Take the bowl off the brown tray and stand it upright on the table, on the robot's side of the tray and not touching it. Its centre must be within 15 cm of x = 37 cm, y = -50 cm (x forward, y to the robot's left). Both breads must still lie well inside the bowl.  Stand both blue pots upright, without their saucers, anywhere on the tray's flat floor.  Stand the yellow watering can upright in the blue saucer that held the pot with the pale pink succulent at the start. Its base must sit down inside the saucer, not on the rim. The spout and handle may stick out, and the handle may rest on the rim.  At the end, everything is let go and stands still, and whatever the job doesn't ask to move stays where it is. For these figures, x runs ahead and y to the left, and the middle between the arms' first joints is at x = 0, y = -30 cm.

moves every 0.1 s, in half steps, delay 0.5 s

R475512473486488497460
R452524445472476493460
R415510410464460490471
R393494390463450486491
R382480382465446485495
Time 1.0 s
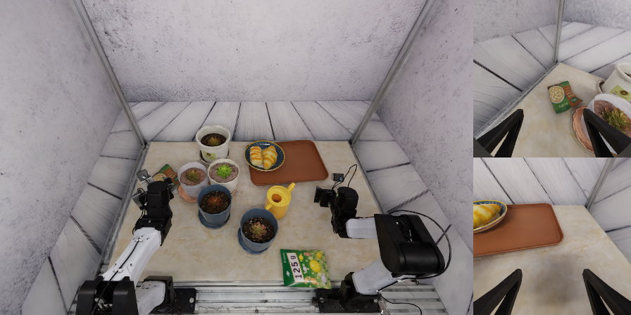C550 R600703381510544589599496491088 L422678368452534581584491554087

R384482377462446484500
R386484376461446482500
R388472382463446482500
R385458387468440482500
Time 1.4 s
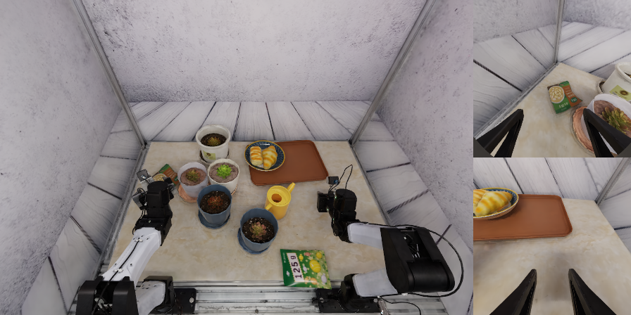C550 R590701372498552585599492507041 L422678368452534581584491554087

R385454387470436481500
R389460392472436481500
R392464397472434483500
R387474401475446486500
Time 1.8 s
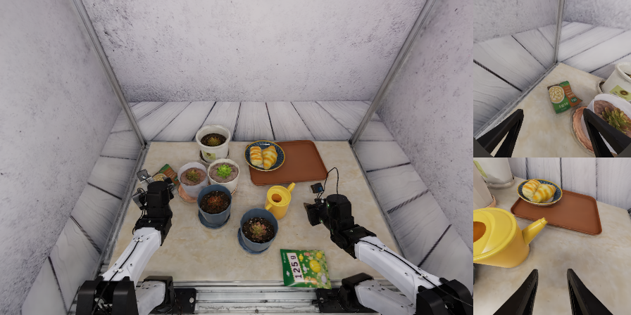C550 R568694355476562575591488539041 L422678368452534581584491554087

R382480401481456488500
R378492394481458490500
R382498401483460489500
R413500432488472492500
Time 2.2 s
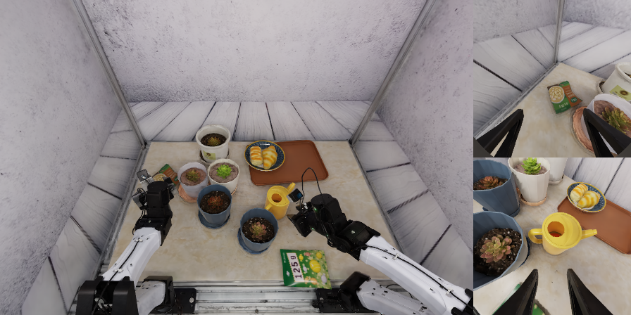C550 R547684340457571555570488570041 L422678368452534581584491554087

R438500455492480495500
R470494477495492498500
R488488492
R495486498
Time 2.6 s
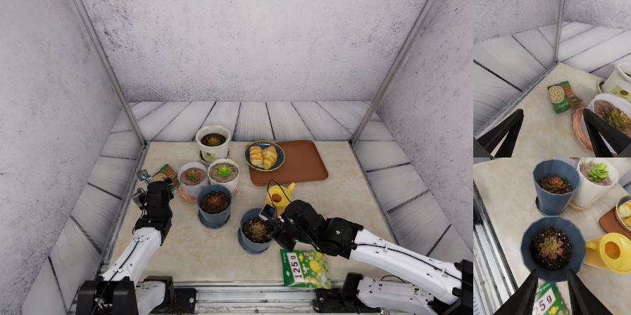C550 R523683320447579530541493591041 L422678368452534581584491554087

R497488497
R497488497
R497488499
R497488499
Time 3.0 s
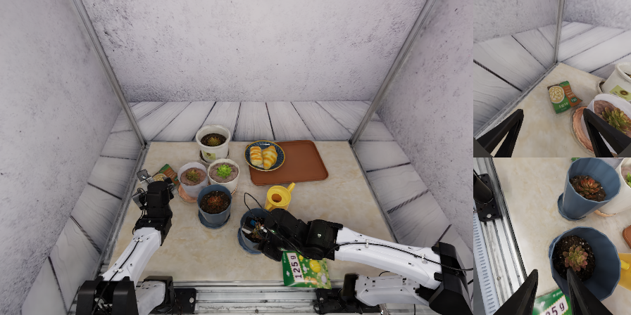C550 R518685317448581525536494593041 L422678368452534581584491554087

R497494499
hold
hold
hold
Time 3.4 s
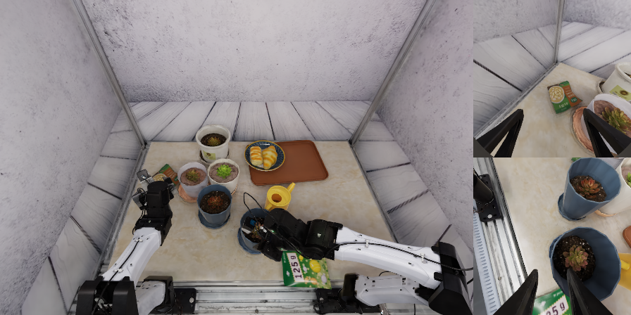C550 R517684316448581525536494593041 L422678368452534581584491554087

hold
R476512515504500505500
R449522530506498511500
R445546531505498509500
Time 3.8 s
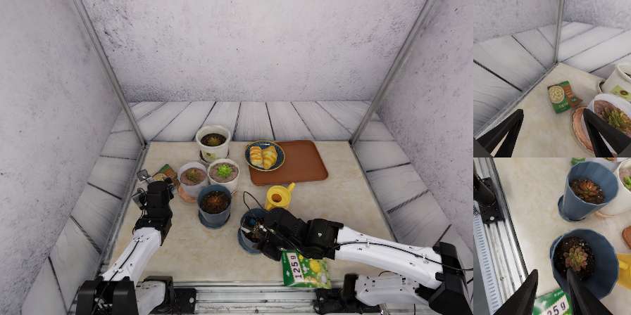C550 R517683316447581525536495593041 L422678368452534581584491554087

R455562527505498507500
R480564514501498504500
R498558505499498498500
R501534504
R500518504
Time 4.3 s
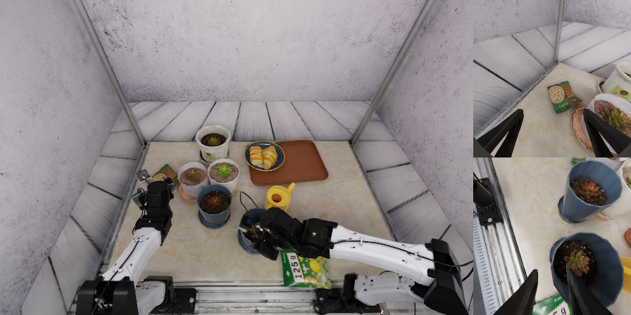C550 R511688319447581525536495593041 L422678368452534581584491554087

R501512504
R503512503
R505514502
R507514502
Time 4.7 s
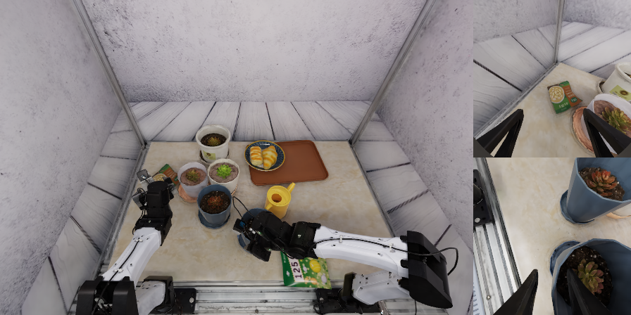C550 R510695319448582524536495593041 L422678368452534581584491554087

R507514502
R505508502
hold
hold
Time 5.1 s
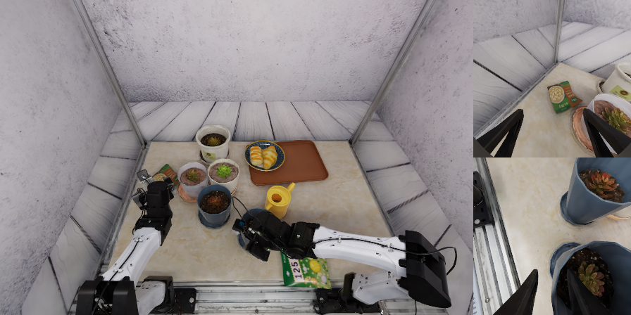C550 R510695319447581525536495593041 L422678368452534581584491554087

hold
hold
hold
R500500500500502500460
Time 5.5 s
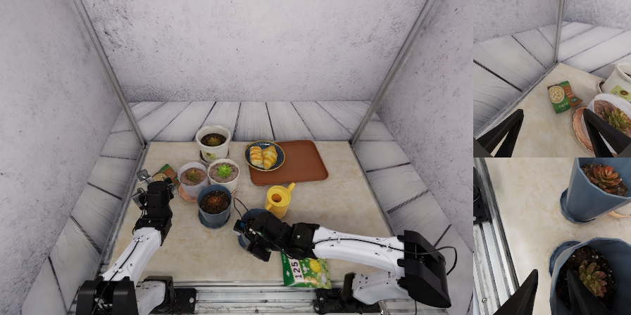C550 R510697320447581525535495593041 L422678368452534581584491554087

R500502500500502500460
R500500500500502500482
R501502497500500500492
R501502497500500500492
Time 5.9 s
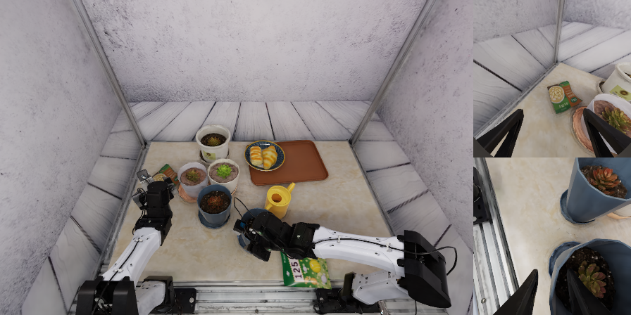C550 R510697320447581525535495593041 L422678368452534581584491554087

R501502497500500500492
R482454515508500505492
R466408534518500513492
R473372529514500510492
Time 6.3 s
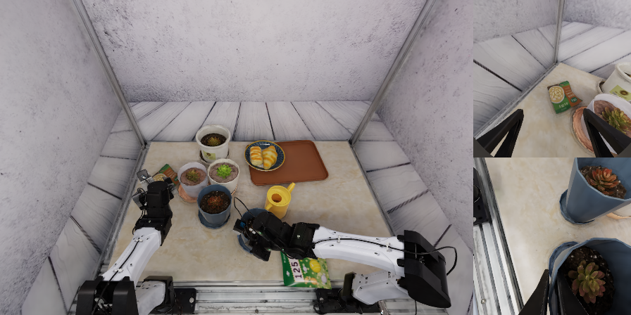C550 R510696320447581525536495593009 L422678368452534581584491554087

R479338525514500510492
R500314506512500508492
R526310488507500506492
R536336476505500507492
R539360473503500509492
R525398480507500512492
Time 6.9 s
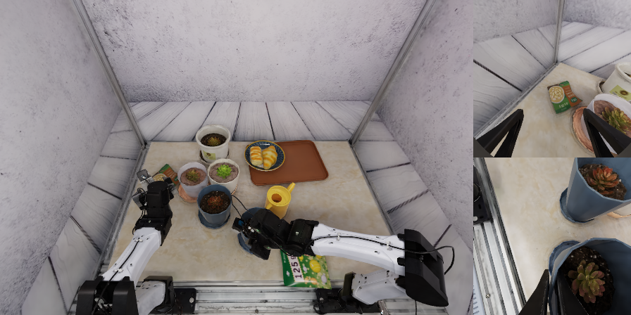C550 R510691320451584523535495593009 L422678368452534581584491554087

R509424490507500514492
R498432501511500517492
R490428508514500520492
R485424512515500522492
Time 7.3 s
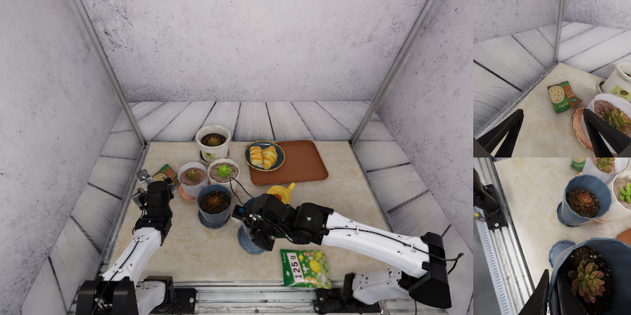C550 R513672318452585522536496593009 L422678368452534581584491554087

R483424513517500523492
R485428512517500522492
R487442511513500519492
R490466512510502511492
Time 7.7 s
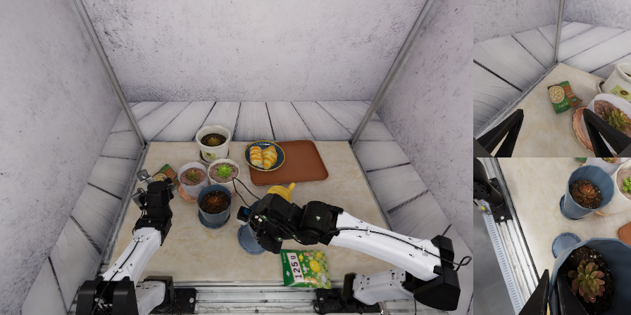C550 R516672316456588518535498594009 L422678368452534581584491554087

R492490512506502504492
R495504508
R495508504
R495508504
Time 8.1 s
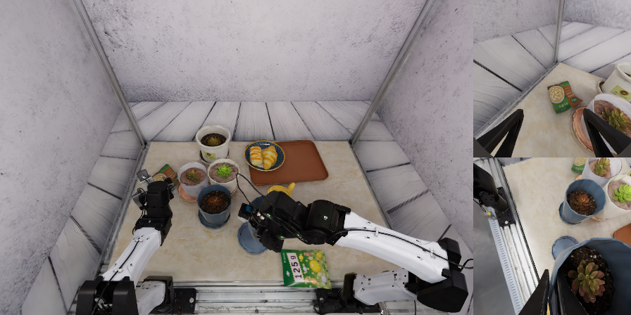C550 R515662316448582522535497594009 L422678368452534581584491554087

R494508502
R496508501
R498510501
R498510501
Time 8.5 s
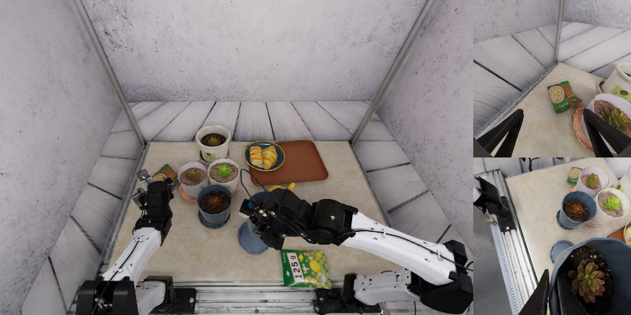C550 R515661317447581524536496593009 L422678368452534581584491554087

R500508500
R500506500
R502504499
hold
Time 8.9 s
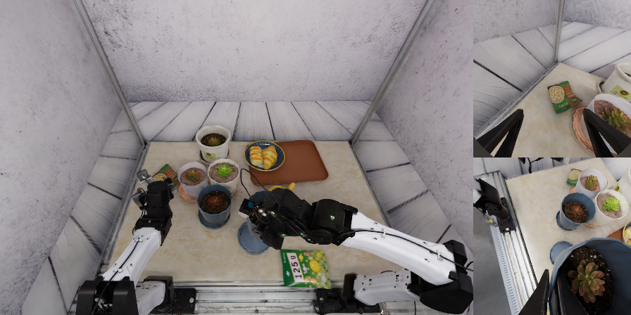C550 R514661317446581525536495593009 L422678368452534581584491554087

hold
hold
hold
hold
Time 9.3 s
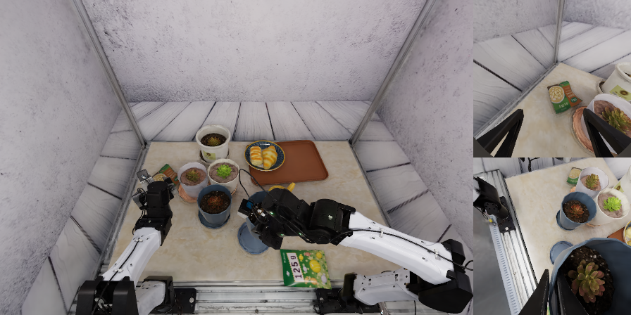C550 R514662317447581525536495593008 L422678368452534581584491554087

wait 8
R513496512499502498492 L528516490484510502463
R525492527 L557532477468522505463
R545484554497510497492 L601528469456538508480
R559474574497514497492 L632510466455550510500
R574458596497520499492 L652492467455558510500
R580442611499522503492 L658490467455562510500
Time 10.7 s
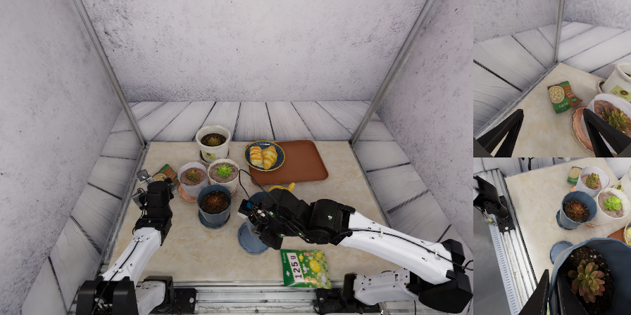C550 R514662317447581525536495593008 L422679368452535580584492554070

R582436623500526504492 L659496462453564511500
R583438627500528504492 L659506462451566512500
R581448632501528504492 L661514462449566512500
R578456635501530504492 L661512462449566512500
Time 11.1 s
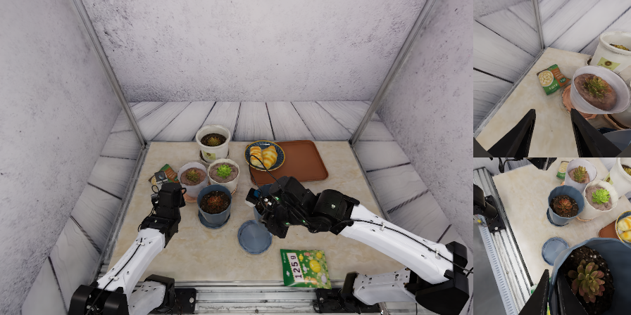C550 R523661330452583529545496589008 L443682364471550581595504531050

R574474643502532506492 L662514459451566512500
R572488648505532507492 L661514457453564511500
R566512648507530506492 L658520454453564511500
R557524654509530507492 L655524453453566511500
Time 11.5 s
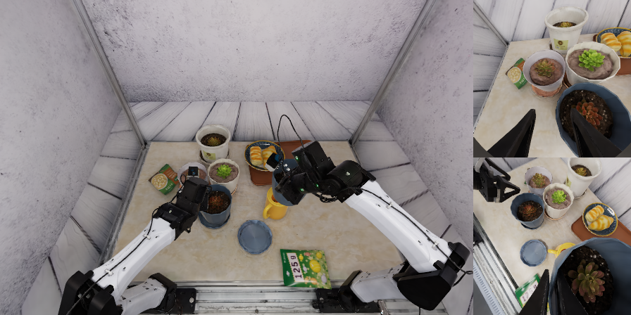C550 R540651357459581542566495575008 L474681359500569572599511489050

R548540653512528508492 L650524457455564512500
R544548652514530510492 L645522459457562512500
R544556648514532508492 L614514473469546507500
R545560645514536508492 L584506486481532505500
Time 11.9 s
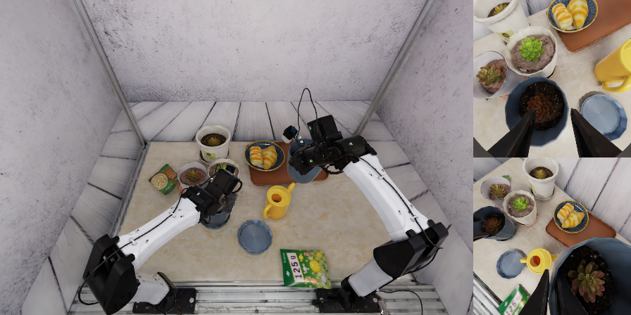C550 R552653379468582548579495562008 L498683355515582555591510459050

R545558645515536505492 L539500485489518504500
R545558643515538505492 L517496489494510502500
R537550623515530505492 L502498489494506502500
R529544602515520505492 L501498491
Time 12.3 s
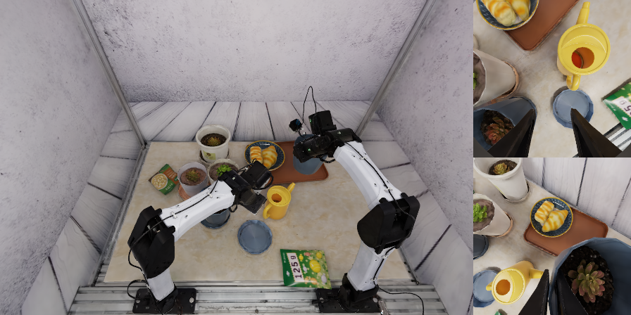C550 R562671403477583551588495548009 L525687351525592530573502432050

R518532566513512506492 L502496493
R510522543510508505492 L502496495
R505512524508506504492 L503496497
R504514511505504502492
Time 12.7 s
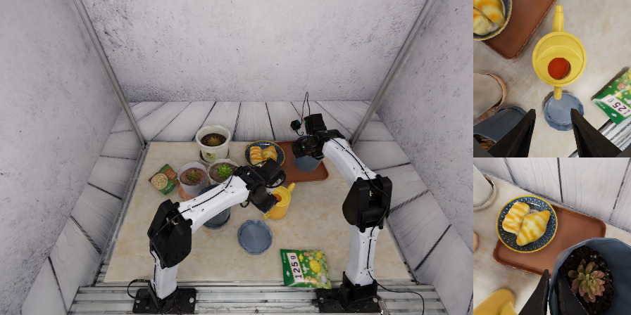C550 R568686421484583554593495535009 L528688351526593527570501428050

R504514505
R505510502
R504502500
R504502500
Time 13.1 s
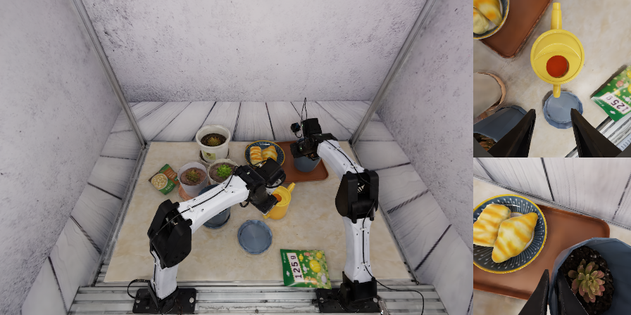C550 R570695427486582555595495532009 L528687350526593525569500428050

R504502500
R504502500
R504502500
R504502500
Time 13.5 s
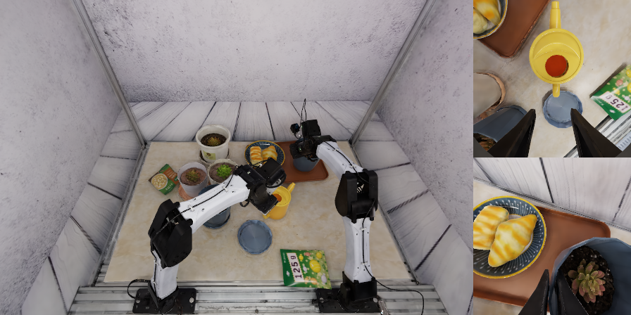C550 R570697428486582556595494532009 L528687350525594524569500427050

R504502499
hold
hold
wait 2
R501502497498500501532
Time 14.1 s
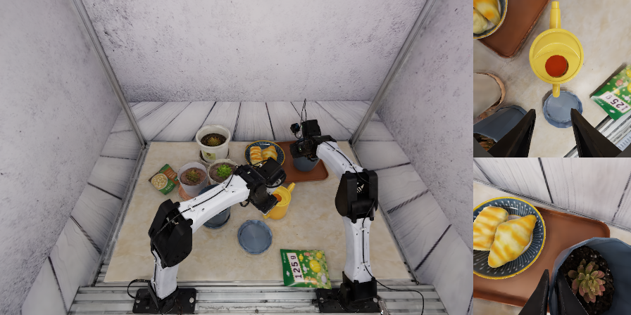C550 R570697428486581557595495531009 L528687350526594525569500427050

R501502497498500501532
R500504496496500501524
R496512484492500501500
R493514481489498500500
R491514482489498500500
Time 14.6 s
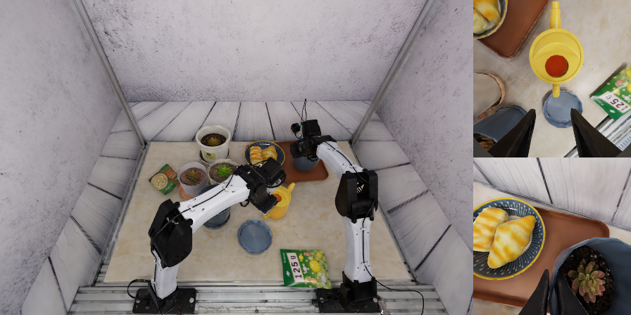C550 R570696429486580559595494530027 L528687350526594525569500427050

R496504472487498500500 L521524509505498496500
R498488467487498500500 L540548517509498490500
R501452468491498499500 L539582518506498493500
R502416470 L528610511
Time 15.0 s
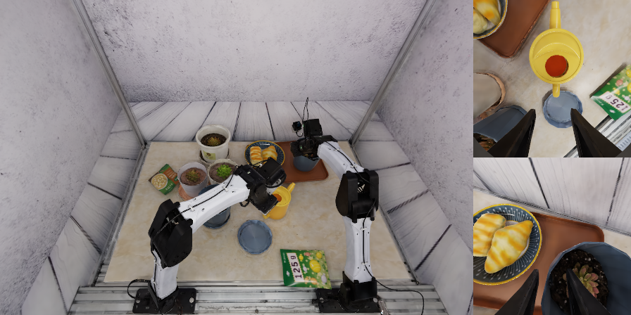C550 R571695430487579560596494529039 L528687350526594525569500427050

R504388458505500502500 L508598505497498503500
R507376440510500503500 L498576501496498506500
R508408431507500502500 L498538501
R506446436 L497520499
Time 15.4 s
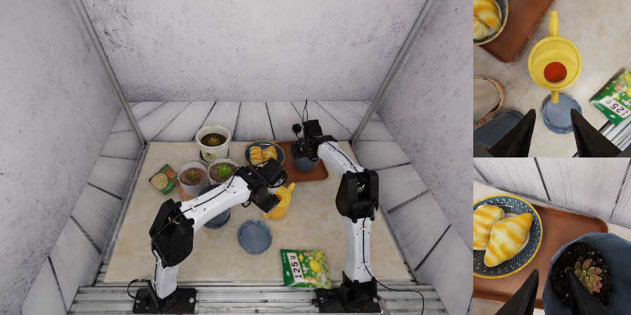C550 R572696426488584553595495529039 L533694351529592527568500427050

R501490461 L495516498
R500518483 L492518495
R498522494 L490518495
R497518497 L490518495
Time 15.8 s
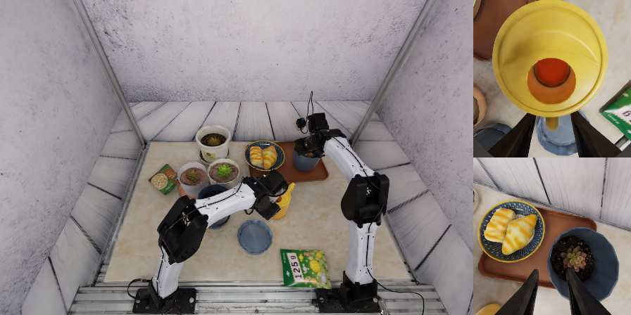C550 R573679419487581558595494529039 L533703352527593525568500427050

R497518497 L492514495
R497516497 L495508498
R497516497 L497504499
R497512499 L498504501
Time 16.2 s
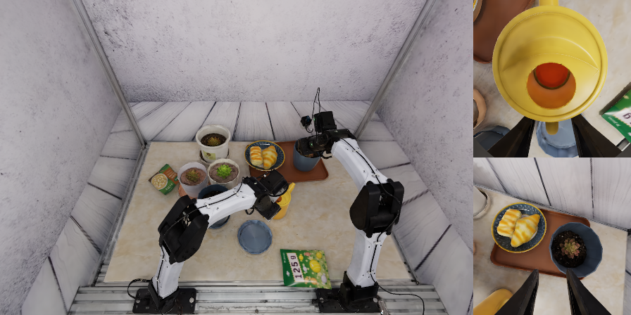C550 R574675415487580558595494529039 L534704352527593525568500427050

R498510501
R498508501
R498508501
R498508501
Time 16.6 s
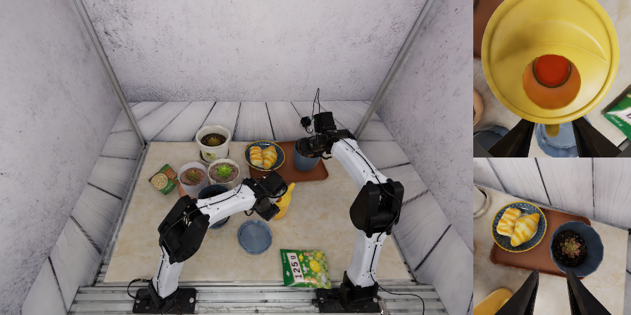C550 R574676414487581557595494529039 L533705351526593524568500427050

R498508501
R498508501
R498506501
R498506501
R498506501
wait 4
L500500500500500500460
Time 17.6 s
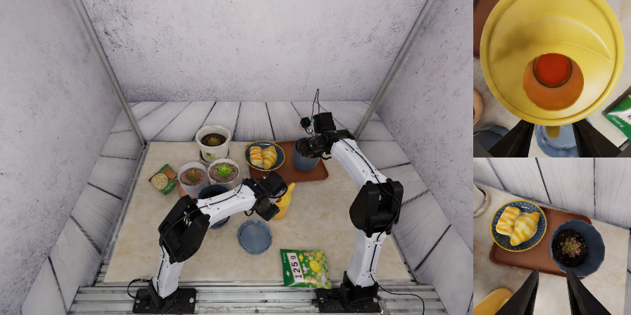C550 R574677414487581557595494529039 L533706351526593525569500427050

L500500500500500500460
L500500500500500500469
L500500500500500500485
L499500498500500500486
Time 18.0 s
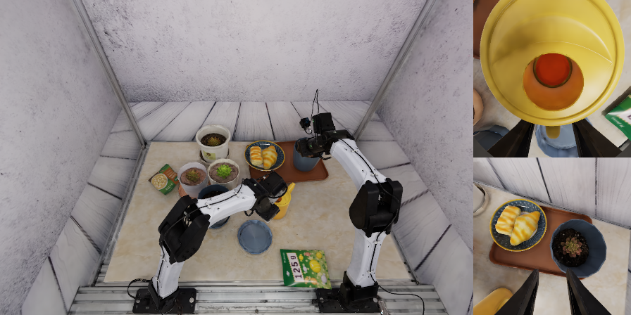C550 R573678414487582556595495529039 L533706351526593525569500427041

L500500500500500500486
L497482499
L497464499
L497438497
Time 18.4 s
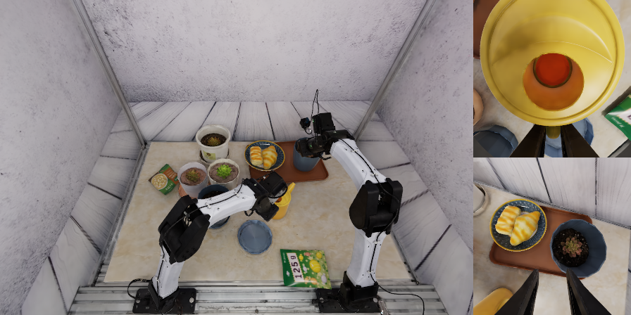C550 R573678414487582556595495529039 L533706351526593525569500427015

L497414497
L503410503
L508414505504500494490
L505436502504500494490
L503454501505500496490
L503464501505500496490
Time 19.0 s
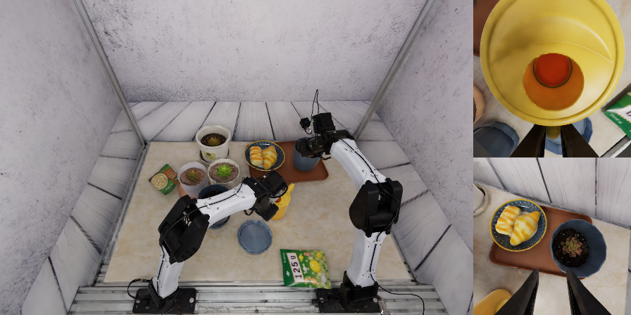C550 R573678414487582556595495529039 L532701351524594523569500427015

L506464504506500493490
L508462505505500492490
L509462507505500492490
L509462507505500492490
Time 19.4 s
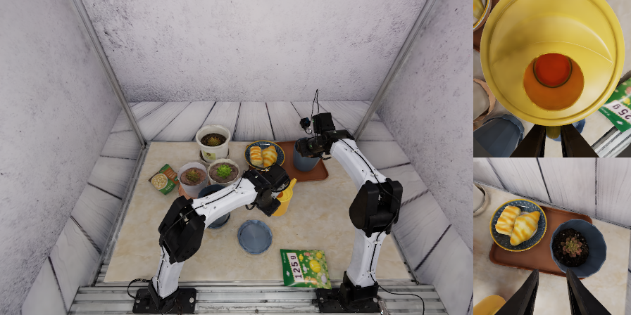C550 R573678414487582556595495529039 L532696351523595523569500427015

L508468505505500492490
L504478500504500494490
L502484499
L502486499
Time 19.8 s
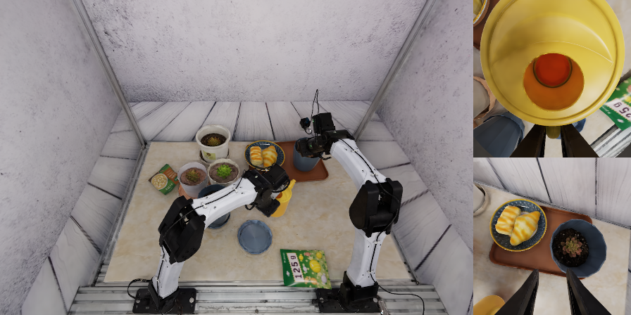C550 R573678414487582556595495529039 L532696351523595522569501427015

L500492500
hold
hold
L502504499
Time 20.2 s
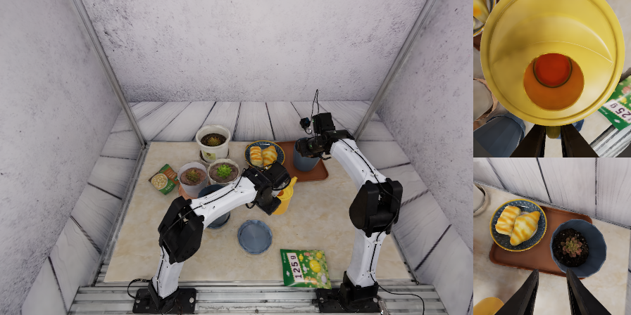C550 R573678414487582556595495529039 L533693351525594524569501427015

L502504499
L500504500
L500504500
L500504500
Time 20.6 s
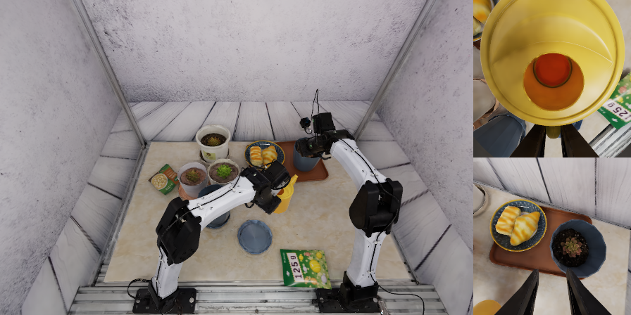C550 R573677414487582557595495529039 L533692351526593525569500428015

L499506498
L499506498
L499504498
L499504498
L499504498
R491500505508478488491 L488502485500502500490
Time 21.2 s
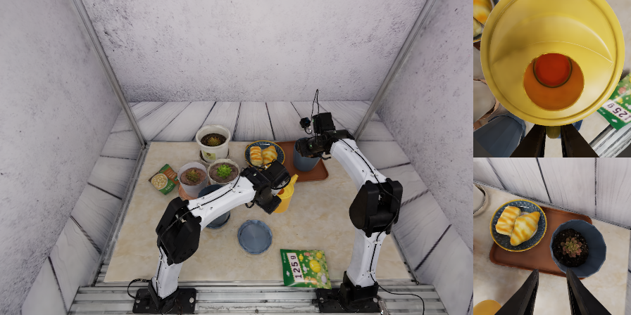C550 R573677414487582557595495529039 L533692352526593525569500428015

R484500508518456474491 L479500472502504499490
R470508507524434461494 L456496446502506499490
R461516499527418452500 L445484431503508497490
R457512494530410448500 L429480413503508497490
R456502495534408449500 L420482404503510497490
R457496494536406448500 L428494409503510497490
R457494494537406450500 L437504421503510497490
R457498493537406450500 L466526453504506494490
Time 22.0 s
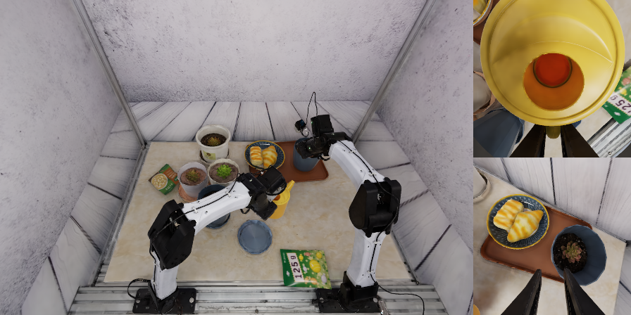C550 R571682415485581557584480550031 L526694343525594523568500426015

R455508489537406450500 L482546475503502497490
R455518487534406449500 L498554494
R455526487532406450500 L505552502
R455534487529410453500 L509542507
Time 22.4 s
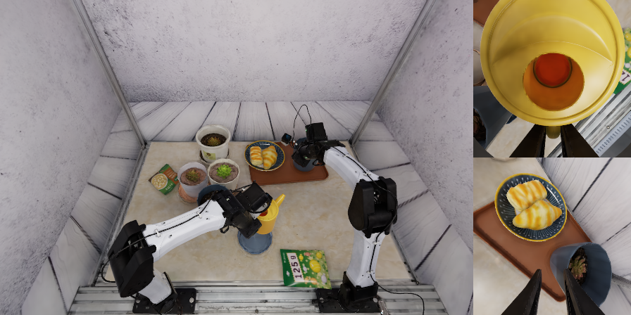C550 R565689414479580557548458577031 L512691327528593523564500423015

R457552486526416454500 L510536509504500499490
R467562485513436465500 L505532507501500502490
R475566484504456475500 L501530504
R486550484500474487500 L499528503
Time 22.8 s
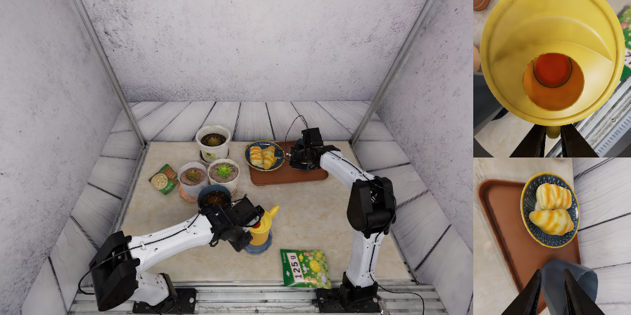C550 R559692412473578557500441581031 L508699322529593523562500422015

R493532486498484494500 L499524503
R496522489497490499500 L501516504
R496520489497492499500 L501514504
R496522489496494500500 L500514504
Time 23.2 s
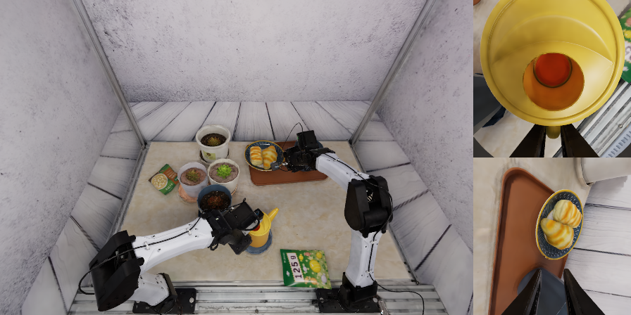C550 R553697411469577555464437568030 L509702322530592524562500422015

R498522488496494500500 L500516504
R498520488496496500500 L499514503
R499518492 L499508503
R500510496
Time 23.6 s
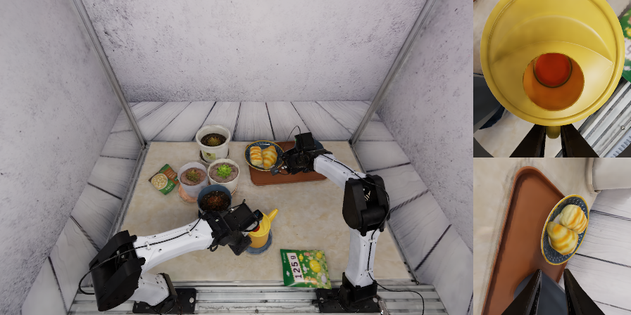C550 R553699411468578554459437566030 L509703322530592524562500422015

R500504500
hold
hold
hold
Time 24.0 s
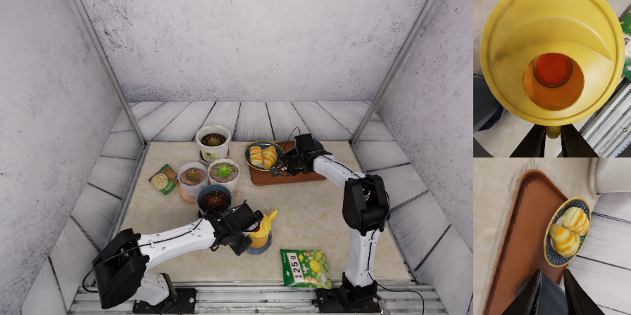C550 R552701409467578553457438566030 L509705322529593523562500422015

L498502501499500503536
L498502501499500503536
L498502501499500503527
L499496498
L501494497
L501494497
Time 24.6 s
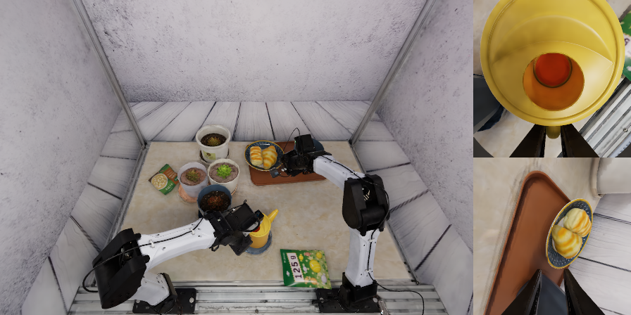C550 R552701409467579552457438566030 L509706322528593523563500422035

R490526519503500501500 L487480488497500503500
R479550536505502502500 L473466480493500509500
R471570543 L465432475493500509500
R465570545503502501500 L462406472494500507500
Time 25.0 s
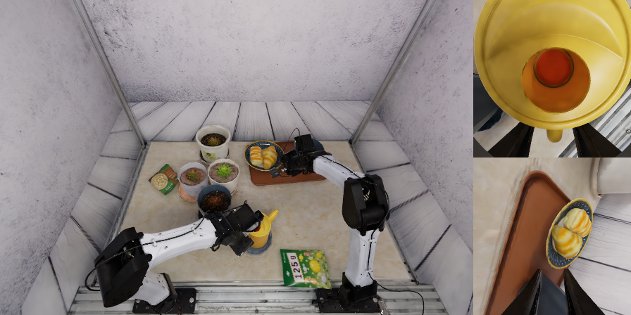C550 R552701410467578552457438566030 L508706322527593523563501422049

R471538543504502500500 L441392484497488503500
R477508543507502502500 L419396494498478501500
R490488531507504502500 L378432517498458501500
R497484520507504502500 L350462539498442501500
R499482515504504500500 L334484547497434503500
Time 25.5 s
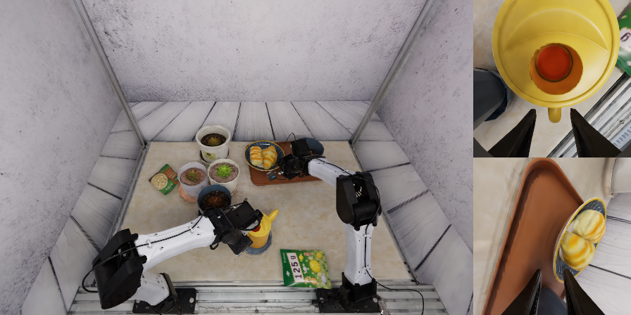C550 R549716412467581549456441568030 L506698321525594521563501422049

R500484513504504500500 L333498545495434504500
R500484513 L334504542495434504500
R500484511 L337504543494436502500
R500486511 L339500545496436501500
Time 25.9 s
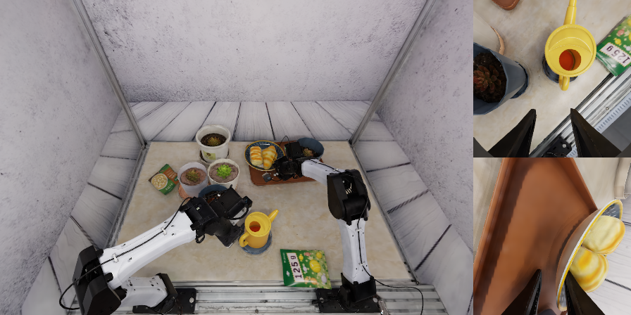C550 R547719416466580550456440566030 L489681327523592530579500438049

R500492506 L343496548497436499500
R500494504 L347490553499436498500
L347484559501436497500
L351484559503438497500
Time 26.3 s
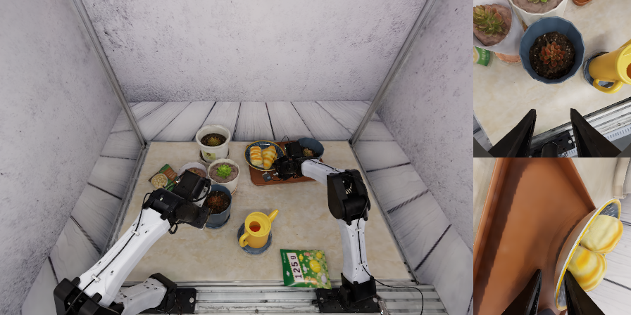C550 R547718416466579551457439566030 L465680337510593537596501472049

L354482561504438499500
L388486550504454499500
L420488538504466499500
L460494519504482499500
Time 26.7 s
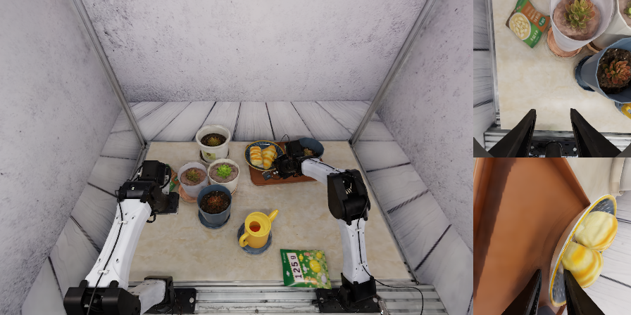C550 R547717417467579552457438566030 L436679346494593535599502514049

L482496509504490499500
L492498503502494499500
L495498504
L497498503
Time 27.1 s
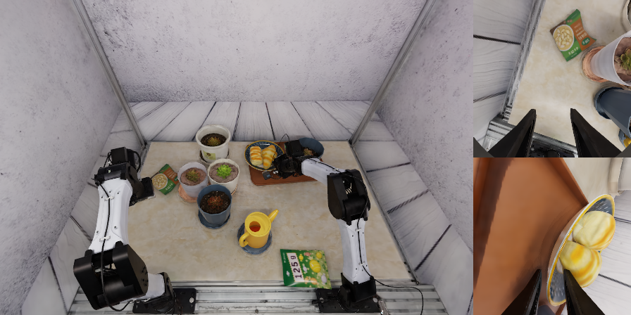C550 R547716417467578552457438566030 L415677354485594532592501540049

L495498504
L497500503
L497500503
hold
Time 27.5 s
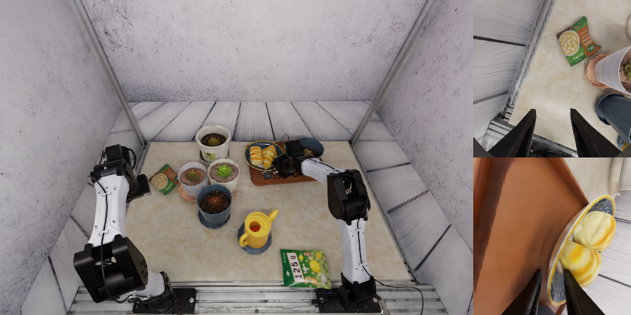C550 R547717417467579552457438566030 L414677355484593532591501542049

hold
R500500500500500500469
R500502500500500500469
R500500500500500500488
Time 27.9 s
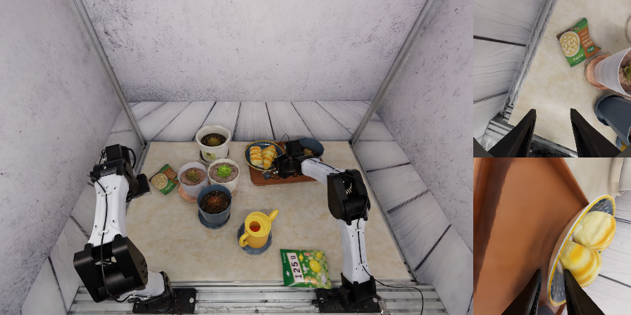C550 R547717417467579552457438566030 L414677356484593532590501544049

hold
hold
hold
R493450515512496504496
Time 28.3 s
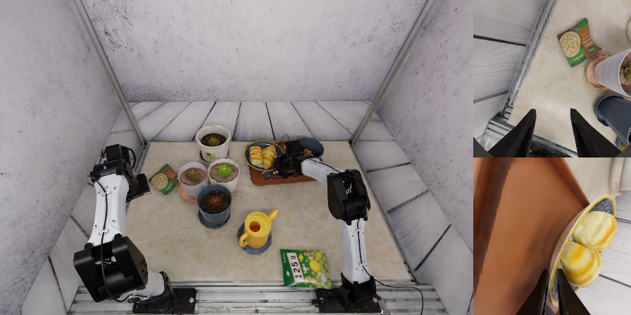C550 R547716417467579552458438567005 L413677356484593532590501544049

R484396532525496510496
R485370529525496510496
R486346525522496509496
R495374508512498504496
R500400496503500501496
R499408503510500503496
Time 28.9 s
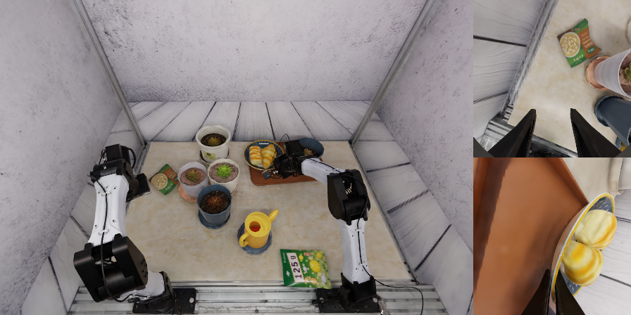C550 R547716418467579552458438567005 L413677356484593532590501544049

R499410509514500503496
R498414511517500505496
R496414512517500505496
R497414514517500505496
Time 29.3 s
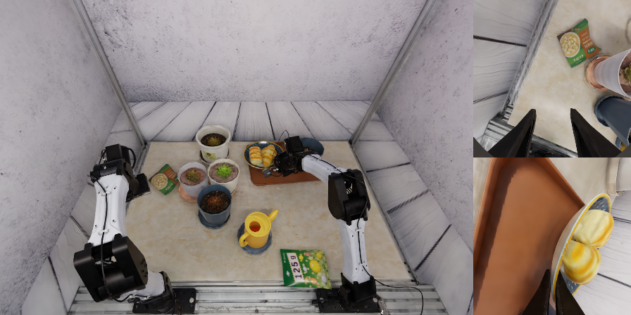C550 R547713416468582547457443570005 L413677356484593532590501544049

R497414514517500505496
R497416514519500506496
R494420519522500507496
R491426527522498509496
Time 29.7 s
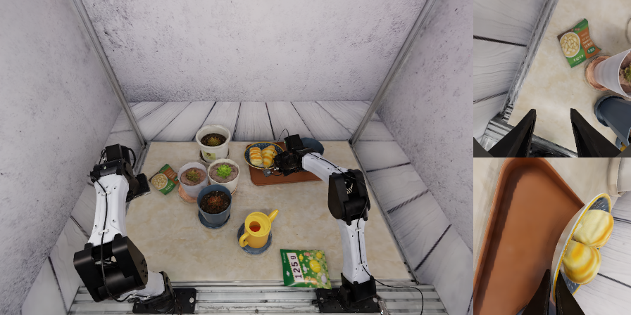C550 R547712416469583546456445571005 L413677356484593532590501544049

R490438531524498508496
R490456529520498508496
R491472527515498507496
R491484522510500505496
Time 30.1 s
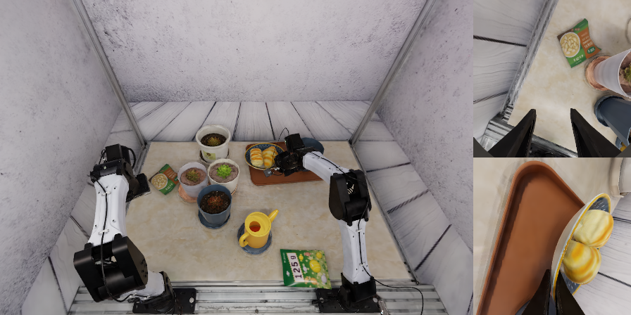C550 R548710413470585543456448573005 L413677356484593532590501544049

R494490517508498504496
R494492513506498504496
R495494510
R496496508
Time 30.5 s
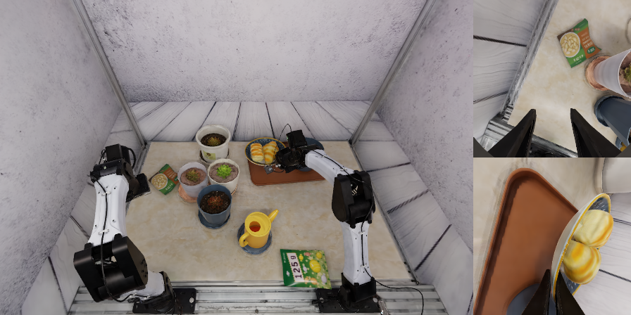C550 R548703415469581549456442569005 L413677356484593532590501544049

R498500505
R501504502
R500506500
R502510499
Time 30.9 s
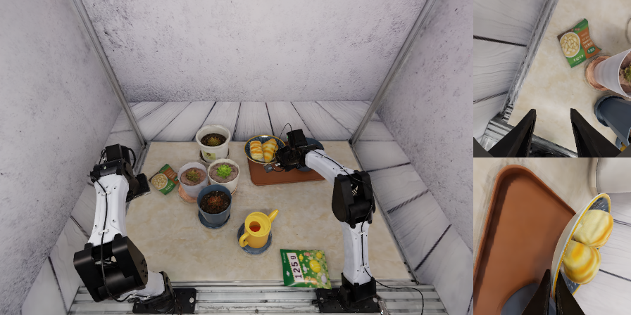C550 R547702417467579551457439567005 L413677356484593532590501544049

R501510497
R501508497
R501508497
R501508497
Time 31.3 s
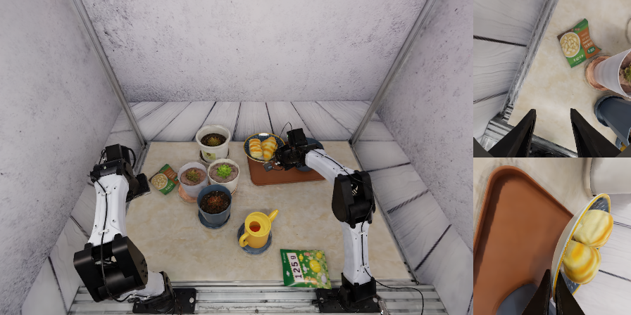C550 R546701417466578552457438566005 L413677356484593532590501544049

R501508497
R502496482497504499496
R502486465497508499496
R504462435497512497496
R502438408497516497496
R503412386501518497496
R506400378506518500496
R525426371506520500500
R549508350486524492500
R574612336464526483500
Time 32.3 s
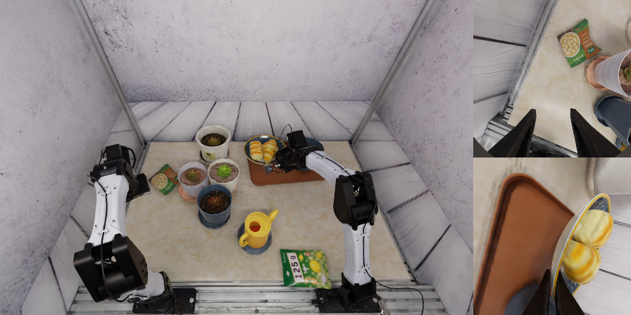C550 R547701410469581550458441569005 L413677356484593532590501544049

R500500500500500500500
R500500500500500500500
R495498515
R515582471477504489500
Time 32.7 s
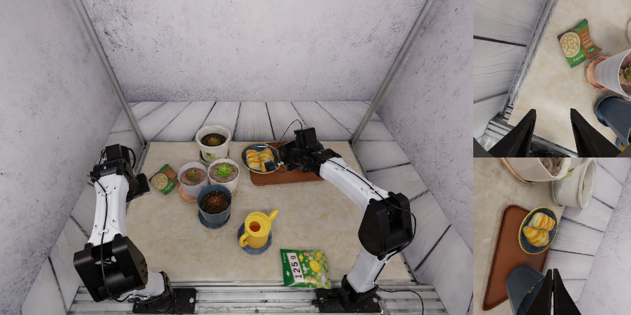C550 R544667395462561569468421552000 L413677356484593532590501544049

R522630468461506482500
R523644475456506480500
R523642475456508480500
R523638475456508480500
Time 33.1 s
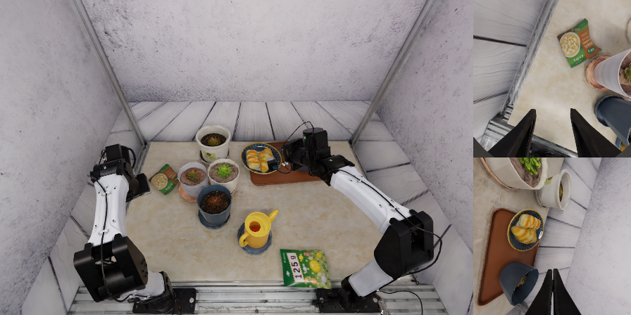C550 R542652394457546578474411538000 L413677356484593532590501544049

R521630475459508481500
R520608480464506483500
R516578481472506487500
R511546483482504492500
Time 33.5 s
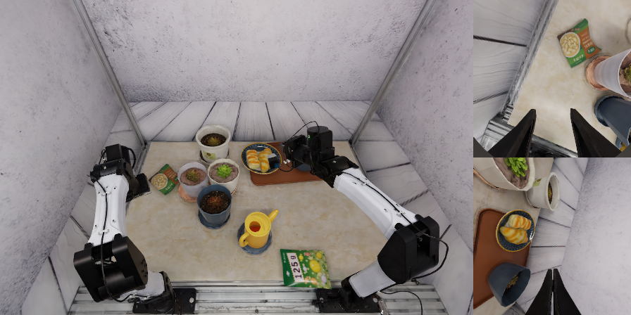C550 R542653393456546577474411538000 L413677356484593532590501544049

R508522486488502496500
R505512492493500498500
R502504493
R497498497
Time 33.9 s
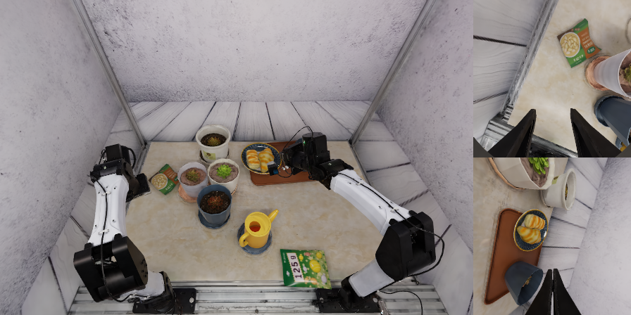C550 R544665391461558572470418549000 L413677356484593532590501544049

R497496499
R498494501
R498494501
R492516514501490502530
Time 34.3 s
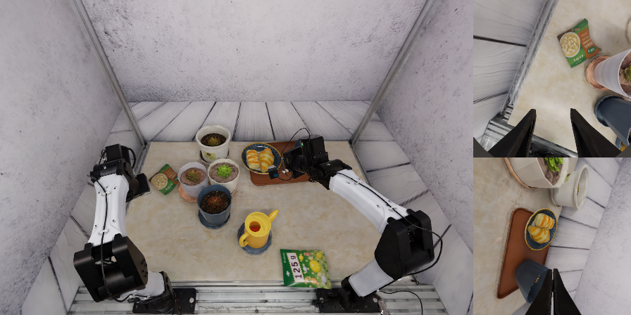C550 R545668390463562569468422554000 L413677356484593532590501544049

R488538526499482503530
R495584549491474499521
R503620565486472497500
R509634576483472495500
R508622580486472497500
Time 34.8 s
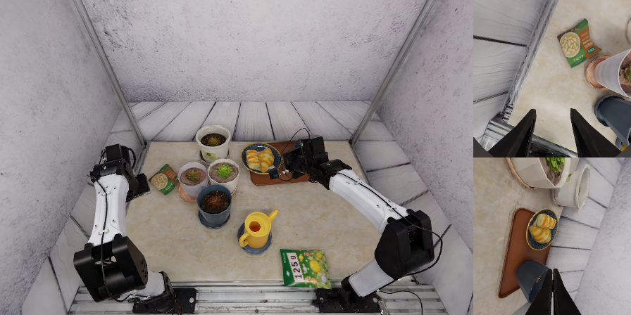C550 R545668389463562569468422554009 L413677356484593532590501544049

R504578569496478500500
R504548556500484500500
R498514530503488501500
R492494520505490502500
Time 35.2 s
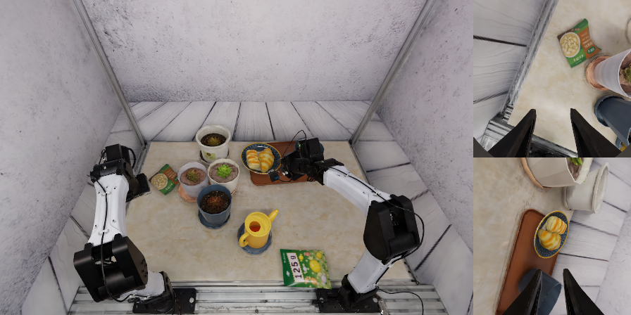C550 R547689397458571556462430561029 L413677356484593532590501544049

R493490509504492500500
R496494506504494500500
R498496505
R498496505
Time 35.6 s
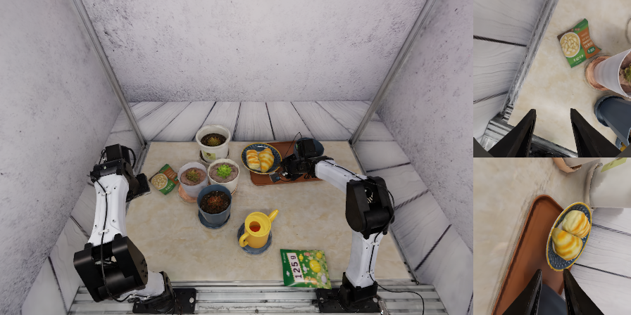C550 R549702406456575550458434562029 L413677356484593532590501544049

R498496505
R498496507
R500498506
R501502504
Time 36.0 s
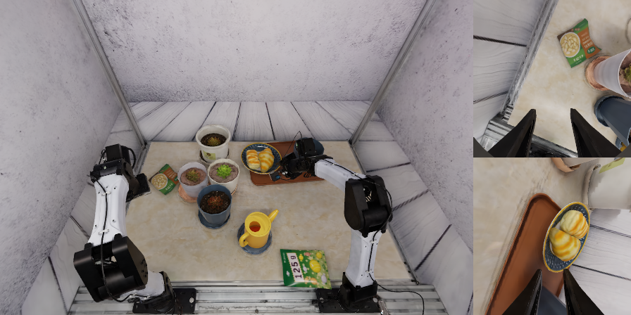C550 R549702406455574550457433561029 L413677356484593532590501544049

R503504501
hold
hold
hold
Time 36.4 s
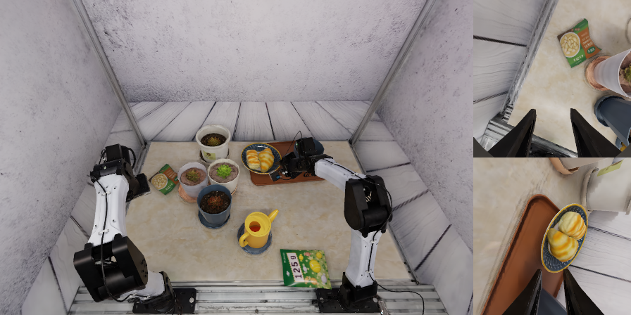C550 R548701407454573550456432559029 L413677356484593532590501544049

hold
R497530514500502500500
R493558528501504497500
R485578535
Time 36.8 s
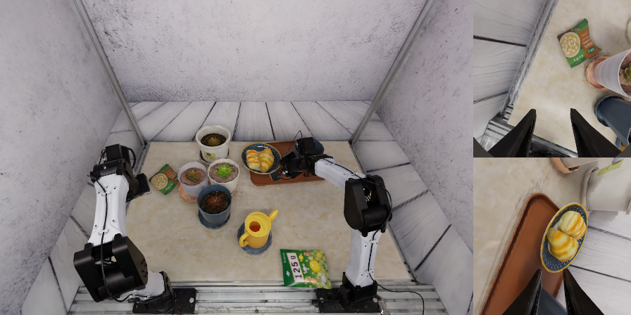C550 R548701407454573550456432559029 L413677356484593532590501544049

R476578534499504498500
R477550530501504497500
R476526526502502499500
R481502518
R487496511
R493496505
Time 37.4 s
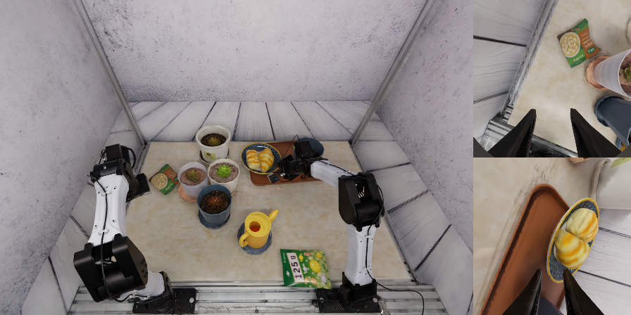C550 R547715411455575548456434561029 L413677356484593532590501544049

R494500502
R494500502
R496500500
hold
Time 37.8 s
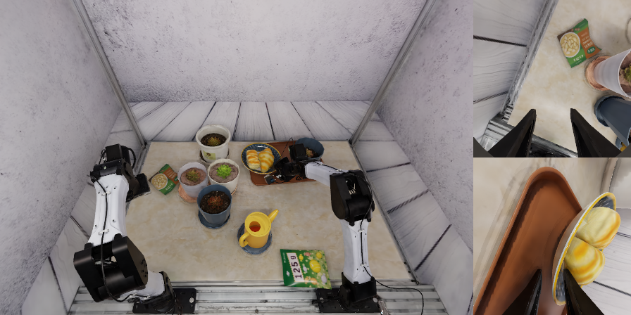C550 R545717413454574549456433560029 L413677356484593532590501544049

hold
hold
hold
hold
hold
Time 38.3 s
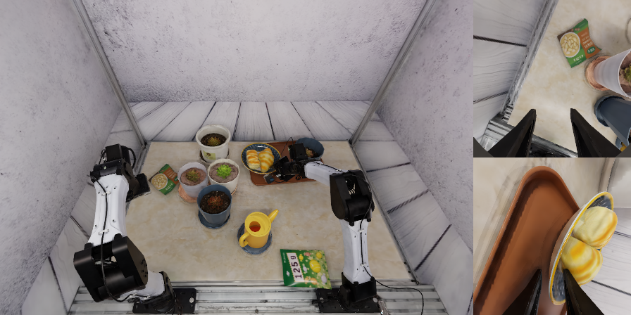C550 R545717414455574549456433560029 L413677356484593532590501544049

R500500500500500500470
R500500500500500500470
R500500500500500500488
R498500501502500499495
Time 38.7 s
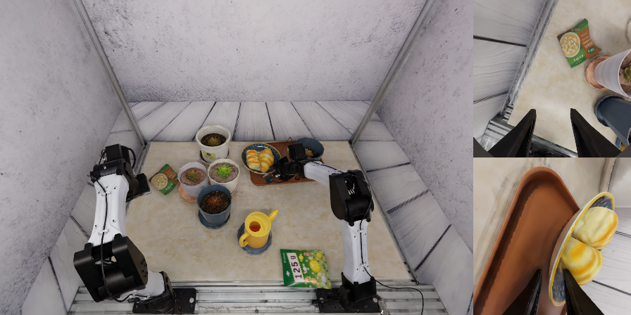C550 R545717414455575549456434561029 L413677356484593532590501544049

R498500501502498499495
R498500501502498499495
R492448514513496501495
R484398527524494506495
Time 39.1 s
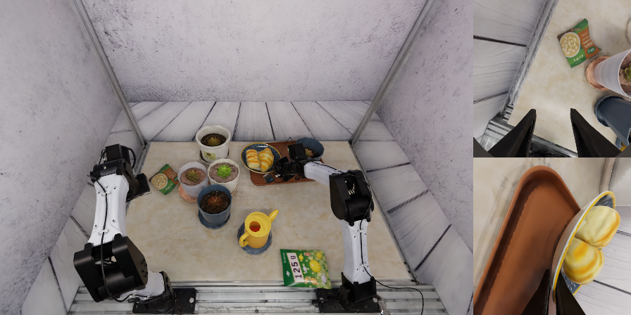C550 R545717414455575549457434562005 L413677356484593532590501544049

R488372524522496502495
R491346521518496497495
R495364510512498491495
R501384502504498488495
R498394505511498494495
R495402510515496499495
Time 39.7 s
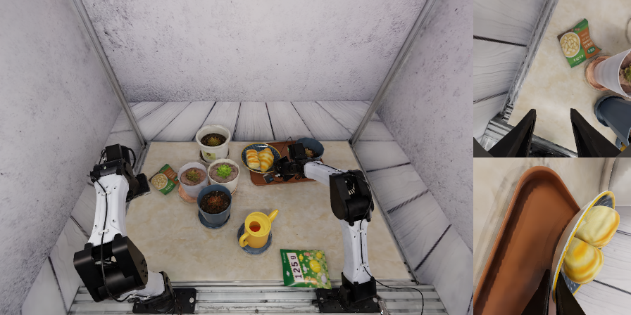C550 R545716414456576548457435563005 L413677356484593532590501544049

R493408515521496505495
R492410518522496507495
R492412518522496507495
R490412519522496507495
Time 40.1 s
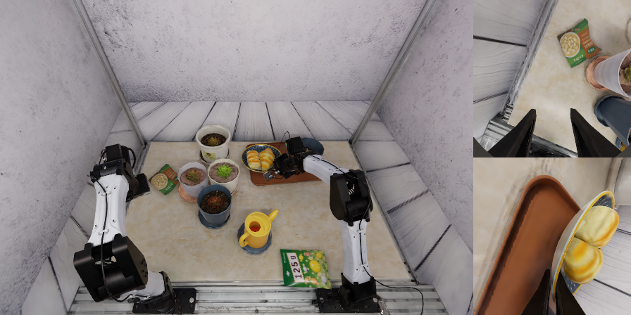C550 R546712412464584541451446568005 L413677356484593532590501544049

R490412519522496507495
R489416521522498509495
R488420526522498509495
R490434529521500509495
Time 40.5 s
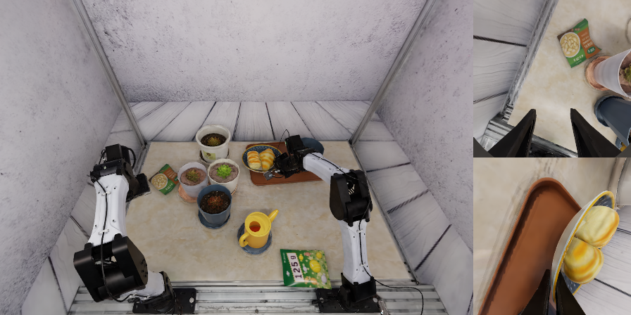C550 R546712411465584541450447568005 L413677356484593532590501544049

R491456527516500509495
R491480521511500507495
R493498511504500505495
R497506503
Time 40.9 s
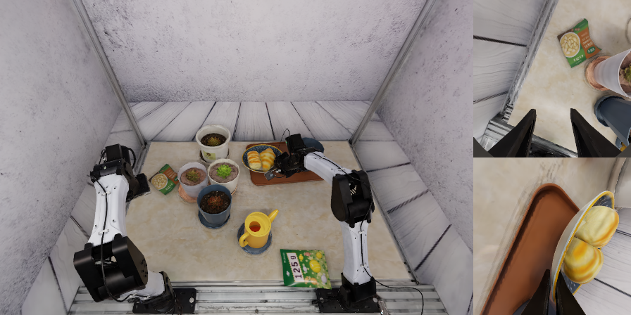C550 R546707410465584542449446567005 L413677356484593532590501544049

R498508501
R498508501
R501508502
R501508502
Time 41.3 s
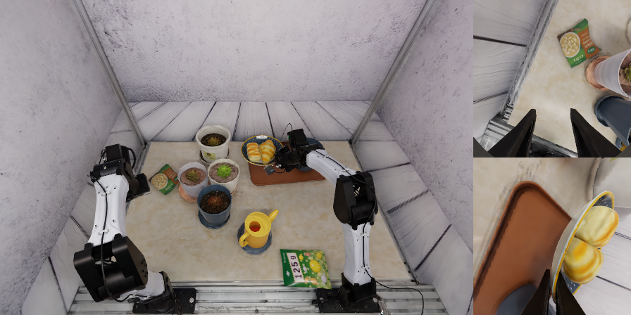C550 R545700413463579548450439562005 L413677356484593532590501544049

R501508502
R500510500
R500510500
R501508502
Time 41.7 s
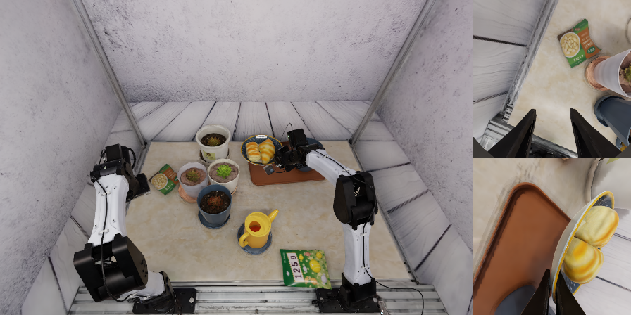C550 R545700413462579548450439562005 L413677356484593532590501544049

R500510500
R502510499
R505496485497504499495
R510482469495510498495
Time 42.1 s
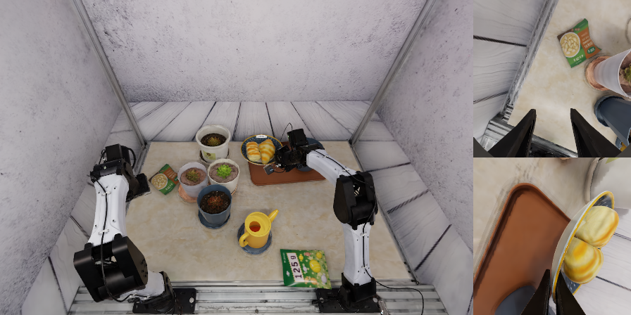C550 R545700414462579548452439562005 L413677356484593532590501544049

R515456443495516498495
R521428418496520495495
R527398394500522496495
R530380384507524495495
R541400376509528497495
R555434371507532495495
R569490370502536495495
R576530378502540493495
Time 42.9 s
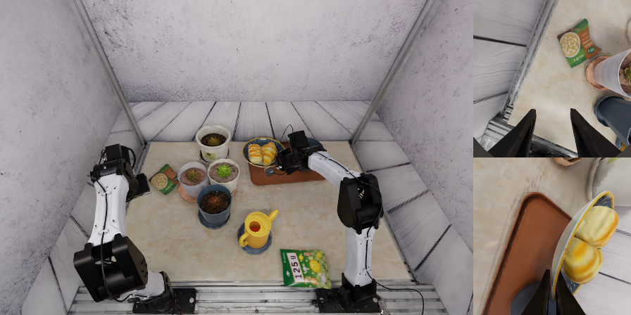C550 R546692402466580549457440567005 L413677356484593532590501544049

R580564387501540491495
R579576396503538490495
R580580406505536492495
R582580412510536492495
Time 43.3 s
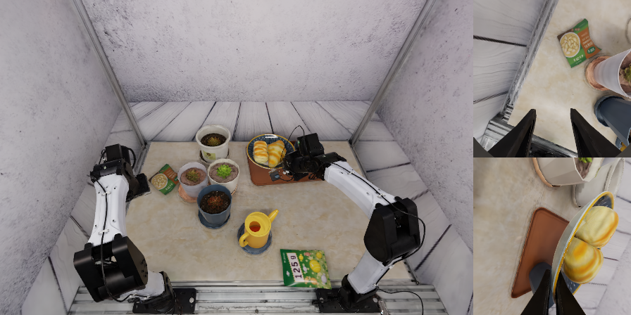C550 R550678384468576556464436568005 L413677356484593532590501544049

R580578417512536493495
R577580420512538493495
R564578438512528493495
R551576453512518493495
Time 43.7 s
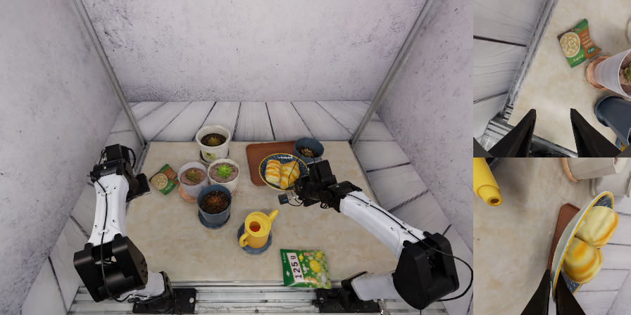C550 R560691363478580556473440575005 L413677356484593532590501544049

R537568478512512493495
R526558495511510494495
R520546501508508493495
R520540501504508492495
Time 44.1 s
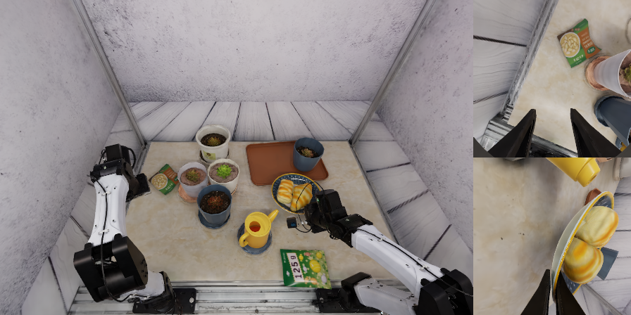C550 R570705346484579559483439578005 L413677356484593532590501544049

R522530501503508490495
R523526498501508491495
R523522498500508489495
R524522495500508489495
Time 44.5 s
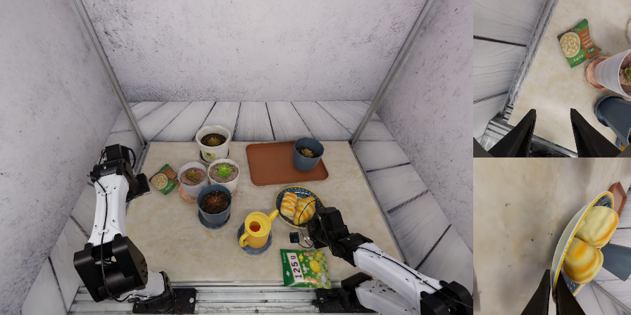C550 R572715341484579559484439578005 L413677356484593532590501544049

R526524495498508488495
R525524493498508488495
R523522494498508488495
R523518494498508490495
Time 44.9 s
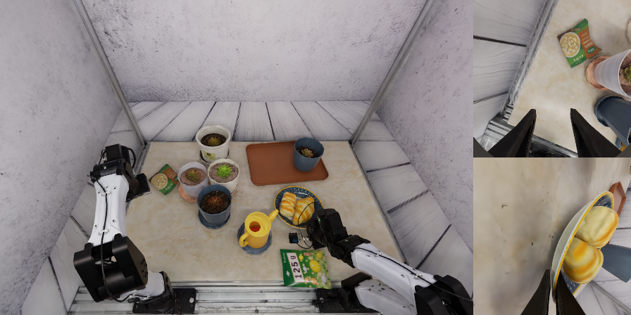C550 R571716342483578560485437576005 L413677356484593532590501544049

R518516491497506491495
R513514489495504493495
R509512490494502496495
R507512489492500496495
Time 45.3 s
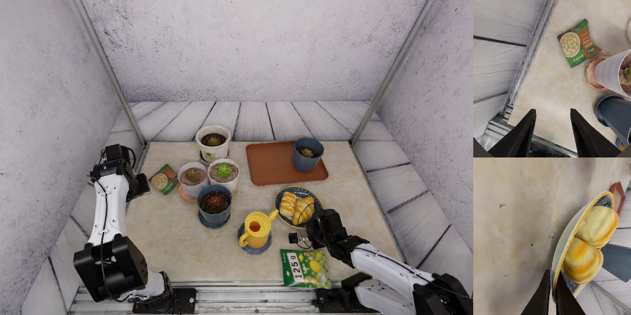C550 R572717342485577562485437576005 L413677356484593532590501544049

R504512488493500498495
R504512488493500498495
R504512488493500498495
R504510488493500498495
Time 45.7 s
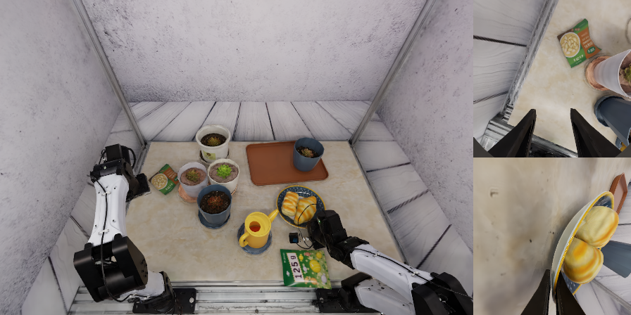C550 R573717343488577563485436575005 L413677356484593532590501544049

R504510488493500498495
R504510488493500498495
R505510490493500498495
R503510490493500498495
R503510490493500498495
R503510490495500498495
R503510490495500498495
R502500499495500498525
R500492511495500498525
R497488514497500499519
R491486516
R491492510
R493496505
R492496507
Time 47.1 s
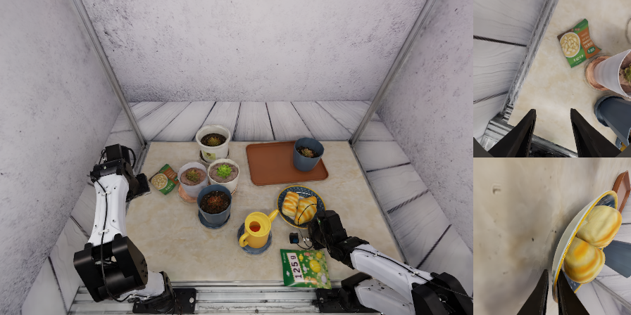C550 R574718342490579561485439577028 L413677356484593532590501544049

R492494507
R492494507
R492492507
R493492509
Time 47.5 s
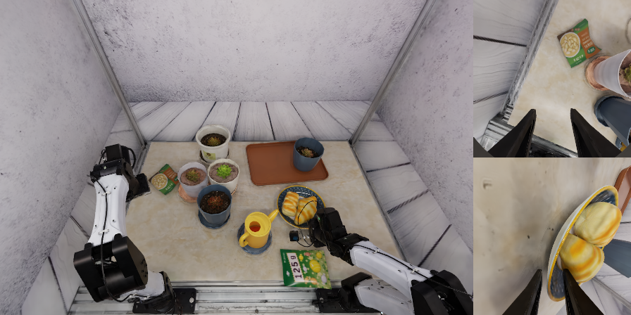C550 R574717343491579560485439578029 L413677356484593532590501544049

R494492507
R496494506
R497496503
R496498501
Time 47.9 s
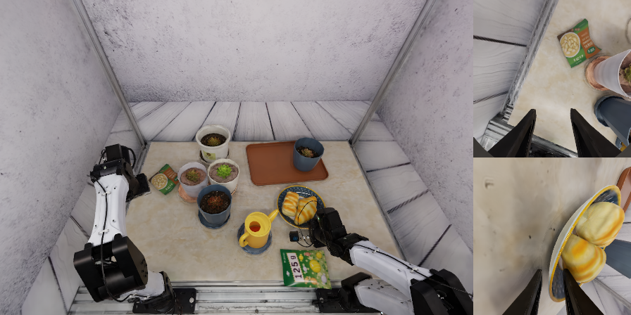C550 R574717343491579560485439578029 L413677356484593532590501544049

hold
hold
hold
hold
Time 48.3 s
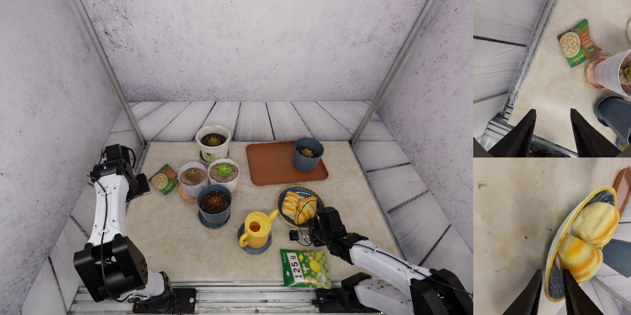C550 R574716344490578561485438577029 L413677356484593532590501544049

R509496473490500497500
R519492448481504494500
R515460437482510496500
R505436434483516500500
R459420451480524514500
R422416469473534525500
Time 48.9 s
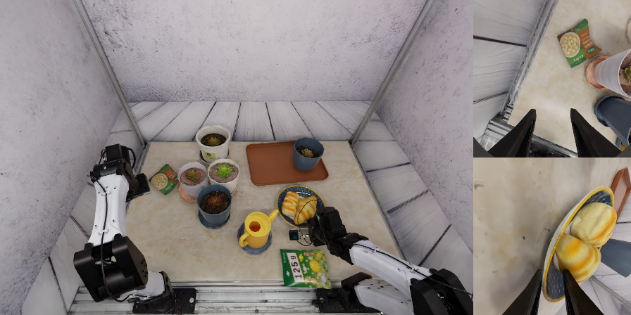C550 R574716344490578561485438577029 L413677356484593532590501544049

R389422483466536530500
R379432491464536528500
R376436495464536528500
R372430494467536531500
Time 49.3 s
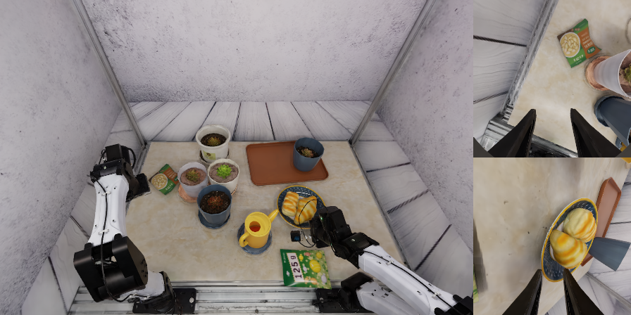C550 R570702339487578561488438577029 L413677356484593532590501544049

R361438498468536533500
R354452499464536535500
R346474499464534535500
R341488502464532535500
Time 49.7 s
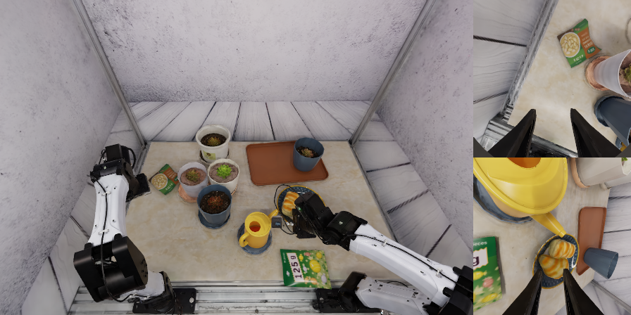C550 R546687340478583551503449586029 L413677356484593532590501544049

R336508501465530537500
R333520504465528537500
R338536505466526536500
R338542507468524535500
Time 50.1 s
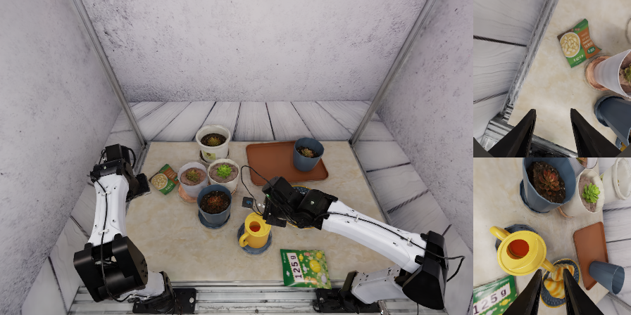C550 R518674342467584544522462590029 L413677356484593532590501544049

R376538505477518525500
R410530506485512516500
R456516503490508508500
R480506503493508505500
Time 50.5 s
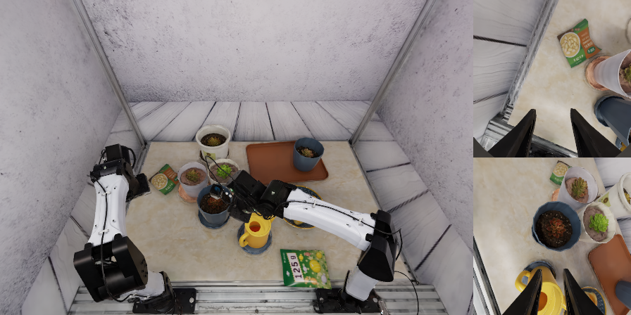C550 R487677344456583534538483591029 L413677356484593532590501544049

R494506500496506501500
R498510501
R500514500
R500514500
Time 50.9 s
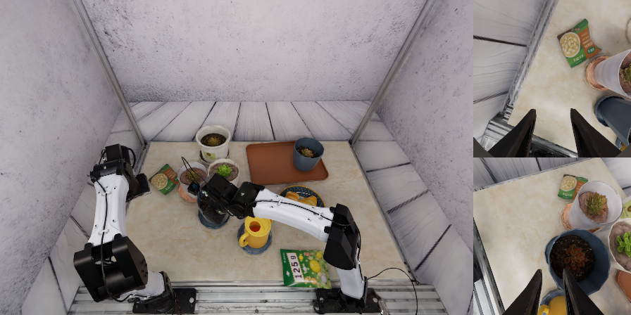C550 R473681345450581530543493590029 L413677356484593532590501544049

R500514500
R500512500
R500508500
hold
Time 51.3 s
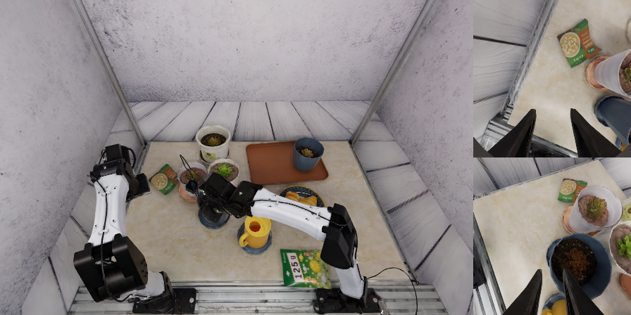C550 R473680345450581531544494589029 L413677356484593532590501544049

hold
hold
R483518511501498504511
R465536521503498508511
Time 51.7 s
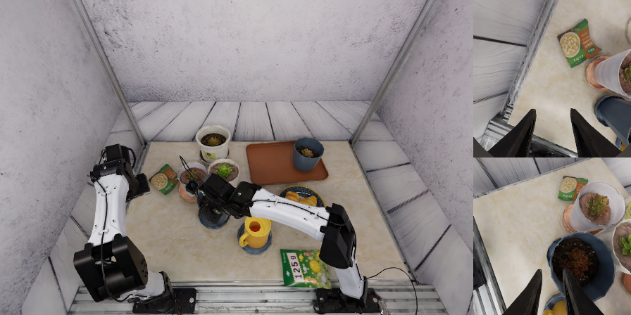C550 R473682345451582530545495589029 L413677356484593532590501544049

R462560525503498508506
R469576524
R486566514500500500500
R496558508499500496500
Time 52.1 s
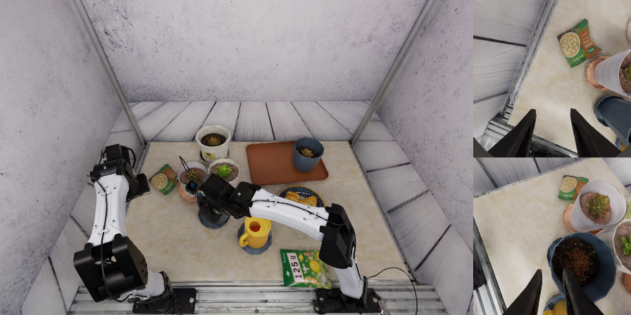C550 R472682345451582530545495589034 L413677356484593532590501544049

R500534504
R503520503
R505514502
R508514504
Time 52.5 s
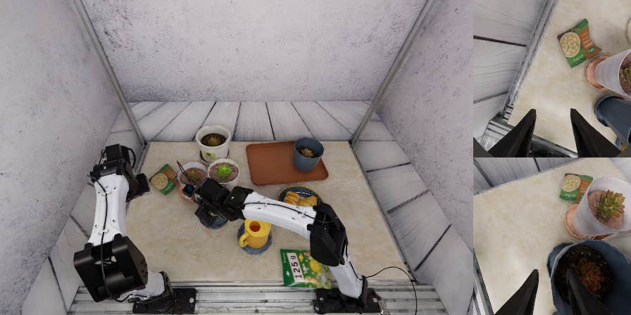C550 R467693347450581530545495589039 L413677356484593532590501544049

R508514504
R509514501
R507512502
R505506502
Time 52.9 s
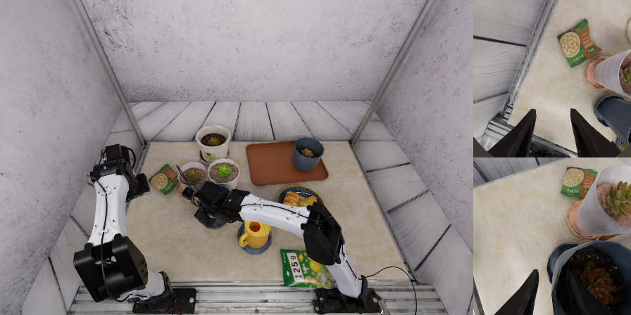C550 R467695347450581530545495589039 L413677356484593532590501544049

R501498504
R501498504
R501498504
hold
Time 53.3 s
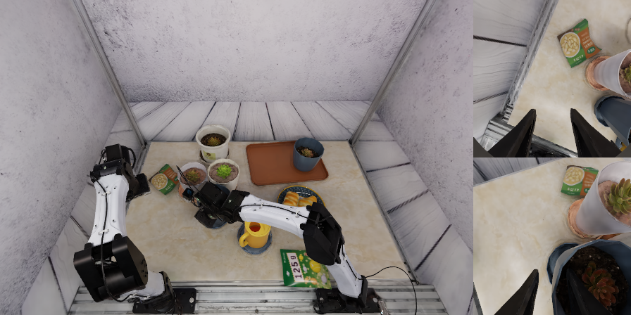C550 R467697347451582530545495589039 L413677356484593532590501544049

hold
hold
hold
hold
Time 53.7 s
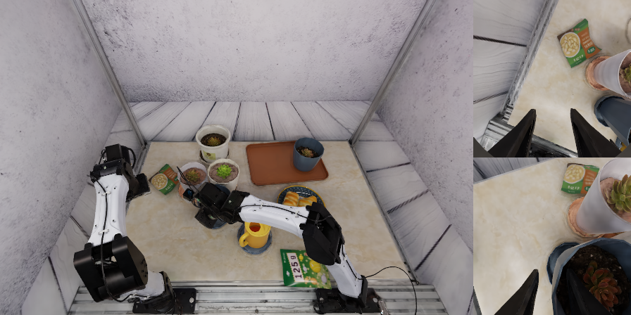C550 R467697347451582530545495589039 L413677356484593532590501544049

R499498498500498500460
R499498498500498500460
R499498498500498500482
R499498498501498502492
R499498498500498500491
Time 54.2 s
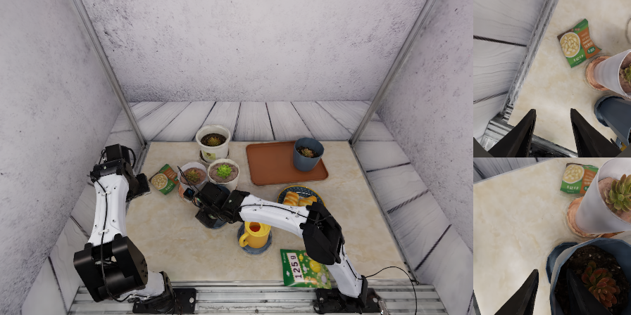C550 R468697348451582530545495589029 L413677356484593532590501544049

R499498498500498500491
R484442514510500509491
R469384531521500516491
R474356529518500515491
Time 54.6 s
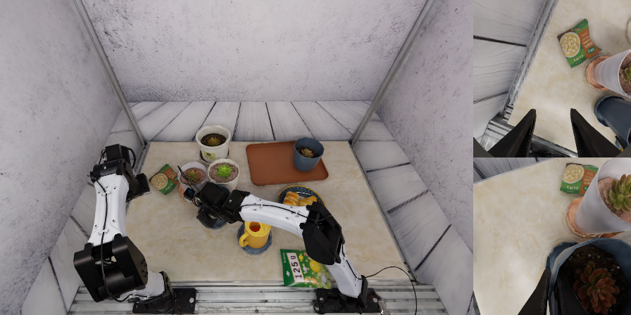C550 R468697348451582530545495589009 L413677356484593532590501544049

R480330527520502514491
R493320509515502512491
R506328493511502507491
R507366485507502506491
R506406481504502505491
R499442485
R493454494507502506491
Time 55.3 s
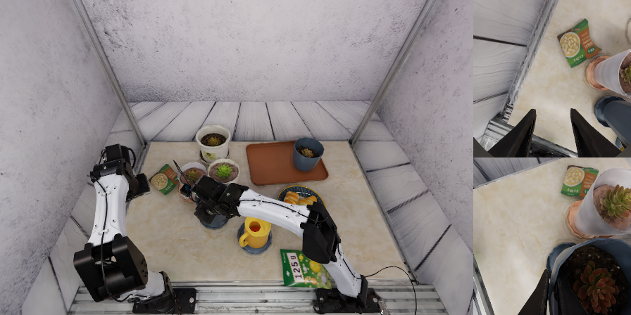C550 R467686348452583527544496590009 L413677356484593532590501544049

R488446507510504511491
R484430514515504518491
R482416520519506523491
R480412520520506525491
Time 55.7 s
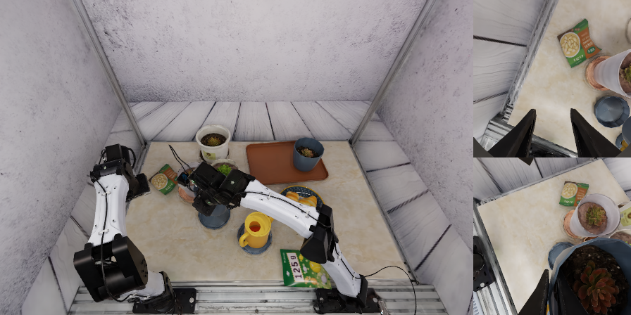C550 R469675345454585525543497590009 L413677356484593532590501544049

R482414520519506523491
R485422518517504522491
R490440514514504516491
R500462506507502508491
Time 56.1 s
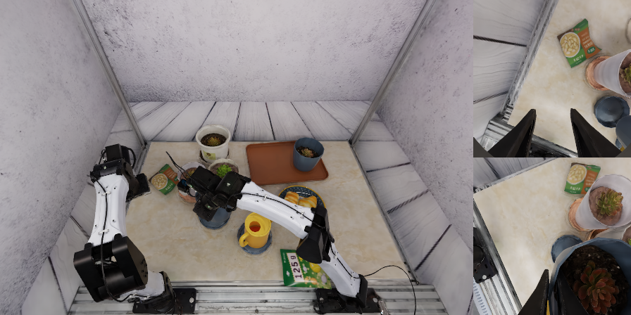C550 R469679343459589521543498590009 L413677356484593532590501544049

R505476502
R504486499
R505492496
R505498496
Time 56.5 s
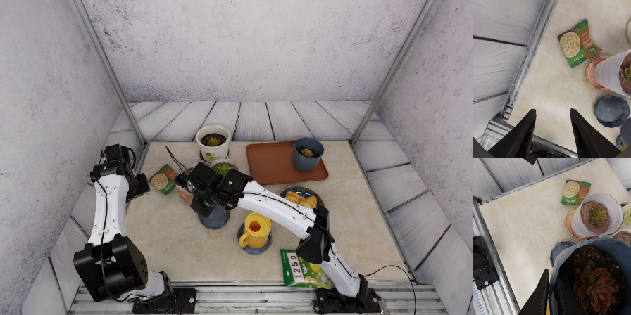C550 R466671346452583528545496589009 L413677356484593532590501544049

R505500496
R503500497
hold
hold
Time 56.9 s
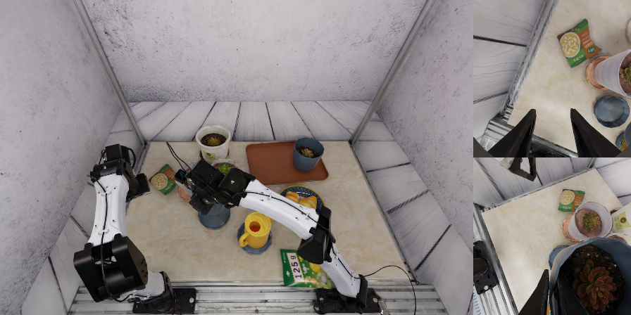C550 R466669346450582530545495589009 L413677356484593532590501544049

hold
hold
hold
hold
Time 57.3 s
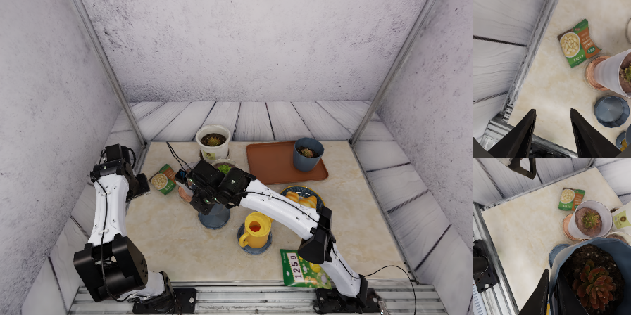C550 R467669346451582529545495589009 L413677356484593532590501544049

R516492496501502502492
R534480494
R570464487500504500492
R594452484500506500492
R623450504503510501492
R642456533503514503492
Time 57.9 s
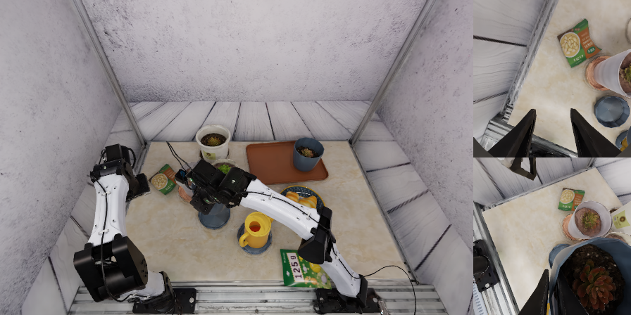C550 R468668345451582529545495589009 L413677356484593532590501544049

R637492588503528503492
R620526628503538501492
R582570657500538500492
R551604667499534498492
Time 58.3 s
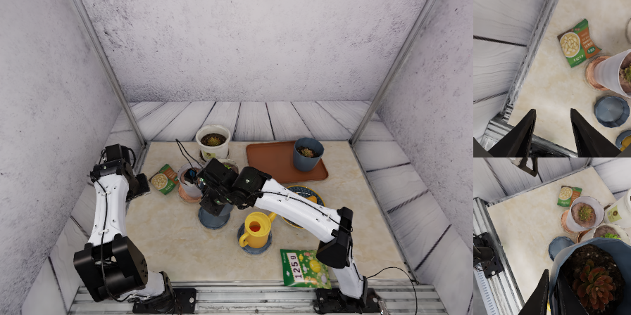C550 R481659341451582530546495588009 L413677356484593532590501544049

R535620668497528497492
R524634674496526495492
R525644676493526494492
R530638672492528495492
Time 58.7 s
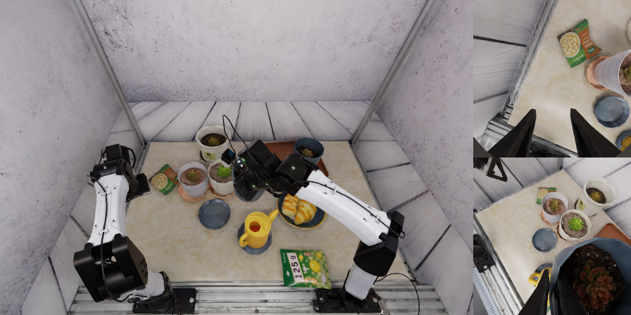C550 R505652357455579542564495577009 L413677356484593532590501544049

R532618672495530498492
R534602673500532500492
R527594654503526503492
R523600632503522503492
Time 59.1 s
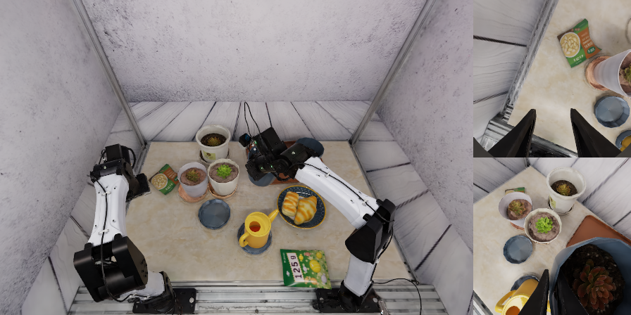C550 R515666382465580549577495564009 L413677356484593532590501544049

R515606586500514500492
R505608554497508499492
R501602525495504498492
R498600511492502496492
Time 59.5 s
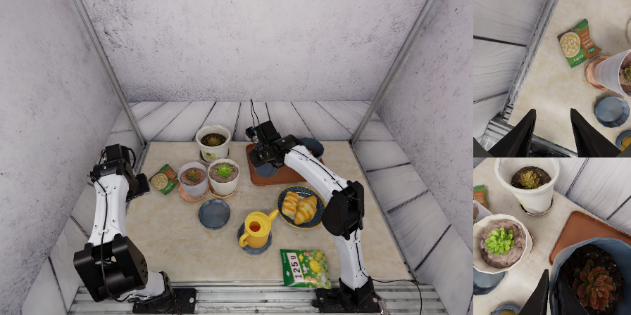C550 R522679410473580554586495550009 L413677356484593532590501544049

R500592506490502495492
R500580506490502497492
R498570507492502496492
R498570507492502496492
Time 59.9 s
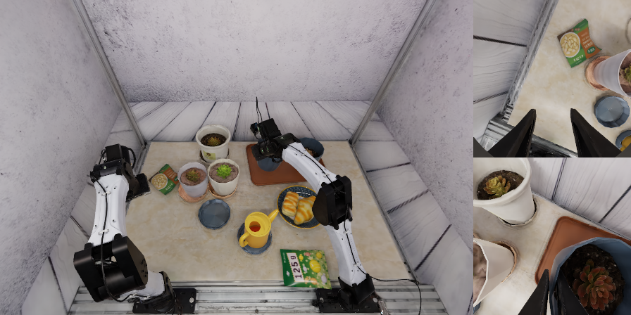C550 R524687417475579556588495546009 L413677356484593532590501544049

R500570506492502496492
R500570506492502496492
R501568504492502496492
R503556501492502496492
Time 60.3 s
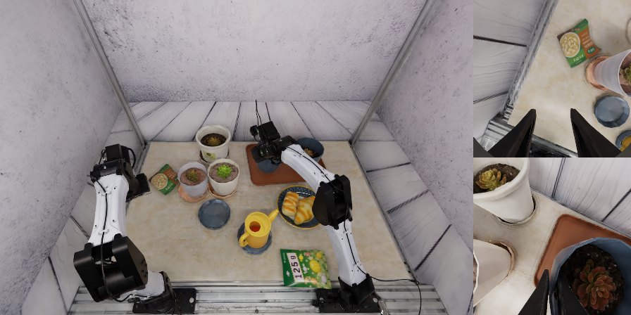C550 R524689417476580555588495546009 L413677356484593532590501544049

R504532499495502498492
R504512499
R501510497
R501510497
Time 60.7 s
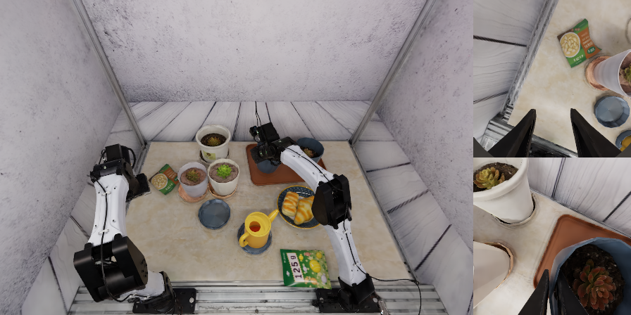C550 R524695418476581554588495546009 L413677356484593532590501544049

R501510497
R501510497
R501510497
R501510497
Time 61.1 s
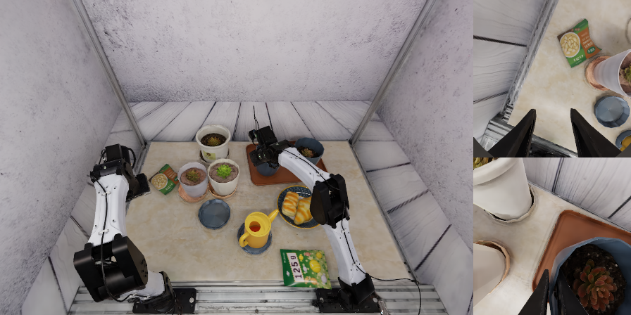C550 R523696418477581554589495546009 L413677356484593532590501544049

R501510497
R501510497
R501510497
R501510497
R501510497496500500532
R501508497497500499532
R502510495496498500524
R503518486490498497500
R505520483488498496500
R504520482488498496500
R507506474488498496500
R512488468488498496500
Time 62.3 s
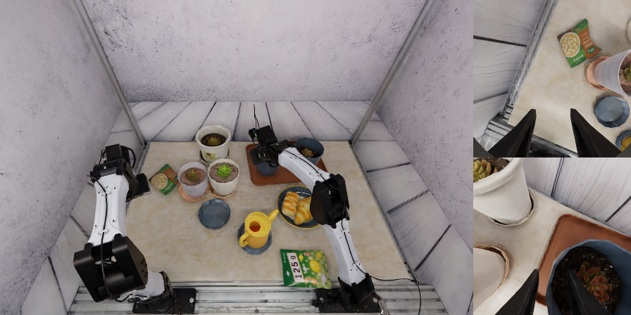C550 R523694420476578557589494545039 L413677356484593532590501544049

R510450469493498498500
R510414471
R514380458506500504500
R522362443511500507500
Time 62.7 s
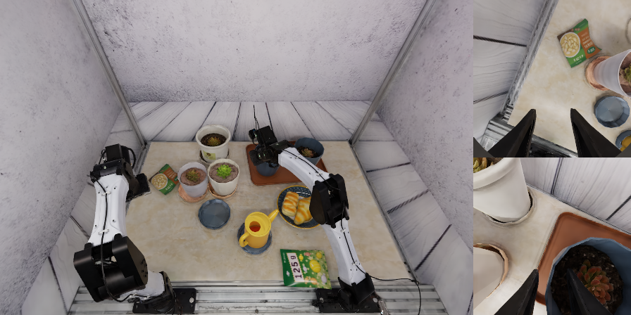C550 R524697418478582554589494545039 L413677356484593532590501544049

R528384432508498505500
R525404435508498505500
R514440457506498504500
R503468473
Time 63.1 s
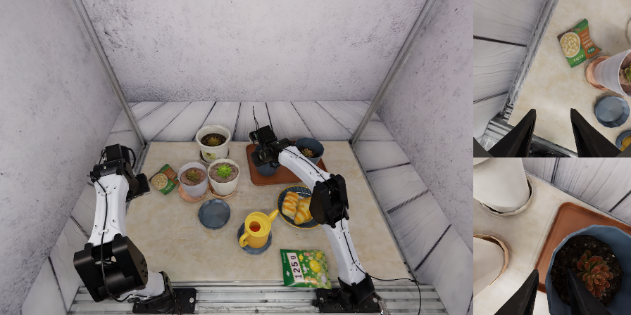C550 R525694415480584550589494546039 L413677356484593532590501544049

R498478488
R498478488
R498478488
R498478488
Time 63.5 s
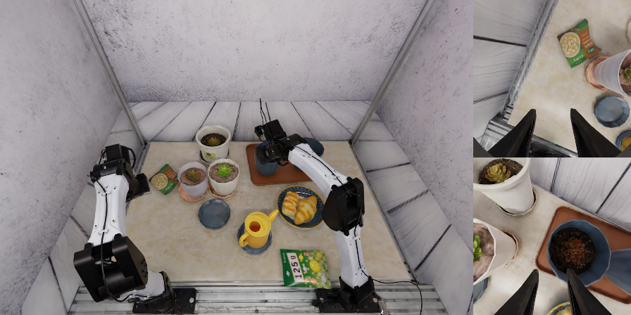C550 R530681406479582552589494546039 L413677356484593532590501544049

R497474492504498505500
R499468496506500504500
R497472499506500504500
R498484501
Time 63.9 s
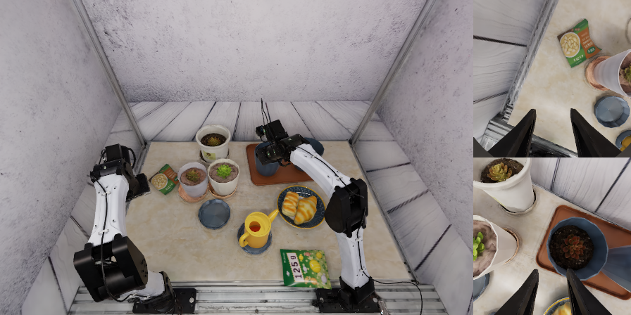C550 R530682406479583551589494546039 L413677356484593532590501544049

hold
R498508501
R498508501
R498508501
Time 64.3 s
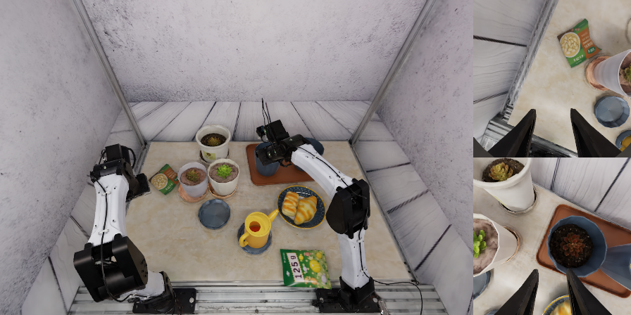C550 R531678405478582553589494546039 L413677356484593532590501544049

R498508501
R498508501
R497508499
R498508501
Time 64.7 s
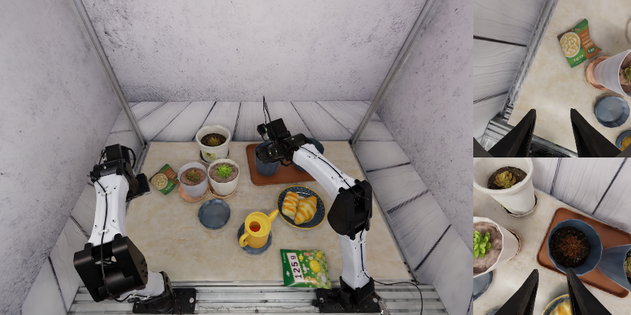C550 R531677405477581554589494546039 L413677356484593532590501544049

R498508501
R498508501
R498508501
R500506500
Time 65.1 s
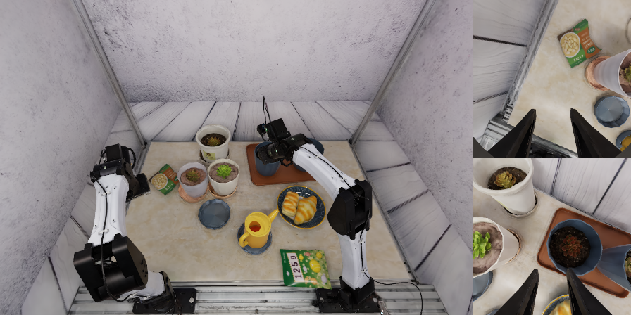C550 R531677405477581554589494546039 L413677356484593532590501544049

R500508500
R500508500
R500506500
R500506500
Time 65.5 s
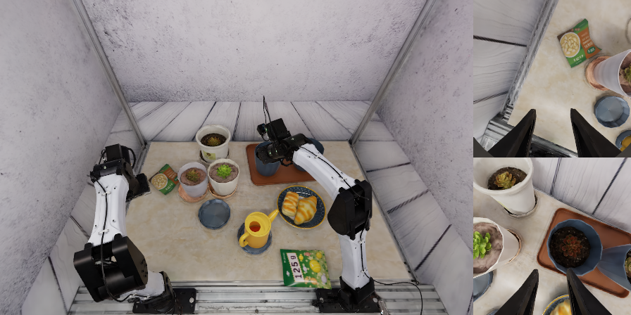C550 R531677405477581554589494545039 L413677356484593532590501544049

R500506500
R500506500
R500506500
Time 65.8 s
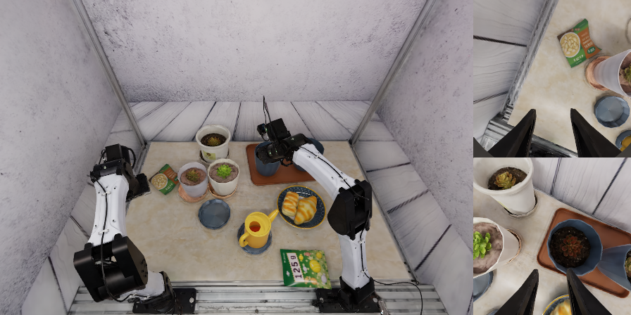C550 R531677405477581554589495545039 L413677356484593532590501544049

R500506500
done
